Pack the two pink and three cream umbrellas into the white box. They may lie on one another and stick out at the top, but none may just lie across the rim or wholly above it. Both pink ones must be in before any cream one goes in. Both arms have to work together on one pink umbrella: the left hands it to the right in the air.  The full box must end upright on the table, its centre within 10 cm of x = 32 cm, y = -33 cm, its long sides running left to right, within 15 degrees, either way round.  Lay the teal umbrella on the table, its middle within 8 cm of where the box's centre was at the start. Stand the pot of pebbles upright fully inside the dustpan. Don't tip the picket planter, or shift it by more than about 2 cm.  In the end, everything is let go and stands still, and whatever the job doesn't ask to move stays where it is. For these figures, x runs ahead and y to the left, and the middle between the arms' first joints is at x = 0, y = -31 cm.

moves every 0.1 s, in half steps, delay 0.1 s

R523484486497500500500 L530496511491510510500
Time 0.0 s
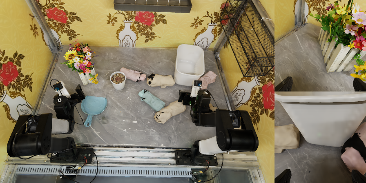C559 R577706375496547588600509500088 L413694372485523596595476521089

R548470473492500500500 L562492524483520519500
R589460464491508508500 L603476538472538537500
R611466460487514515500 L620466546466546550500
R608496481483530531487 L625476540458552562500
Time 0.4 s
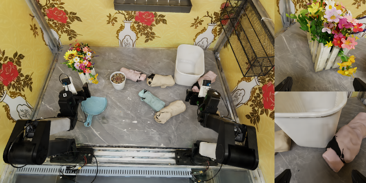C559 R596698370507548588598512486086 L431687380502530595600492501089

R595518505484542542487 L622492532451554569500
R562528553480548549491 L613504524450556574500
R551524586478556555500 L610510521450558576500
R543510595478548539500 L607514518452560578491
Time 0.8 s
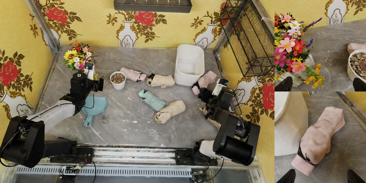C559 R607702376513558580589528465075 L450682386515547587595518474089

R531504582479534529500 L607514515453564576491
R519514536481522518500 L606518514456566576490
R510520507484514512500 L603522511457566575495
R500522492488508508500 L600532509457568575500
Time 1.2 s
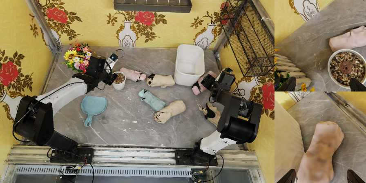C559 R611701387516565575581535453075 L470680394520568571571540442076

R497514495493504505500 L597538509457568575500
R499508501 L590552505459566570500
R499504501 L584562503460564569500
R500504503 L572582497463560566500
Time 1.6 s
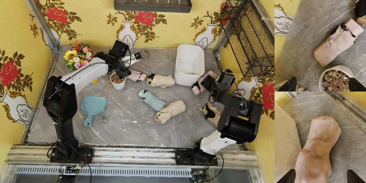C559 R610703386516567572579535450075 L492685401516585550528544415076

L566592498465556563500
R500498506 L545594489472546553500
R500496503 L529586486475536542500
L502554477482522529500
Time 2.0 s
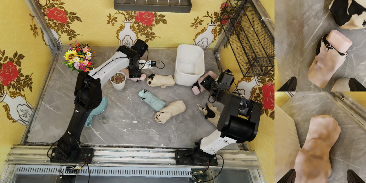C559 R610703386516567572579535450075 L503698403507592538501538407076

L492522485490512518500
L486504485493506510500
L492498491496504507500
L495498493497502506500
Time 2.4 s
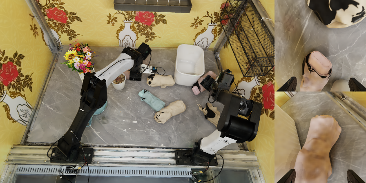C559 R610703386516567572579535450075 L502701402502594534494534406076

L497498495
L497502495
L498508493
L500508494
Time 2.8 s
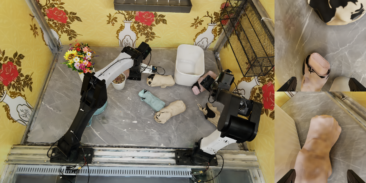C559 R610703386516567572579535450075 L502700402501594534494534406076

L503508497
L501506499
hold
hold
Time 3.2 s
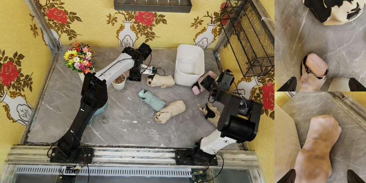C559 R610703386516567572579535450075 L502701401501594533493533406076

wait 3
R505516521 L496486475501486493500
R511532542 L490474445501472487500
R513548560 L481462416506452476500
R514554566 L485432412519436461500
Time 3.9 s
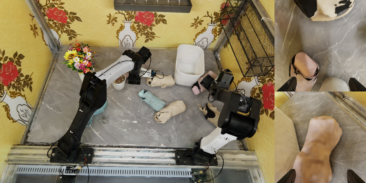C559 R611708390515569571579535450075 L498706392496596528501528404076

R512542559 L483422423535422448500
R513530552 L481430437544412442500
R511520542 L473454452546408439506
R509518535 L471470463546406437506
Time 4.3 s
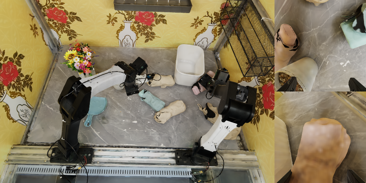C559 R613714398515568571579535450075 L493699375501591540539537416078

R504518525 L466480475547406435509
R502522518 L464480484552406433506
R499520510500500500489 L460482497554408430500
R499518507500500500489 L456486507556408429500
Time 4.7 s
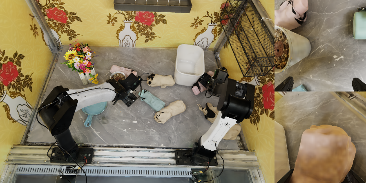C559 R614716401515567572579535450067 L484703366500580559580536452086

R499512504500500500460 L456496528558412426500
R500512503499502499460 L457504545560414425500
R500516497496500499460 L469504564557428430500
R498518496496500499460 L482502577553440438500
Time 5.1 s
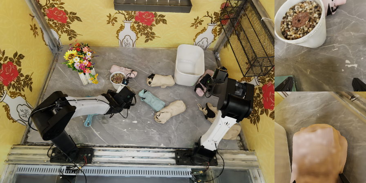C559 R614716402516566573579536451042 L478708368496568573597520487086

R492488488496500499460 L491494564539458454500
R483456480496500499460 L490484542528472469500
R479426449504500498490 L493474523520484480500
R475400423515500495490 L491478513515488486500
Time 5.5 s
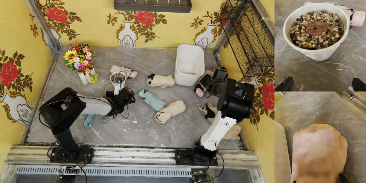C559 R612714399516568571579534450042 L478709375495559581600504503086

R476386392531500490490 L488486508509492492500
R479384382542500486490 L485490505508492494500
R479382382546500485490 L486492504505494497500
R482372395551498482490 L490492502504496498500
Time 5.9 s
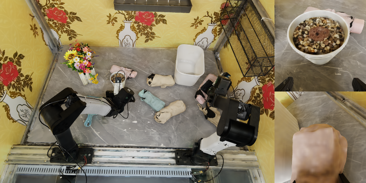C559 R607698375521556580580538453042 L477708376493556582600502507086

R471362415551494482490 L497490503
R463366424547494483490 L499492501
R443368446535488488490 L500492500
R427376461519484493490 L500496500
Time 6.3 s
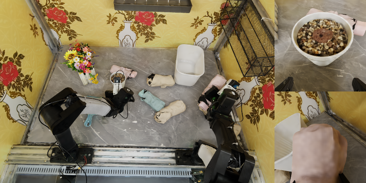C559 R601675363523531592585540465042 L477707377493555583600501507086

R418402523494476500490
R422410575478476504490
R444444619462478503490
R459478633453480501490
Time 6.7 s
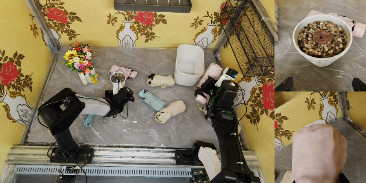C559 R588662377507543590589538475042 L477707377493555583600501507086

R478504633452482497490
R480510633454478494490
R485516637460476494490
R485526637461472495490
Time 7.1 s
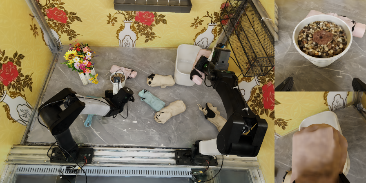C559 R587666400502563578591531472042 L477707377493555583600501507086

R482538631469472496490
R478544623474472499490
R474536595484478499490
R473524575494482500490
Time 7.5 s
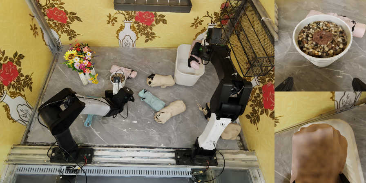C559 R586675424497574567594525477042 L477707377493555583600501507086

R476504535499486501490
R482486517504490501490
R488476505506492503490
R489472503507492501490
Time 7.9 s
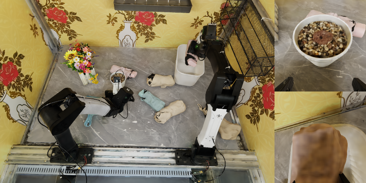C559 R584679428495576564595524479042 L477707377493555583600501507086

R490472505506492503490
R490472505506494503490
R492474503506494503490
R495484503
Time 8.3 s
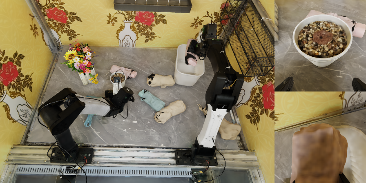C559 R584677429493575565595525482042 L477707377493555583600501507086

R497492500
R499492499
R500492500
R501492499
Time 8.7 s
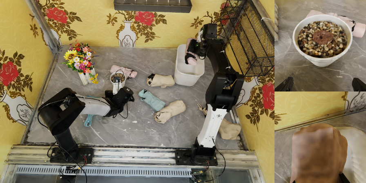C559 R583676429491575565595525483042 L477707377493555583600501507086

R501492499
R501494499
R501494499
R501494499
R501494499
R501494499
R501494499
R501494499
R501494499
R501496501
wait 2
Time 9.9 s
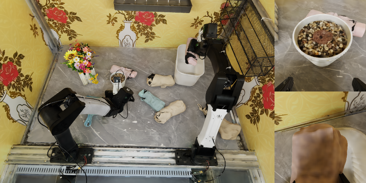C559 R583676429491575566595525484042 L477707377493555583600501507086

hold
R500536500 L497512521
R499568501 L495524544
R496610502 L497528567
R495634506 L506518580504502496500
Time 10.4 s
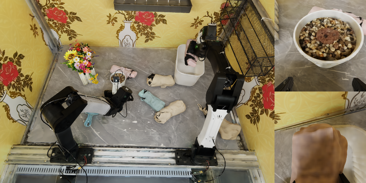C559 R583683427491576565595525483042 L473713380490558581599505509086

R495638512 L520492580508504491500
R494638522507502498490 L525478571509506490500
R494634524507502498490 L524476557508506491500
R491636522 L520480547509504492500
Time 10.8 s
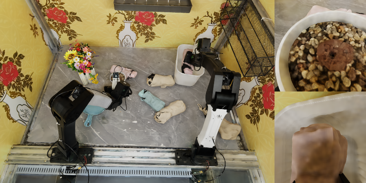C559 R582703427491575565595525484042 L473714390492558581600503508086

R492616515 L515482540508502494500
R495596512 L515484535507502495500
R498566509 L513482528507502495500
R497550506 L514482520507500495500
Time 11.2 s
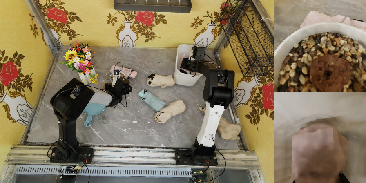C559 R582712429491574566595525485042 L473714393492558581600503507086

R497544500500502500525 L512486514507500495500
R497548497497502500525 L513486512507500495500
R497550492494502500522 L513486512507500495460
R496558486489502501500 L512486511507500495460
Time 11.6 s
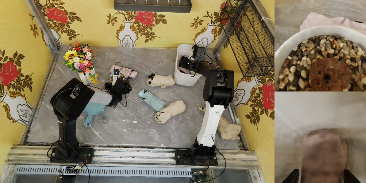C559 R582710431491570571596526486065 L474714393493558581600503507077

R498528482486502501500 L512486511507500495460
R500490482486502501500 L513486509507500495460
R502430483490502502500 L506460503507500495460
R505382491 L498436496507500495490
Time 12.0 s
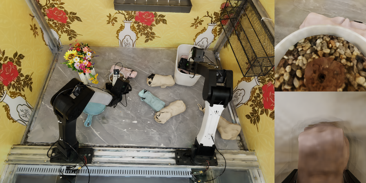C559 R581712429491575565595525484065 L473714393492558581600503507078

R505330494 L481418483507498495490
R505302494 L470398470507498495490
R508302483 L451400450508498494490
R508318470496502499500 L436416434507500495490
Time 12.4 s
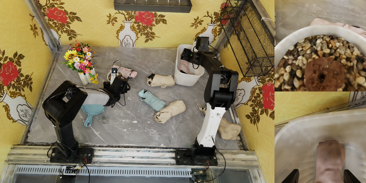C559 R582686433492571570596526485065 L470704389493557582600502507078

R509336457492502500500 L419440422
R511346448486502501500 L413454420
R510442456486502501500 L416464422
R507546468483500501500 L419472422
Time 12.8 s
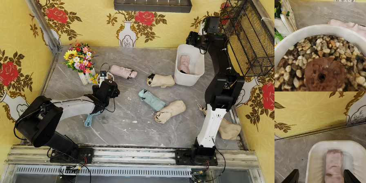C559 R581658431492567574596526487065 L455698374493557582600502507078

R503638476473500503500 L424492423
R498634493480500501500 L425510425
R502558507 L440526438
R506508514507502498500 L455532451
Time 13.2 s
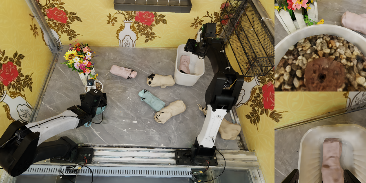C559 R581678427491577564595525483065 L443701362492558581600502508078

R506488514508502500500 L480514477505502497490
R505490507 L496494496510502495490
R504496501 L506472511512500492490
R506498500 L506470514515500492490
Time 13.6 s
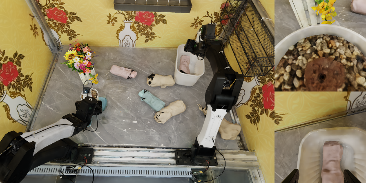C559 R581677429491574567595525484065 L440706357492560579600504507078

R504498498 L506470514514500491490
R504498498 L506470514514500491490
R504500498 L505474512511500494490
R504500498 L503484508508500497490
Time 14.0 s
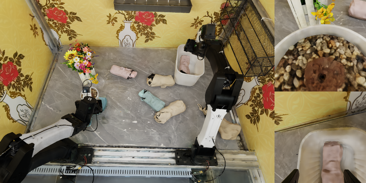C559 R581677429491574567595525484065 L441703359494557582600501507078

L502494504
hold
hold
hold
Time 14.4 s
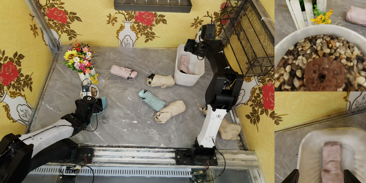C559 R581677429492574567595525484065 L441702359494555583600500507078

L497504497
L497504497
hold
hold
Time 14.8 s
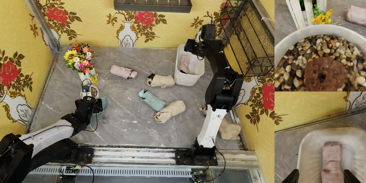C559 R581677429492574567595525484065 L441702359494555583600500507078

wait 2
L498522496
L498544490
L499554489
L501548493
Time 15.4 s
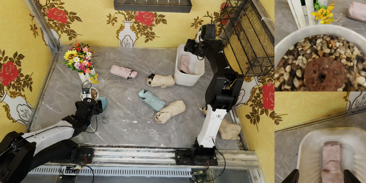C559 R581677429491574566595525484065 L439711356493558581600503507078

L506526503505498497490
L510514507508498494490
L510504507508498494490
L506502503505498494490
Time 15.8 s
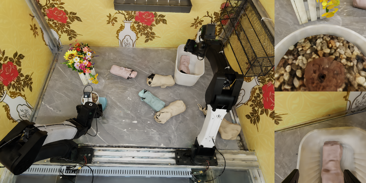C559 R581677429491574566595525484065 L440713357493556582600502507078

L506502500503500497514
L506502500503500497511
L504504498500500497510
L501512493
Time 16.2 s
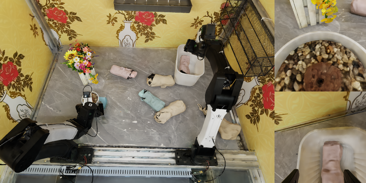C559 R581677429491574566595525484065 L441711358494552585600499508087

L499520489492500503500
L499520489492500503500
L499518489492500503500
L497512492493500502500
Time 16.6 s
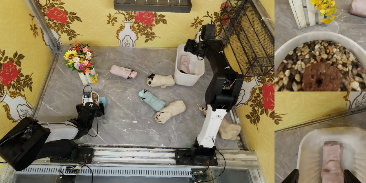C559 R581677429491574566595525484065 L441712358494554584600499508087

L497508473
L500504455
L501500439
L495502434
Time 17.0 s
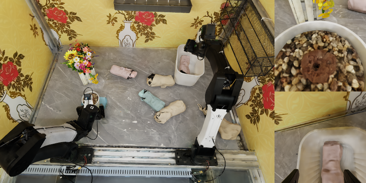C559 R581677429491574566595525484065 L444711351498553584600497504087

L487492440493494507500
L476482449489492512500
L468446463483494519500
L470408476479498524500
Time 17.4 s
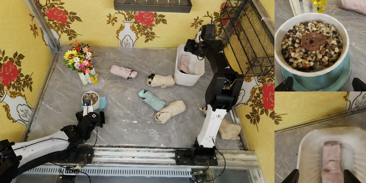C559 R581677429491574566595525484065 L444707345499554584600497504087

L476372484472508534500
L476366481461516543500
L484372497451532558500
L495382512444544565500
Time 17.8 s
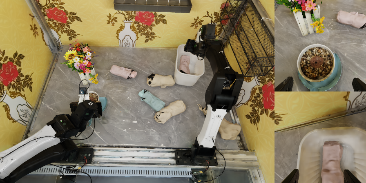C559 R581677429491574566595525484065 L444676348495563578599511498087

L513420539442562571500
L530448556442576571500
L542486576446588567496
L552504589452594559500
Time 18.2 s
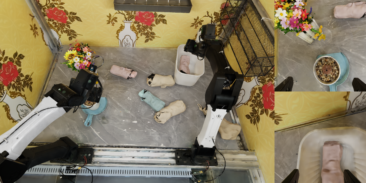C559 R581677429491574566595525484065 L449668361490580559585538463085

L558522603459600552491
L560526616466604544494
L564538627471606538493
L562548631472608534500
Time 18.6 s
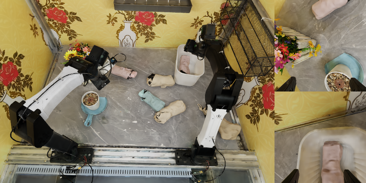C559 R581677429491574566595525484065 L456673379494588547554543427077

L561558633475608528500
L560564631477608525500
L552580619477604520500
L546592608476600518500
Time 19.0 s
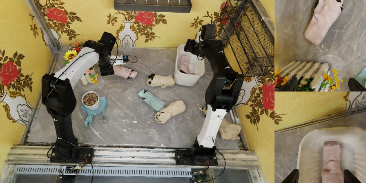C559 R581677429491574566595525484065 L466687406502593536502536407075

L532588575475582513500
L522582547478564510500
L509550508480542504500
L504518493487526499500
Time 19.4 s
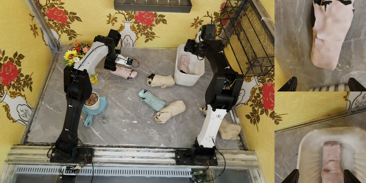C559 R581677429491574566595525484065 L470699416504596527475528407075

L501502487491516498500
L501498490493510496500
L500496494496506496500
L501496496496504496500
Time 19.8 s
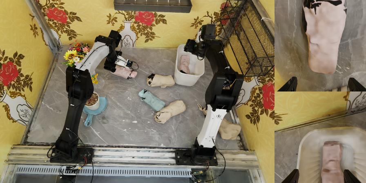C559 R581677429491574566595525484065 L470699415505597525470526408075

L500500497496504496500
L500502497
L500508497
L500512497
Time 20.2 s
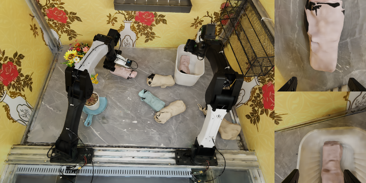C559 R581677429491574566595525484065 L470698414508597524469525408075

L501510499
L501506499
hold
hold
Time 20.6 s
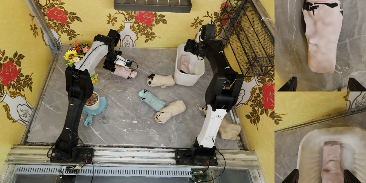C559 R581677429491574566595525484065 L470699414508597523469524408075

hold
L500528506
L502554513
L504578520501498501500
L506586527
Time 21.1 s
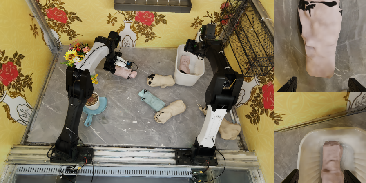C559 R581677429491574566595525484065 L470705414507597521468522408075

L509574529
L509558529507498498500
L506540527507498498500
L504532522507498498500
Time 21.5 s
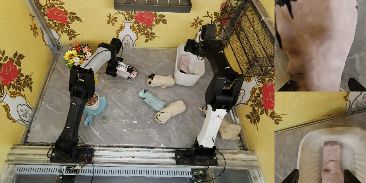C559 R581677429491574566595525484065 L471716417507597521468523408075

L504530517
L502534513
L500530508501498501489
L499526504501498501489
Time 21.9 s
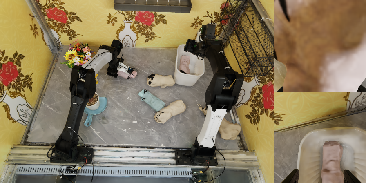C559 R581677429491574566595525484065 L472719418508597523468524408070

L497522503501498501460
L497520503500498500460
L497516500499498501460
L496514499499498501460
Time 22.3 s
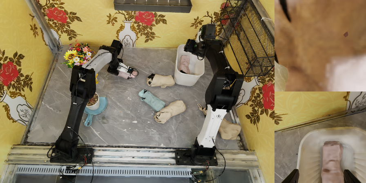C559 R581677429491574566595525484065 L472719419508597524469525408044

L496484499499498501460
L496456499499498501460
L506416500507506493490
L516378501519516482490
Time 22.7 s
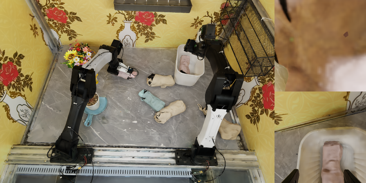C559 R581677429491574566595525484065 L471718418507597522468523408044

L544358496535532467490
L572328497550546451490
R488478471500498500500 L602314506565556437490
R477456445499496501500 L627318514574560429490
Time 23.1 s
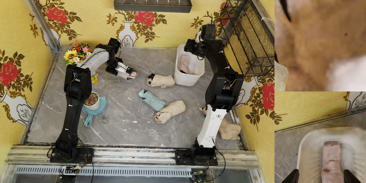C559 R581677429492574566595525484065 L476706413525593526458535416044

R464424403496492502500 L638336508575564428490
R451404375496490502500 L640346502574566427490
R438404359492486503500 L648344493574568427490
R431418352488484505500 L648330488577568424490
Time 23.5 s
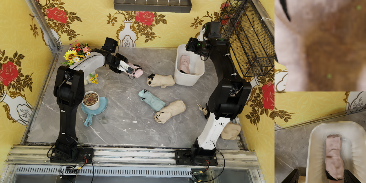C559 R577659414490572569596526487065 L492697411559573534454565440044

R423438356481482507508 L645316479579568423490
R411456356475480507508 L640306473582568420490
R395468363472480507511 L634300464582568420490
R384464369475480507507 L628308456579570421490
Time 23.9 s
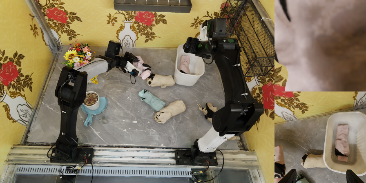C559 R561643391480574564596528498077 L514680408590535527470593479044

R369480388478482507500 L622328448574568424490
R363502407478486504500 L616344446571568427490
R397544448479494503500 L595354445563556436490
R434572487482502500500 L574352448556546443490
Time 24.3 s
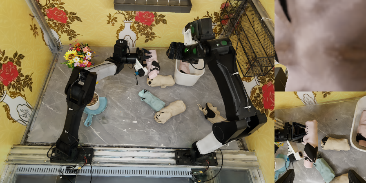C559 R539639378469576557594531509078 L531670405600504505495600505044

R478568507486508498500 L537372455543530458490
R495548514493510496500 L512394468531516471490
R496526513497506497500 L499424477519506482490
R495522512 L498440487515502486490
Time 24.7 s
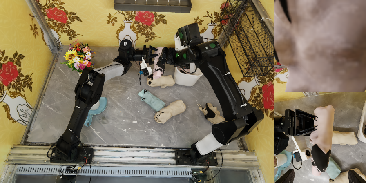C559 R538644378471579554595531504078 L536661400599491491510598517044

R496524507 L498444493512500489490
R495524506 L497446495511498488490
R495524506 L498452496509498490490
R496518504 L497462497508498491490
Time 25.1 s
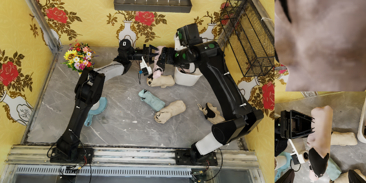C559 R537646378472580554595531503078 L536658399599489489513597520044

R497510503 L497468500505496494490
L499476501503496497490
L499484501
L500486500
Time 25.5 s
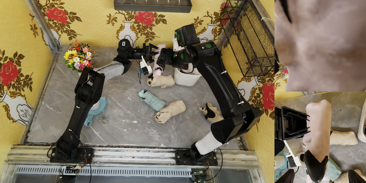C559 R537647379473580553595530503079 L536656399599487490515597521044

L500486500
L499488499
L500490497
L500494497
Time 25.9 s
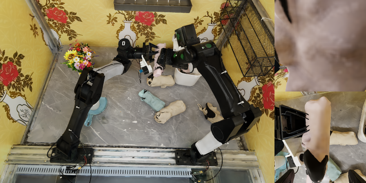C559 R537647379473580553595530503078 L536654399599487491515596522044

hold
L501506499
L503508500
L503508500
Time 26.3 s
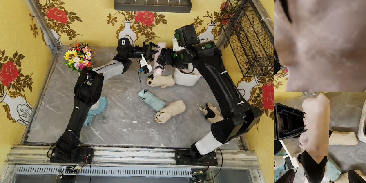C559 R537647379473580553595530503078 L536653399599487491515596522044

L500506500
L500506500
L500506500
L501506499
L500506500
R494520513 L500506500
R486538525 L500506500
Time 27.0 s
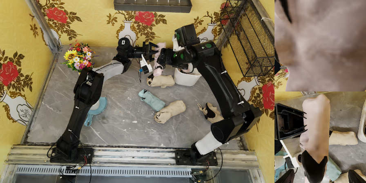C559 R537648379473580553595530503079 L536653399599487491515596522044

R482548535 L500504500
R478546542 L500506500
R480536541506500503500 L500506500
R484526536507502504500 L500504500
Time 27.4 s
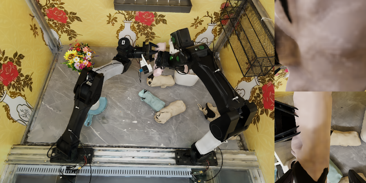C559 R534657383473582551595530503079 L536653399599487491515596522044

R487514529506502503500 L500504500
R490508526506502503500 L501504499
R494504519504500501493 L500504500
R496500513504500501493 L500504500
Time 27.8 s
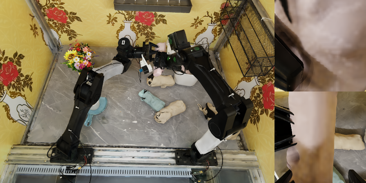C559 R533658385472580553595531503075 L536654399599487491515596522044

R498500509501500501487
R499500507501500501491
R500500506500500500460
R499500504500500500460
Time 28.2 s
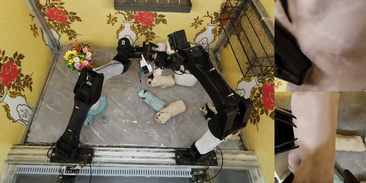C559 R532658386472580553595531504041 L536654399599487491515596522044

R500500503500500500460
R504500504500502500465
R503500503500502500466
R501498501500502500466
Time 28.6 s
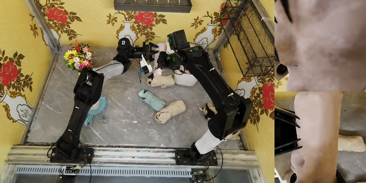C559 R532658386472580553595531504034 L536654399599487491515596522044

R501498501500500500467 L500500500500502500529
L501500499500502500529
L500500500500502500525
R500488500 L501504501
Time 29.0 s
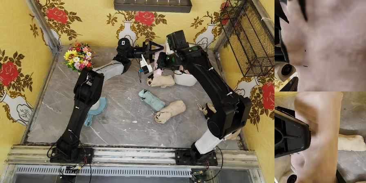C559 R532660386472581552595530503034 L536653399599486491515596522071

R500486500
R500486500
R500486500
R500486500
R500488500 L469510505
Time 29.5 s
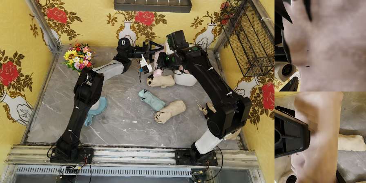C559 R532660386472581552595530503034 L536653399599486491515596522071

R501490499 L437516508
R526492516500502497490 L404522505492492506500
R553492534497504492490 L379518509482482511500
R591496560492508482490 L382492491466466520500
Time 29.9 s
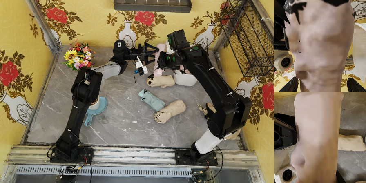C559 R536658387474581553595530501034 L525660400599490494511598516071

R613510575486510474490 L399470474456454528500
R624532571480512463490 L419474462444444536500
R632546562473514455490 L433494461436438542500
R632558554473512452490 L433532467425432548500
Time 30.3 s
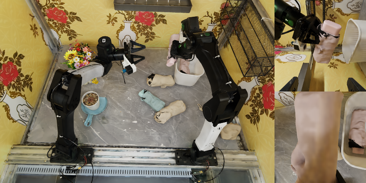C559 R555657402490585552598518489034 L510647394599502517499600498071

R633566552475512453490 L433564467415430553500
R630580544475512459490 L431580460410430556505
R623586543477510463490 L424582453407428556505
R598580534482506473490 L416570446408428555506
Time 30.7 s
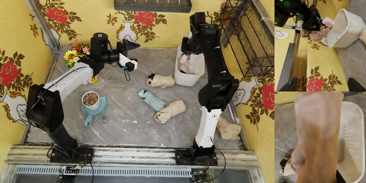C559 R578667413513589543598496479033 L502648388583537542484588455076

R574568529486500480490 L408554441412428553500
R541544518491498486490 L400548432414428554500
R518524513495496490490 L394548424414426554500
R503512511498496493490 L385550413411428554500
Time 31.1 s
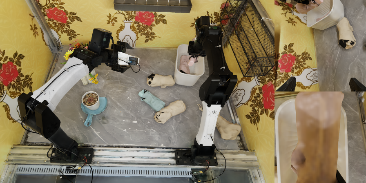C559 R586673415518590539597490477033 L493646382561563548488567427078

R499510510498496496490 L379560407408428555500
R499514510 L382572407415436553500
R499518507496496496490 L387570404423446547500
R499520504496498496490 L415558421444464536500
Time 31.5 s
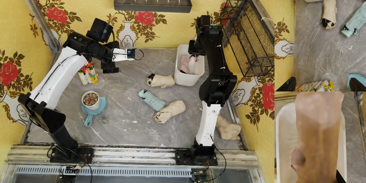C559 R586672416519590540597489478033 L480648373534587536505537407078

R499516501 L443542444463480526500
R497506500 L467532465477490517500
R496504499 L478528480485496514500
R497504500 L484522488488498511500
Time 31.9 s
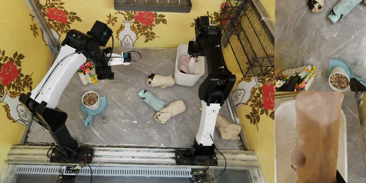C559 R586673416520590539597488479033 L474650367525593528511526404078

R499504499 L487520491491500510500
L491518492493500507500
L494510495
L496506496
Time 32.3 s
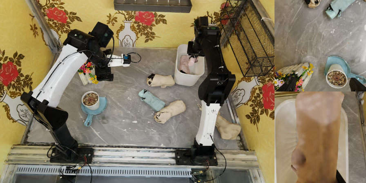C559 R585675416520590538597488479033 L473652366521594525510523403078

R500496500 L496506496
L498504496
R500496500
R500496500
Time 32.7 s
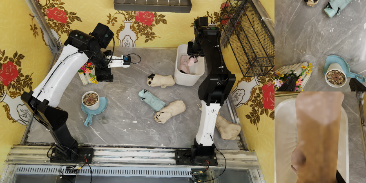C559 R585674416520590538597488479033 L473653366520595524510522403078

hold
hold
L500496500
L500494500
L500496500
L500496500
L500496500
L501496501
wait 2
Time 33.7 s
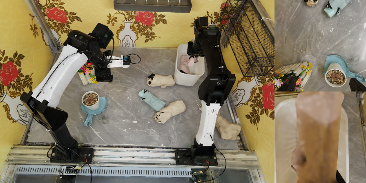C559 R585674416520590538597488479033 L473653365521595524510523403078

hold
R501528499497500500490
R504562498493500502490
R505602497487500502490
R508616497487500502490
R509616505490500502490
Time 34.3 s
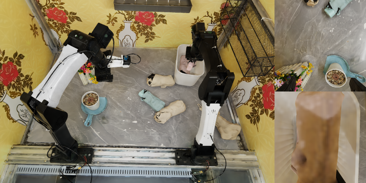C559 R585688414520593530597486480033 L473653366521595524510523403078

R509620511492498503490
R509616511492498503490
R510620507489498503490
R510604501489500503490
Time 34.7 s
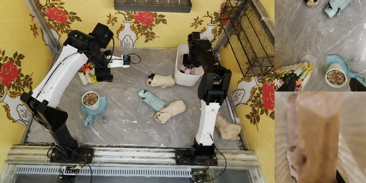C559 R586702415520594527597485481032 L473653366521595524510523403078

R506588500490500505490
R501580493489498506490
R495576488486498506490
R488566484486496506526
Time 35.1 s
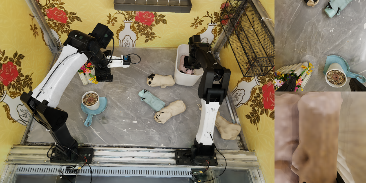C559 R590705417522593528596484479030 L473653366521595524510523403078

R485564484486496506526
R485564481485496508522
R483558477483496507500
R486550477485496508500
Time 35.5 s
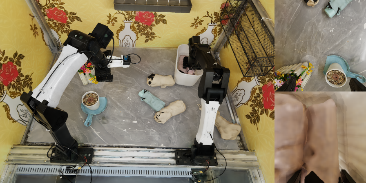C559 R590708418521593529596484479055 L473653366521595525510523403078

R486544477486496506500
R486540477486496506500
R487538478486496506500
R485504478489496506500
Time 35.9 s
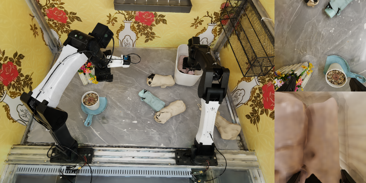C559 R590708418521593529597485479055 L473652366521595525510523403078

R483472477493496505500
R479428476497500506500
R475382477503502505500
R465338461505512507500
R462302450510524504500
R462292423514540505500
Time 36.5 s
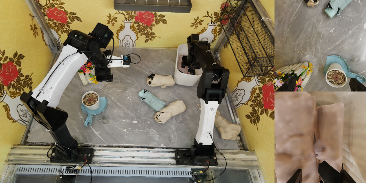C559 R583698415517595525597488479055 L473652366521595525510523403078

R464302393513554504500
R465340359510566504500
R465374345507576504500
R464422333507584504517
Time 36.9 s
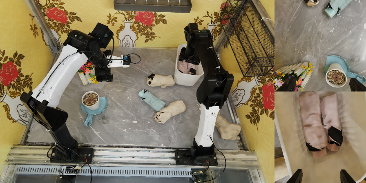C559 R572676399518595524590494458055 L473652366521595525510523403078

R467454333507588504517
R469496343509588502519
R471518359514588502510
R471542380517576499505
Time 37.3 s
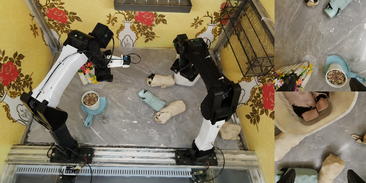C559 R562679371521597511571492430080 L473652366521595525510523403078

R471556401523564499500
R466562418524546497500
R462564428525532499500
R465544452528524498500
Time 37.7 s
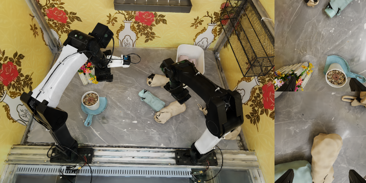C559 R553698349525597505555490417080 L473652366521595525510523403078

R471526469527518500500
R487496499527518500500
R501478514524514500500
R511468521521512497500
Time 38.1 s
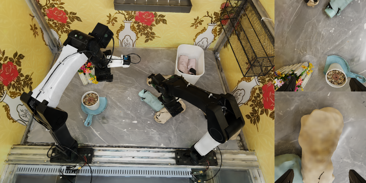C559 R548703345524597507552494415080 L473652366521595525510523403078

R515466516518508498500
R518466513517508496500
R518466513515506495500
R518472510512506495500
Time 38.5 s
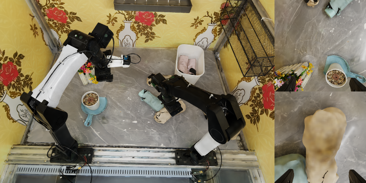C559 R549701347523596512550499413080 L473652366521595525510523403078

R513482506507504495500
R510490504
R504494501
R501496501
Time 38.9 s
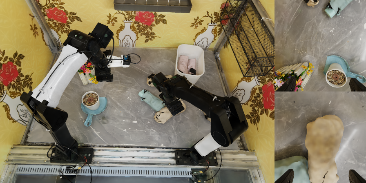C559 R550699347525596514549500413080 L473652366521595525510523403078

R499496501
hold
hold
hold
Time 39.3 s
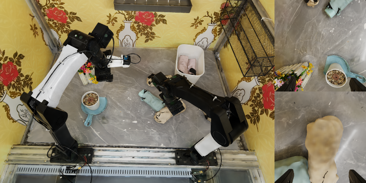C559 R550699347526596514549500413080 L473652366521595525510523403078

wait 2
R510526501
R520552505
R527578506500502500500
R525592509
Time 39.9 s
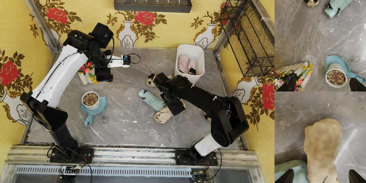C559 R554705347526596513546499411080 L473652366521595525510523403078

R514582515
R508576518501494501500
R504562517501494501500
R504554514501494501500
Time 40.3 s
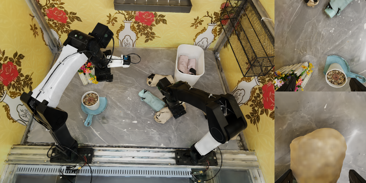C559 R556714349526596514545500411080 L473652366521595525510523403078

R502544510500494500492
R503540505499494499492
R501530501497494500486
R503524497496496499490
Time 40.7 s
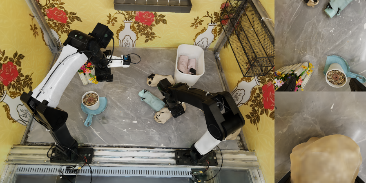C559 R556717350525596515546502411069 L473652366521595525510523403078

R501520493496496499460
R501518490496496499460
R500516492496496499460
R500516492496496499460
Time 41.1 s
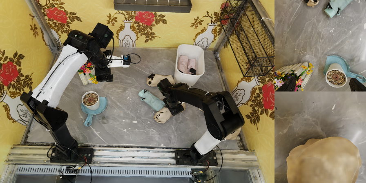C559 R556717351525596515546502411048 L473652366521595525510523403078

R501486490496496499460
R501456490496496499460
R514412496493490496490
R524378506494486497490
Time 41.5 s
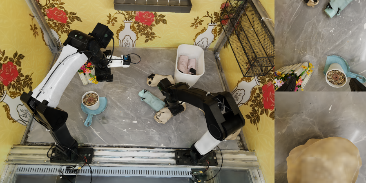C559 R557712350526596514547500411048 L473652366521595525510523403078

R544364523493478496490
R558366528488472495490
R562380545487462494490
R559390561488456495490
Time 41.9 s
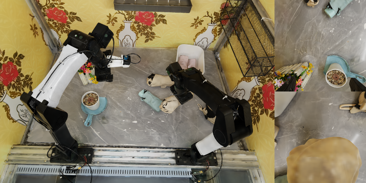C559 R566685360525595520553504415048 L473652366521595525510523403079

R550406579490448496490
R541422596493444499490
R532436612497440500490
R524440623503436503490
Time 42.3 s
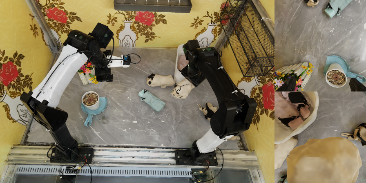C559 R575670374523594524567503426048 L473652366521595525510523403079

R516448638510432504490
R511456647516430503490
R503476656523428504490
R496490663529426504490
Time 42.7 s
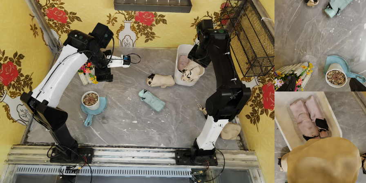C559 R581661399513592537586509450047 L473652366521595525510523403079

R493512666533430502490
R491524672541436502490
R491528651541448502490
R489522632538458502490
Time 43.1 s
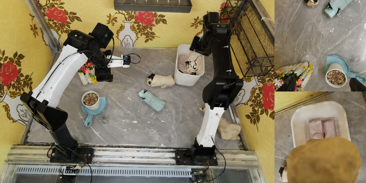C559 R584667416503589546595512471047 L473652366521595525510523403079

R487500598536470502490
R484484575530478503490
R483476552526484504490
R484478545521488503490
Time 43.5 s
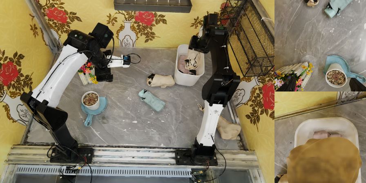C559 R584669423499585552597514480047 L473652366521595525510523403079

R485482540519490503490
R487484539519492503490
R489486536517492502490
R492490530514494502490
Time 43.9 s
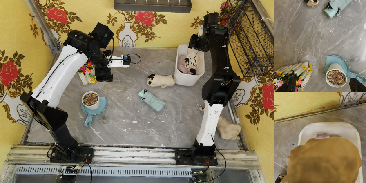C559 R583667426496582557598516484047 L473652366521595525510523403079

R494496522509496502490
R496500513
R499502504
R500496500
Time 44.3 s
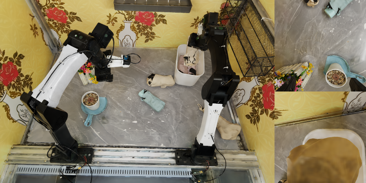C559 R582668428494581558598517486047 L473652366521595525510523403079

R501492499
R501494499
R500494497
R500494497
R500496497
R501496499
R501496499
R501496499
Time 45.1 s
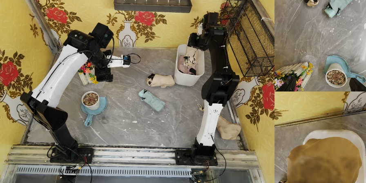C559 R582667429494580559598517486047 L473652366521595525510523403079

hold
R501502496
R501502496
R498532496492500500490
R497562497486500501490
R494602497479500503490
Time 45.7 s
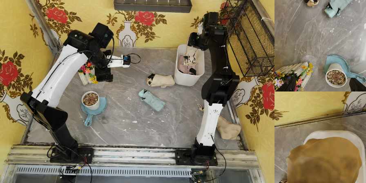C559 R582667429494581559598517486047 L473652366521595525510523403079

R494638497470500503490
R493658502468500503490
R493660505469500505490
R492640503473500503490
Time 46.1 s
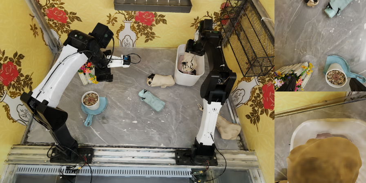C559 R582687428493588546597516484047 L473652366521595525510523403079

R489618501478500504490
R489590501483498504490
R487572499486498504490
R487546499492498503490
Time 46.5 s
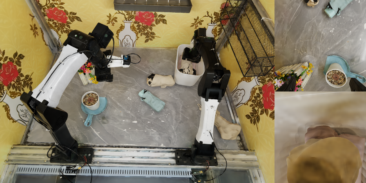C559 R582701428493592537597515482047 L473652366521595525510523403079

R489528501495500503490
R489522501496500502517
R487522499496500502517
R489524498495498503515
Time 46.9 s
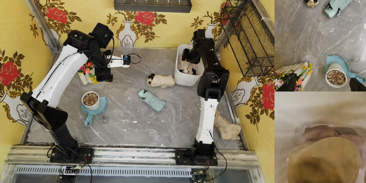C559 R582701429493592538597515483062 L473652366521595525510523403079

R488526495493498502500
R491528492492500503500
R492526491493500502500
R492520491493500502500
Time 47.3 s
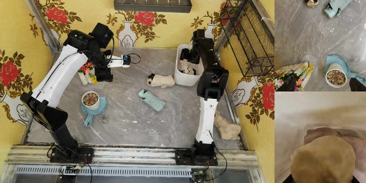C559 R581703429492592538597515483063 L473652366521595525510523403079

R492514491
R498480490501500501500
R501444490508500500500
R509398487518494498500
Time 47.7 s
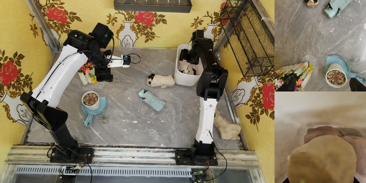C559 R580705428491593536597516482063 L473652366521595525510523403079

R518344486531488495500
R523302472539462489500
R525290458543440485500
R510326441534420480500
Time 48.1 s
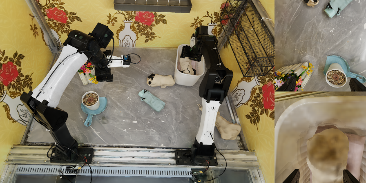C559 R580684426487587547599516498063 L473652366521595525510523403079

R492372431524408473500
R455422430514400469506
R430442432511396470506
R406454431511392470511
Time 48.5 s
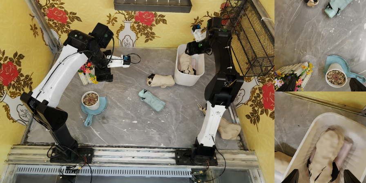C559 R575671417475586544589502546070 L473652366521595525510523403079

R390460434513392471508
R380484436510392471509
R379506437506394473506
R386542441500398473500
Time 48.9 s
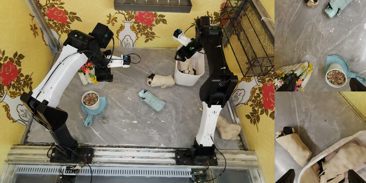C559 R557671410467588533558492581080 L473652366521595525510523403079

R394578445494402473500
R426620450484414475500
R459644453477426474500
R501630463478450480500
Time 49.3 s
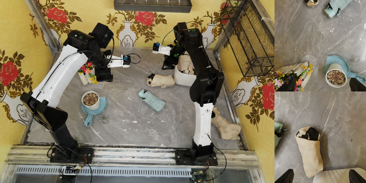C559 R538686403465593512515493599080 L473652366521595525510523403079

R527606470482472484500
R532554483492486491500
R527516494500492494500
R523494504504496496500
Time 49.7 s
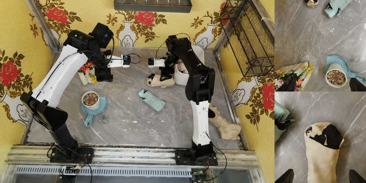C559 R539700400469595500503501600080 L473652366521595525510523403079

R523492502
R521492500
R521492500
R518492500
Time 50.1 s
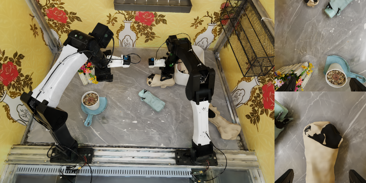C559 R540700400470595500502500600080 L473652366521595525510523403079

R513492498
R505492497
R501492496
R500492497
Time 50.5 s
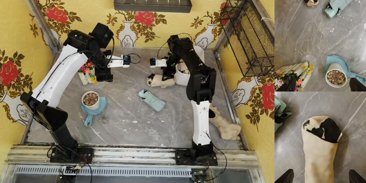C559 R541700400471596500502500600081 L473652366521595525510523403079

R500494497
R499494499
R499496499
R499496499
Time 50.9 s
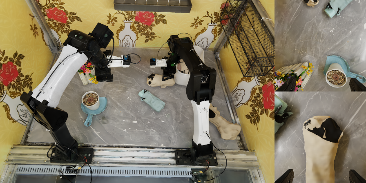C559 R542700400471596500502501600081 L473652366521595525510523403079

R497496500
R500496500
R500496500
R500496500
R497496500
R500496500
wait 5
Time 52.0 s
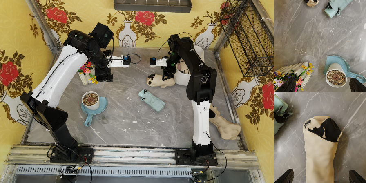C559 R542699400471596501502500600081 L473652366521595525510523403079

hold
R493530499
R486556498500502500500
R480576501
R474578509504504501500
R470564519509504502500
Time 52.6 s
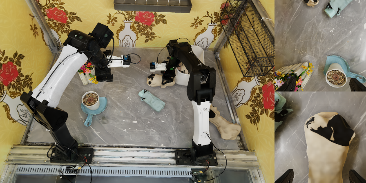C559 R541709397472596497503504600081 L473652366521595525510523403079

R470554519509502502500
R474544520509502502500
R480544517
R484542509501502501491
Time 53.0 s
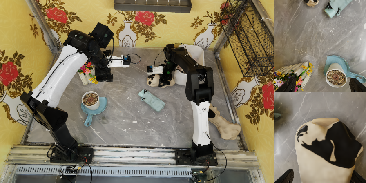C559 R538715399471596502503499600081 L473652366521595525510523403079

R486538506500502500491
R489534503497502500486
R490530499496500499491
R491528498496500499460
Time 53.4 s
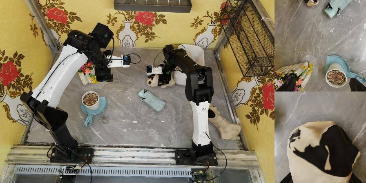C559 R537716400470595504504497600058 L473652366521595525510523403079

R491526498496500499460
R493526496494500497460
R496524496494500497460
R496494496494500497460
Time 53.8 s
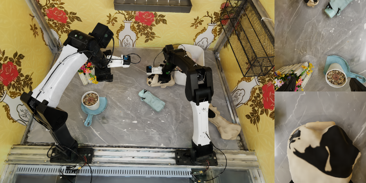C559 R537716400470595504504497600048 L473652366521595525510523403079

R494464497496500499460
R471428487499508501490
R445400480503516503490
R433370467509532505490
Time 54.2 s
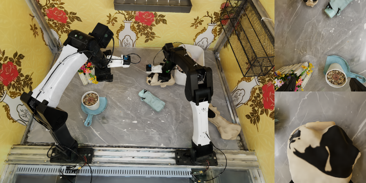C559 R533710398471596503507500600048 L473652366521595525510523403079

R432334465517546508490
R473318476522570509490
R518324489520586510490
R566360508515598508490
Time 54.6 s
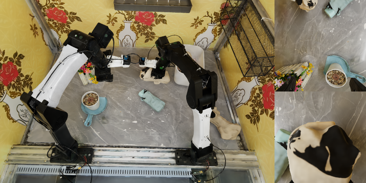C559 R527682392470593521535490593048 L473652366521595525510523403079

R599388524512604505490
R626418543510606504490
R640426556513606504490
R646426574520604505490
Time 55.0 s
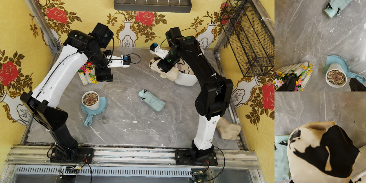C559 R546673397484593533576490564048 L473652366521595525510523403079

R648426584523602504490
R645442593526598504490
R643468601524596503490
R636504603520588502490
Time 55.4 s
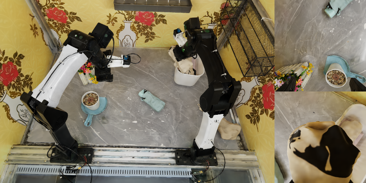C559 R565665407499589546596488526048 L473652366521595525510523403079

R630518606520582502490
R608514592521566500490
R589504580525554499490
R555488555524534497490
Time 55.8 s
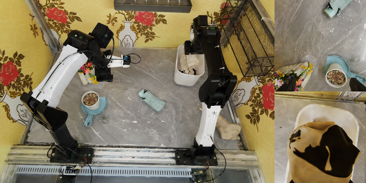C559 R583672418514588544599488491048 L473652366521595525510523403079

R534474543522522496490
R516468539521512497490
R513470536520508496490
R513476533517506496490
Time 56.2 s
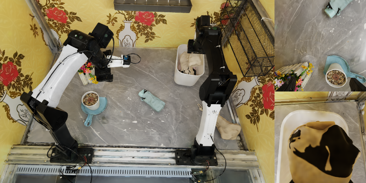C559 R585671420517587546598489484048 L473652366521595525510523403079

R512480532515506495490
R512482529514506496490
R508486521511504497490
R506492511507502498490
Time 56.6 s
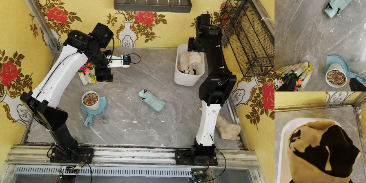C559 R586669423520584551598488481048 L473652366521595525510523403079

R503496505
hold
hold
hold
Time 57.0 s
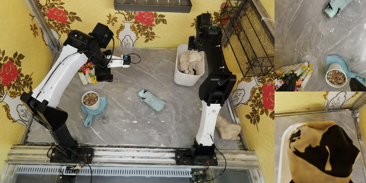C559 R587669424520583552597488481048 L473652366521595525510523403079

hold
hold
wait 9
R501528499493500499490 L516524506494510495500
R503558497486500501490 L533550514488522489500
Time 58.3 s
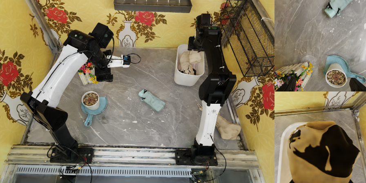C559 R587670424520584551597488481048 L473652366522595524509523403079

R505594497479500500490 L561590525482542478500
R506622500473500500490 L580618537474558469500
R506640503470502500490 L593628540474570460500
R509644502470502500490 L601624540475578450500
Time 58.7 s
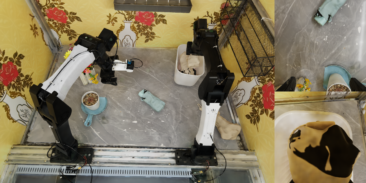C559 R587684423520589541597486483048 L482670370534594504489508401079

R510624501475502501490 L601620531479580446500
R511602499479502500490 L599612524478580443500
R506592500480502501490 L596600524484574443500
R499602499478500504490 L593594519487568445500
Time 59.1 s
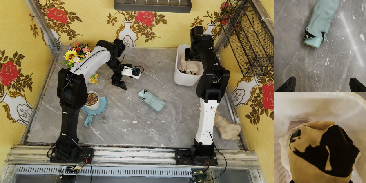C559 R590694424523591534597483481048 L496693377550583476455501411079

R491600495479498505490 L571574502488552457500
R481594491479496508490 L555556487488540465500
R471590490479494511516 L533520476490524478500
R467588489479494511516 L520494475491514486500
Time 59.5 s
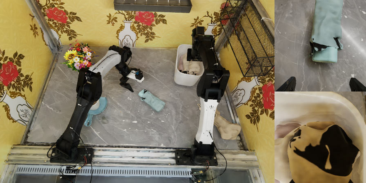C559 R594695424526591533596480479049 L505708381556573462437508422079

R464586489481494512514 L510484474491508492500
R465576485481494512500 L505486480491504495500
R467574483479494511500 L503496479489502498500
R469574480479494508500 L502498480489502498500
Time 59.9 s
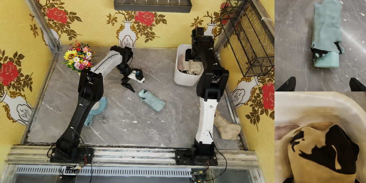C559 R593697426525591534596481479062 L506706381558572461436511424079

R471570479479496508500 L502498483490502499500
R473570476479496508500 L501500487493502499500
R475536474485496508500 L501502493
R475502474492496506500
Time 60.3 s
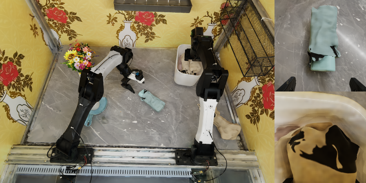C559 R592697426524590535596482480062 L506705378558570458435508424079

R463458472499494507500
R453414469506494505500
R439374442506492505500
R435336420509492502500
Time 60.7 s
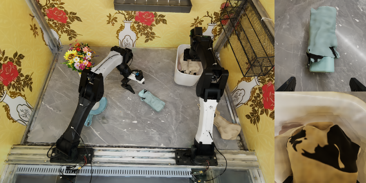C559 R587694424522591535597484482063 L506705378558570457435507424079

R454330381510484498500
R479346352510478495500
R518396330504472490500
R538428338505466488500
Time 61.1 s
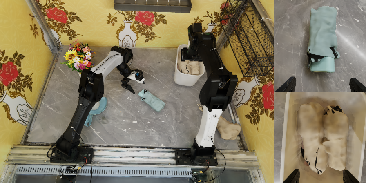C559 R579675399515592537599485496063 L506705378558570457435508424079

R555468348504460487507
R564488356504458487507
R569504366505456486508
R569514372505452486505
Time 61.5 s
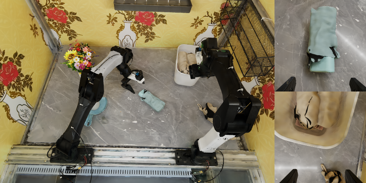C559 R589679372512593535598482513072 L506705378558570457435508424079

R571524379506452487500
R573534383506452487500
R570540386505452488500
R567546386504450487500
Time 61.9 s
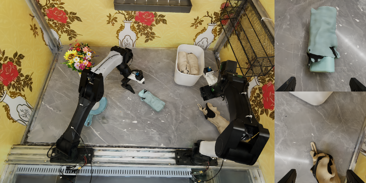C559 R601689350508594534594482529073 L506705378558570457435508424079

R563544385505452488500
R556544381505452488500
R540528402507458490500
R525516421508464488500
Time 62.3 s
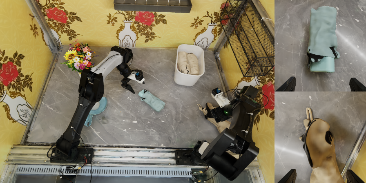C559 R611698332506594533590481538073 L506705378558570457435508424079

R508500459507470490500
R496492480507476493500
R493486493505484494500
R493486493503490497500
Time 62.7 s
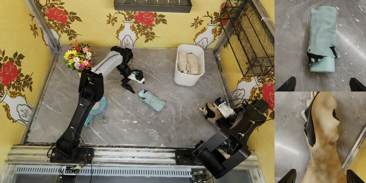C559 R613699328504593536585478548073 L506705378558570457435508424079

R493488493503494497500
R494488492
R495490493
R495496493
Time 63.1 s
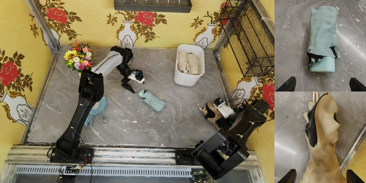C559 R612698327505593537583475550073 L506705378558570458435508424079

R497500495
hold
hold
hold
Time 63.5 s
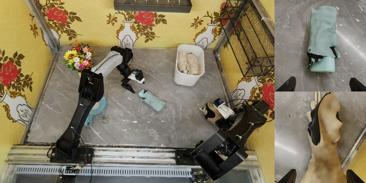C559 R612698327504593537583476550073 L506705378558570458435508424079

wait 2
R505522515500504500500 L516520488
R509546529500506500500 L534538477500504500500
R512572540499508499500 L548554465
R517580544500510497500 L557548463
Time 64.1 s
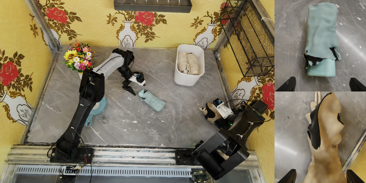C559 R611703329502593536584479551073 L510711375556570456433507426079

R525568541501512493500 L549542472
R530552538505510488500 L540526485
R532538534505508488500 L532508497507496495500
R527534527504508490500 L527502497505496497500
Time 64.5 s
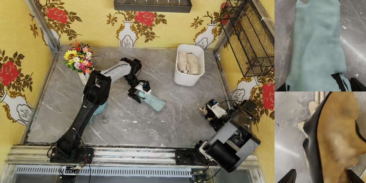C559 R612714333501593536585480549073 L516720369555569453432504426079

R520526520502506491500 L520504499505498497493
R515522513502506491500 L518508495507500498493
R513516509501504493490 L513508498507500498487
R512512505498504493490 L506508503508500500490
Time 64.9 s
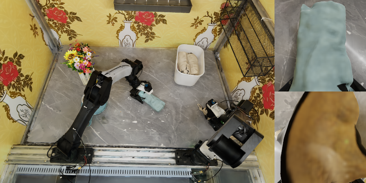C559 R613717335504593537585478548070 L519720368557568453434504425069

R510508504497504495460 L502508504510502501460
R509506502497504495460 L499506507510502501460
R507504501498504496460 L499504507511502502460
R507504501498504496460 L496504507510502501461
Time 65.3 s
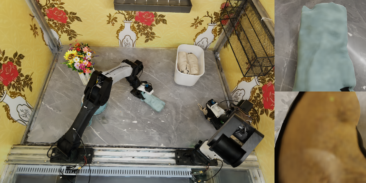C559 R613717336504593537585477547055 L519720368557567453434504425039

R506472500498502496460 L496472507510502501461
R506440500 L495440509510502501461
R495396509503506497490 L485394511521498492490
R484362524508510497490 L474350511529494483490
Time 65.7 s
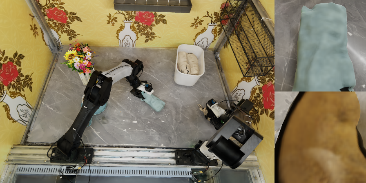C559 R613708336505592538585476546055 L518717368556570455434505425039

R460354547510518501490 L451312510537490471490
R441364560508524509490 L439286520546488461490
R435382579505532515490 L425288530549486458490
R440392591504540517490 L422304527546486458490
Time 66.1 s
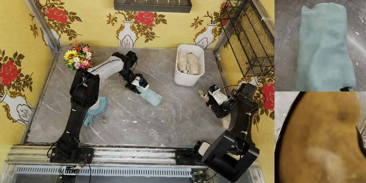C559 R604689347505590543587475543055 L509693370565570471439525424039

R449406608505546518490 L425318518543490458490
R457412620507550517490 L428322508540492458490
R465420632508552515490 L429316501540494458490
R469422642511554515490 L429310498539494457490
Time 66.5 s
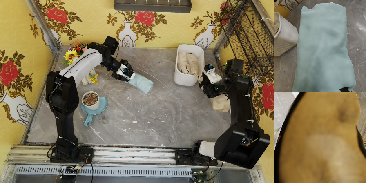C559 R593676366503590543594483530055 L495670375576564491451548427039

R477432651512554516490 L429308493537496458490
R484440655514554515490 L430308491536498460490
R490454661514552515490 L444326487532502464490
R493464663513550512490 L455350478527504470490
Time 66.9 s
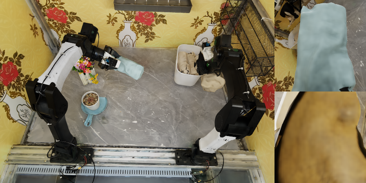C559 R588668391504589545599492509055 L482647380584554507463566434039

R495482659513546512490 L477396469517506478490
R496498652515542511490 L493430466510508482490
R494506621513532506490 L500450467508508485490
R495508595512526505490 L503450473509506487490
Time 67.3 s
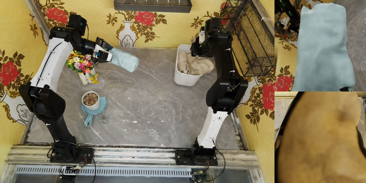C559 R586670416506588548600499490055 L480640379586550507465569437039

R499496555510518501490 L502450477509506487490
R502484531510512498490 L500450479509504487490
R505476512508508497490 L502452480509504487490
R505474512510506495490 L501462484508502491490
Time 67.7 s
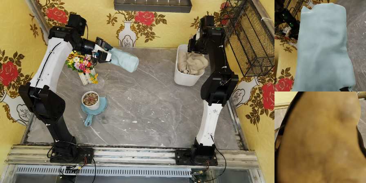C559 R585673421506588547599501485055 L480637377588547507467572439039

R504474517511506494490 L501478493505502494490
R505478518511506494490 L500496503
R504478517510504495490 L500508508
R504486514508502497490 L499510510
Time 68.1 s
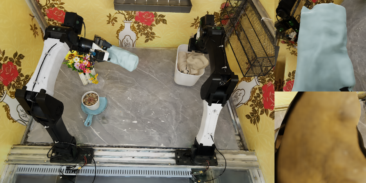C559 R585671422509587549599500483055 L480632375590543507469575441039

R503494511 L500510508
R502502507 L499510507
R500502506 L499510507
R499504501 L500510506
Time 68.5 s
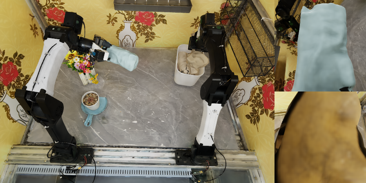C559 R586669423510585551598499483055 L480632375590543508469575442039

R499506499 L500510506
R499508499 L500510506
R500504497 L499508504
L499506501
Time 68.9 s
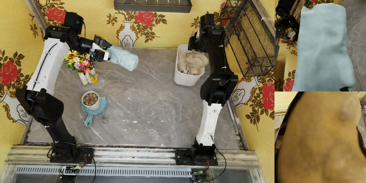C559 R586671423510586550598499483054 L480633376590544507469574441039

R499496499
R499496499
R499496499
R499526499493500502490
R500556497486500501490
R501596499477500501490
R501628499472500502490
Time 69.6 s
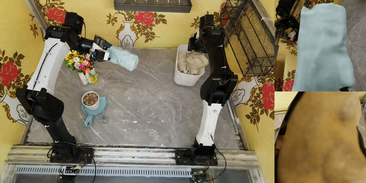C559 R586674423510587548598498483054 L480633376590544507469574441039

R501634499469500502490
R503618497472500502490
R503584497480500501490
R503556497486500501490
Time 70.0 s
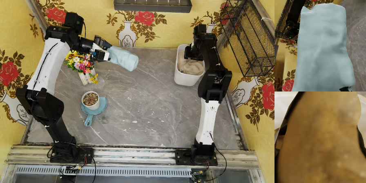C559 R586692424509593536598497483054 L480634376589544507468574441039

R504542493486500501490
R505542491486502501490
R505542488486502501522
R506540484486502501522
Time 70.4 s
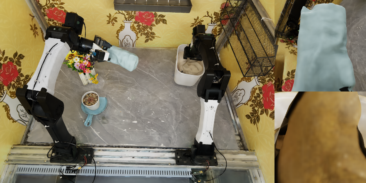C559 R585693425509592537599497483056 L480634376589544507468574441039

R508540483486502501519
R508538483486502501500
R506534484486502501500
R503526484489500501500
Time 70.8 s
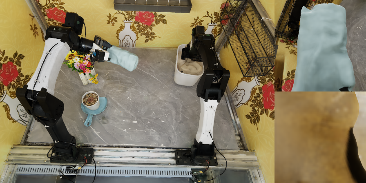C559 R585696424509594534599496483075 L480634376589544507468574441039

R501510487494500500500
R501502490
R501466490503500500500
R500428492511500499500
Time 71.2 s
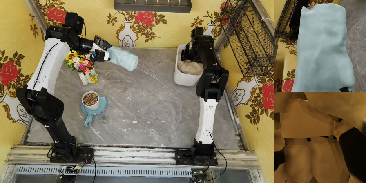C559 R585698424509594532599496483075 L480634376589544507468574441039

R497380492523500499500
R493336493534500498500
R467312471539500495500
R444310442536500492500
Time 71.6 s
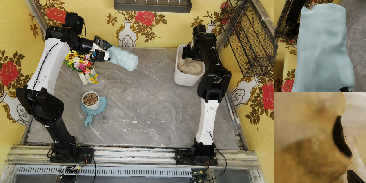C559 R584681419510591540598497482075 L480634376589544507468574441039

R407378457528498487480
R379442491523498483480
R395506524513500485488
R426538544508504488500
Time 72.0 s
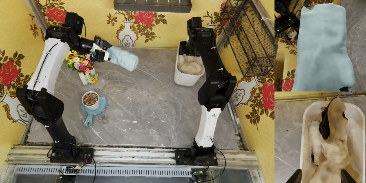C559 R567672414514588546599491487055 L480634376589544507468574441039

R473524545511508494500
R501498538514510496500
R506468529517508499500
R503458527518506500500
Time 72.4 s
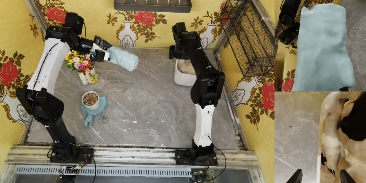C559 R563680416517589542598488486055 L480634376589544507468574441039

R501462525518504500500
R501474520513502501500
R501478517511502499500
R499480513510500501500
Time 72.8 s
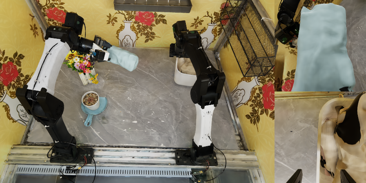C559 R563677418518587546598488484055 L480634376589544507468574441039

R499484510507500501500
R499490504
R499492501
R500494500
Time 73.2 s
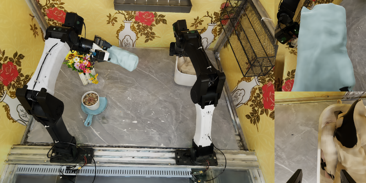C559 R563676420518586548598489483055 L480634376589544507468574441039

R500494500
R500494500
R500494500
hold
hold
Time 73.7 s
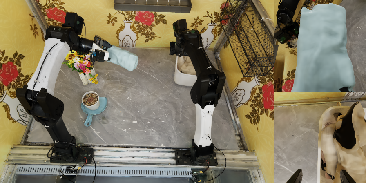C559 R563675420518585549598489483055 L480634376589544507468574441039

R501502496
R501502496
R501502496
R500502497
R498502496
R498502496
R498502496
R503530500500502500487
R506556505500504500487
R509578514500504500488
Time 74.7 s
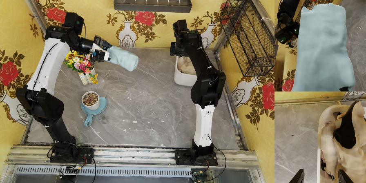C559 R564680419518587547598488483043 L480634376589544507468574441039

R509578529504504501494
R508564536509504502494
R505564537509502502500
R503562532507502501500
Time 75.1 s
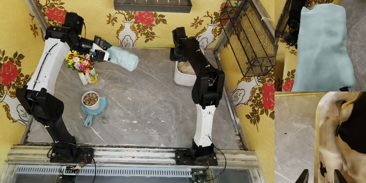C559 R566689421519586548598489481035 L480634376589544507468574441039

R500564527
R500560524
R500556521
R501546514
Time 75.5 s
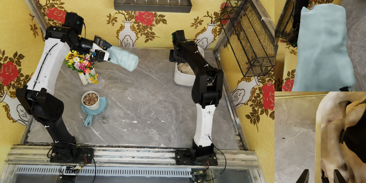C559 R566693423519585549598490481035 L480634376589544507468574441039

R502538510
R500534506
R500532506
R499532504496500499491
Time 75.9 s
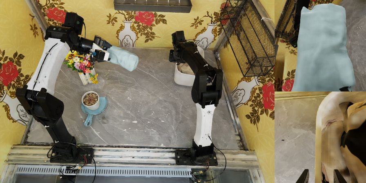C559 R566693424519585550598490481033 L480634376589544507468574441039

R499530504494500500491
R499530504494500500469
R499524501496500499473
R499512501497500500490
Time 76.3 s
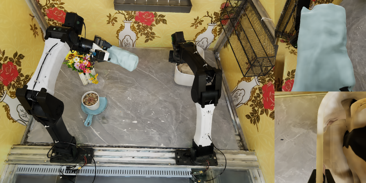C559 R565695424518585549598490482006 L480634376589544507468574441039

R501512501497502500494
R501496501497502497494
R501482501497502495494
R501466501497502492494
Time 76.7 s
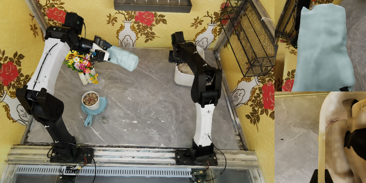C559 R566695424519585548598488481006 L480634376589544507468574441039

R501454501497500489494
R492456491500498492494
R483454480505496491495
R468454461507492493495
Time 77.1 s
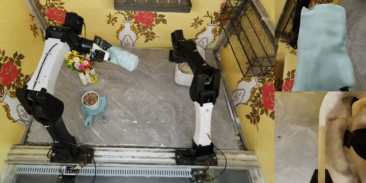C559 R566695423521587544597486482006 L480634376589544507468574441039

R454452443508488494495
R436450421507482495495
R423450409510476495495
R414450404513468498494
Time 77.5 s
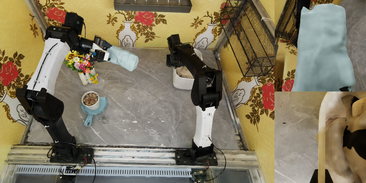C559 R559695411519588544598484490006 L480634376589544507468574441039

R408450404514460499494
R410448411516450501494
R409448419514442502494
R413446430516434503494
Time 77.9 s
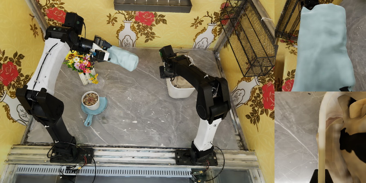C559 R546695392510589545598484511006 L480634376589544507468574441039

R414446437517430505494
R415446445520426507494
R415446451522422509495
R415446456522420509495
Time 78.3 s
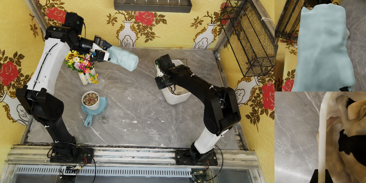C559 R538695378495590543590485541006 L480634376589544507468574441039

R416444459522418512495
R413444459522418514494
R408444458522414514495
R403444453522412517494
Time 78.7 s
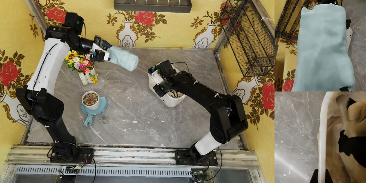C559 R532695369482591538572486568006 L480634376589544507468574441039

R398444449520410520494
R398444443518410522494
R397444438517410523494
R399446436516412525494
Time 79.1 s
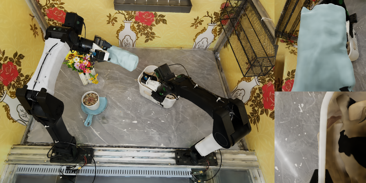C559 R524695360470591529544487589006 L480634376589544507468574441039

R399446433514414526494
R406446440513422525494
R412446445511430526494
R423452460509444526494
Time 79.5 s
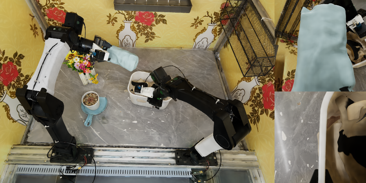C559 R517695352462591518515487598006 L480634376589544507468574441039

R432458474506458527494
R440470486504472525494
R446482492501480525494
R446492494501484525495
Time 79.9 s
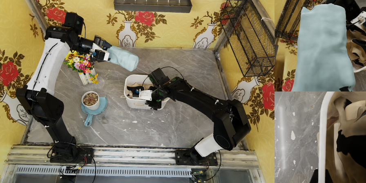C559 R515695350460590515507487599006 L480634376589544507468574441039

R447502496499486526495
R449500494499486526495
R452498494498488523494
R456498493497488521494
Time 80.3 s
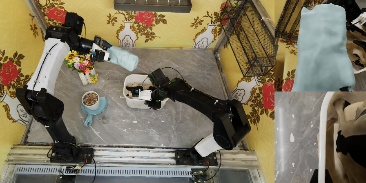C559 R514695350458589515507486599006 L480634376589544507468574441039

R457498491495488520494
R457498491495488520494
R457498491495488520494
R460498491497488519494
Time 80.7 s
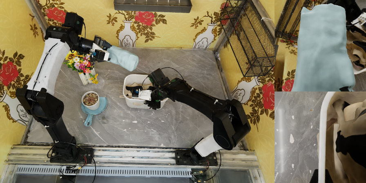C559 R513695351456588516507486599006 L480634376589544507468574441039

R465496488497488516494
R472496486495490512494
R475496486495490512494
R476498484496490510494
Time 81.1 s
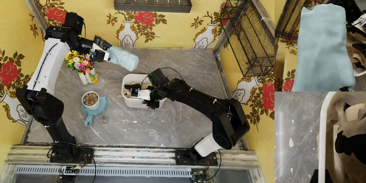C559 R512695351454587516506486599006 L480634376589544507468574441039

R476496484496490510495
R478498486495490509495
R481496485495492509494
R484498485495492506495
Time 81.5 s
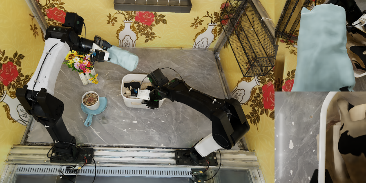C559 R510695351452586515506486599006 L480634376589544507468574441039

R486496485495492506494
R491498486496494504494
R494498486495494503494
R495498488496496502494
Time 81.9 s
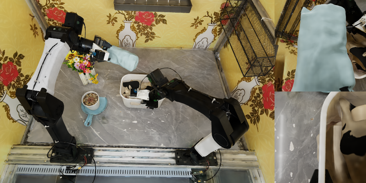C559 R509695351450586514504486599006 L480634376589544507468574441039

R497498489
R499498489
R501498490
R503498494
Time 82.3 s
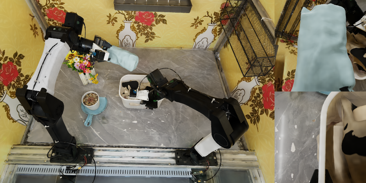C559 R508695350449585513503486599006 L480634376589544507468574441039

R504498496
R504498496
R504498496
R504498496
R504498496
R504498496
R504498496
R503498497
R501496499
R501496499
R501496499
hold
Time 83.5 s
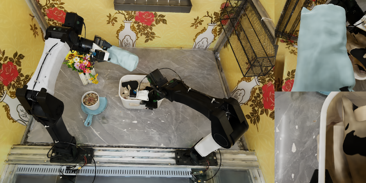C559 R508695350449585512502487599006 L480634376589544507468574441039

hold
hold
hold
hold
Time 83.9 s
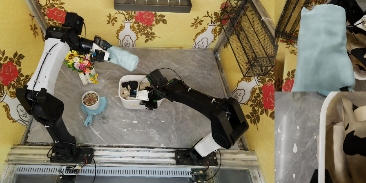C559 R508695349449585510502489599009 L480634376589544507468574441039

R503500503
R503500503501502499530
R503500503501500499530
R505500510504502498522
R512504529512506495500
R510504531512508495500
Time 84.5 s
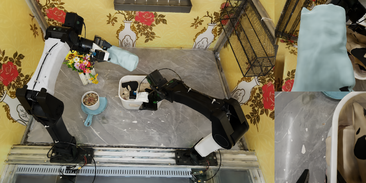C559 R507695345447585505500493600035 L480634376589544507468574441039

R510504531512506495500
R510504528512506495500
R508504524511506494500
R508504518507504495500
R510472509
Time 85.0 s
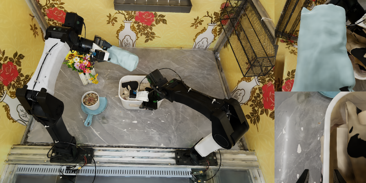C559 R508694348449585510502489599035 L480634376589544507468574441039

R511440502
R522402496507500507500 L511518526497500500490
R536380484513498512500 L521536551
R572380471521504513500 L537562579492504500490
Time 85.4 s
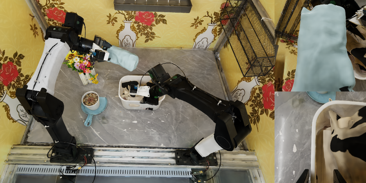C559 R511678351445581520506480598035 L480636379589544507469574440039

R594382464523508513500 L551582599487504499490
R610390467525514509507 L573592590483508498490
R616402470521516503507 L586590569481508497490
R610416497522524496537 L600576541483510495490
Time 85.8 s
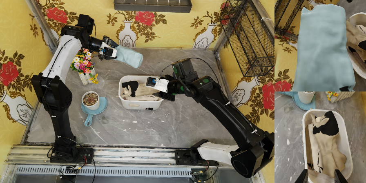C559 R530656349443570543520461590049 L490651391589545500466567434039

R603416526525530493533 L609568525486508495490
R558458573523536489522 L617562508486508495490
R516500611519540488506 L619566496486506495490
R480540609512532489500 L606568490486502498490
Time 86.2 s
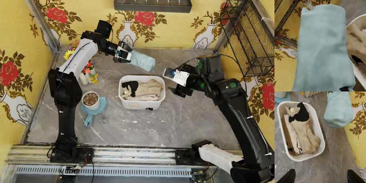C559 R540647359456565562533448579078 L508660390590543491463564432039

R470556602508530491500 L590570492486500501490
R482544565505522497500 L557548505493496502490
R492510536507514501500 L531532517
R495496520507508504500 L512524519
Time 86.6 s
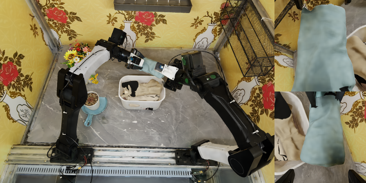C559 R537654368464566566538446575078 L516664387590542488462561430039

R495500512503504503500 L505522518
R493504507 L505524515
R493506505 L504524514
R493508502 L503524511
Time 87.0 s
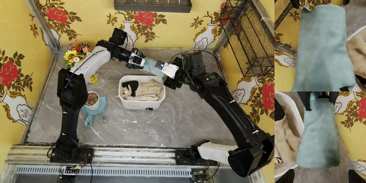C559 R537653370465564568540444573078 L517664388590542490463561430039

R493510502 L503522508
R494510500 L502512504
R499508499
R499506499
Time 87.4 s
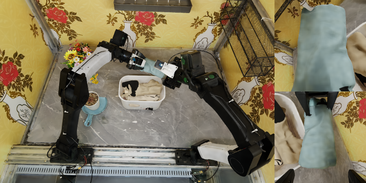C559 R537654370465564568540445573078 L517668389590543490463560429039

R501502499 L501496499
L501496499
L501496499
L501496499
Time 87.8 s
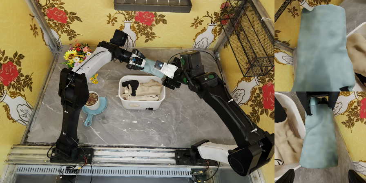C559 R537654370465565568540445573078 L517668389590543490463560429039

L501496499
L501496499
L501496499
L500496500
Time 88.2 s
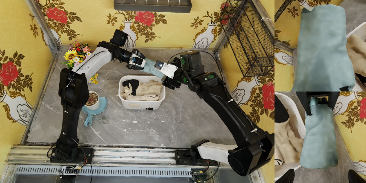C559 R537654370465565568540445573078 L517668389590543490463560429039

hold
R490516518
R481534536
R474544547
R473546548
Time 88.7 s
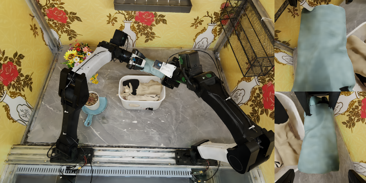C559 R535659373465566566539446574078 L517668389590543490463560429039

R475528542
R478514537507500504500
R483506528507500504500
R487504521506500503500
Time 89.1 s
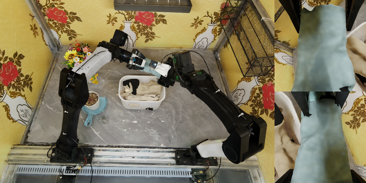C559 R532664379465566566539446574078 L517668389590543490463560429039

R491502513504500501494
R493500507503500503494
R495500503501500501487
R496500502501500501490
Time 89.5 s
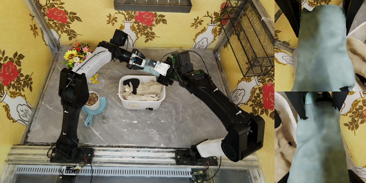C559 R532664380464565567540445574069 L517667389590543490463560429039

R497500500501500501460
R497500500500500500460
R497498500501502501460
R500496500500502500460
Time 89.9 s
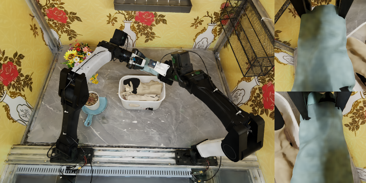C559 R531664380464565567539445574040 L517667389590543491464561429039

R500496500500502500460
R500496500500502500460
L500500497499500499534
L500502497499500499534
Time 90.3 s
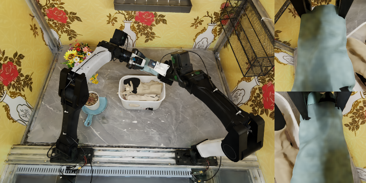C559 R531664380464565567540445574040 L517667389590543490464561429042

R500496500 L499502499500500500529
R497492503 L499504501
R496488504 L499506501
R496488504506498503490 L499506501
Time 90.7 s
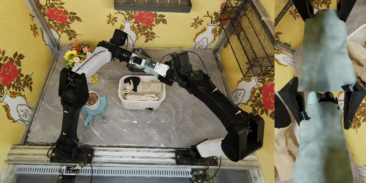C559 R532665379466566567540446574040 L517666389590542489464561429071

R496488504506498503490 L496506502
R496488504 L496506502
R496488504 L466492505
R496488504 L438478506
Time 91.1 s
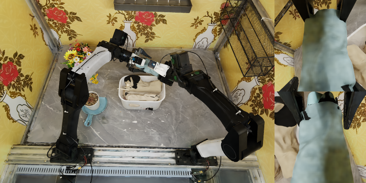C559 R532665379466566567540446574040 L517667389590542489464561429071

R525500523505506510490 L406456512504500498500
R555512541505514515490 L385428518512500492500
R593538564502532528490 L390422506514504491500
R618560579496546537490 L403434485509508492500
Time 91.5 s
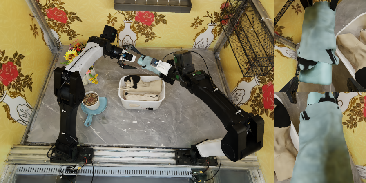C559 R539666384467562571548447569040 L500662395590542495467563430071

R618576581493552547490 L445456472503510494500
R613584580490554553490 L476476470498510496500
R609584576492552554490 L498486472498508496500
R609582573493552553490 L502486480500506494500
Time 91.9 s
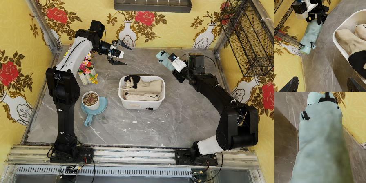C559 R560681397477562575577464553040 L493658394591542494466564431071

R607586569494550548490 L503484484500506494500
R607592564494548546490 L503484484500506494500
R592596553492542541490 L504486487
R580596545492538539490 L502488491
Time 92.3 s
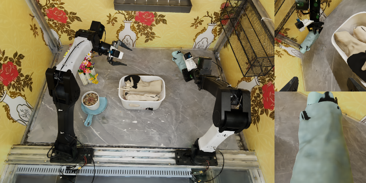C559 R579699406485563576594485530040 L493657393591540492466564432071

R549580533495528530490 L501488496
R526566528501520523490 L501490499
R508544524506510514490 L501492499
R502536518509504508490
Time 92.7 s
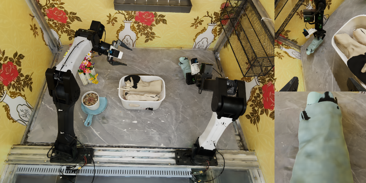C559 R586713409488566575598498518040 L493656392592539492466565432071

R502532510506502505490
R500536503 L499504501
R498530496 L499504501
R498524493 L500504503
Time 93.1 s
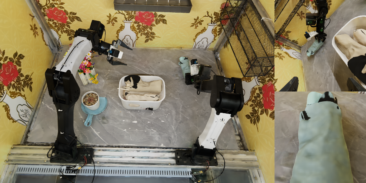C559 R586717411488563577599498516040 L493655392592539492466566433071

R500518492497498503527 L499504501
R498516493497498503527 L499504501
R498516490497498503524 L499504501
R501526484492500503500 L499504501
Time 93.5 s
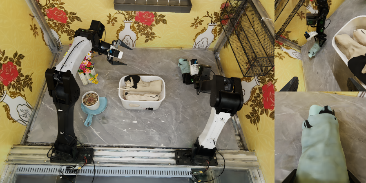C559 R586715413487559580598498517065 L493655392592539492466566433071

R500530482489500501500 L499504501
R500530482489500501500 L499504501
R499526483489500501500 L499504501
R499520486492500500500 L499504501
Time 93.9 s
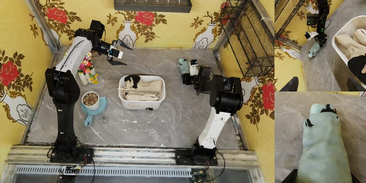C559 R585717411487561578598499518065 L493655392592539492466566433071

R500512492494500500500 L499504501
R502478486 L499504501
R505444480 L499504501
R508402464 L499504501
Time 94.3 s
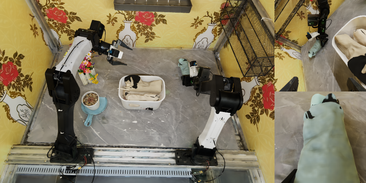C559 R585717408486565574598501517065 L493655392592539492466566433071

R512360457
R512360454507500498500
R509386451
R502444462
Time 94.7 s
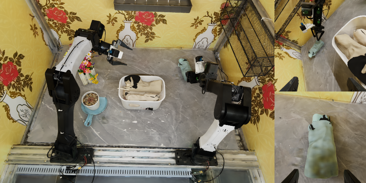C559 R587696403488561578599500516065 L493655392592539492466566433071

R499482475493496499500
R496496486
R498490493
R501484499
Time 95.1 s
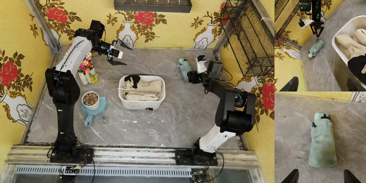C559 R587697400487565575599501517065 L493655392592539492466566433071

R501480501505498497500
R503480503507498498500
R502480504507500498500
R502482504
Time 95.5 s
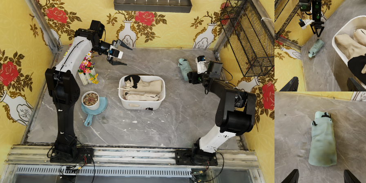C559 R587696400486564575598501517065 L493655392592539492466566433071

R500488503
R500494503
hold
hold
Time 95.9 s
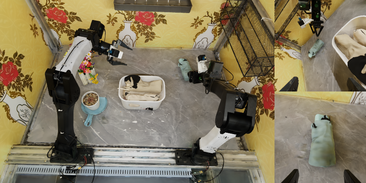C559 R587695400486563576598500517065 L493655392592539492466566433071

hold
hold
hold
hold
hold
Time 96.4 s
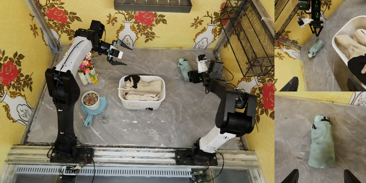C559 R587694400487563577598500517065 L493655392592539492466566433071

hold
hold
hold
hold
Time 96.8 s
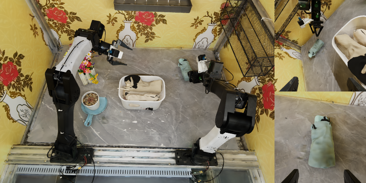C559 R587695400487563577598500517065 L493655392592539492466566433071

hold
hold
hold
hold
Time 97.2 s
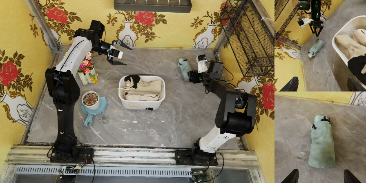C559 R587695400487563577598500517065 L493655392592539492466566433071

hold
hold
hold
hold
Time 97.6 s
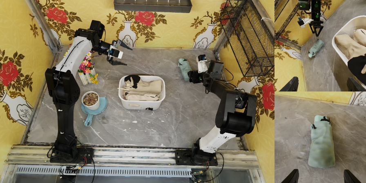C559 R587695400487563577598500517065 L493655392592539492466566433071

done
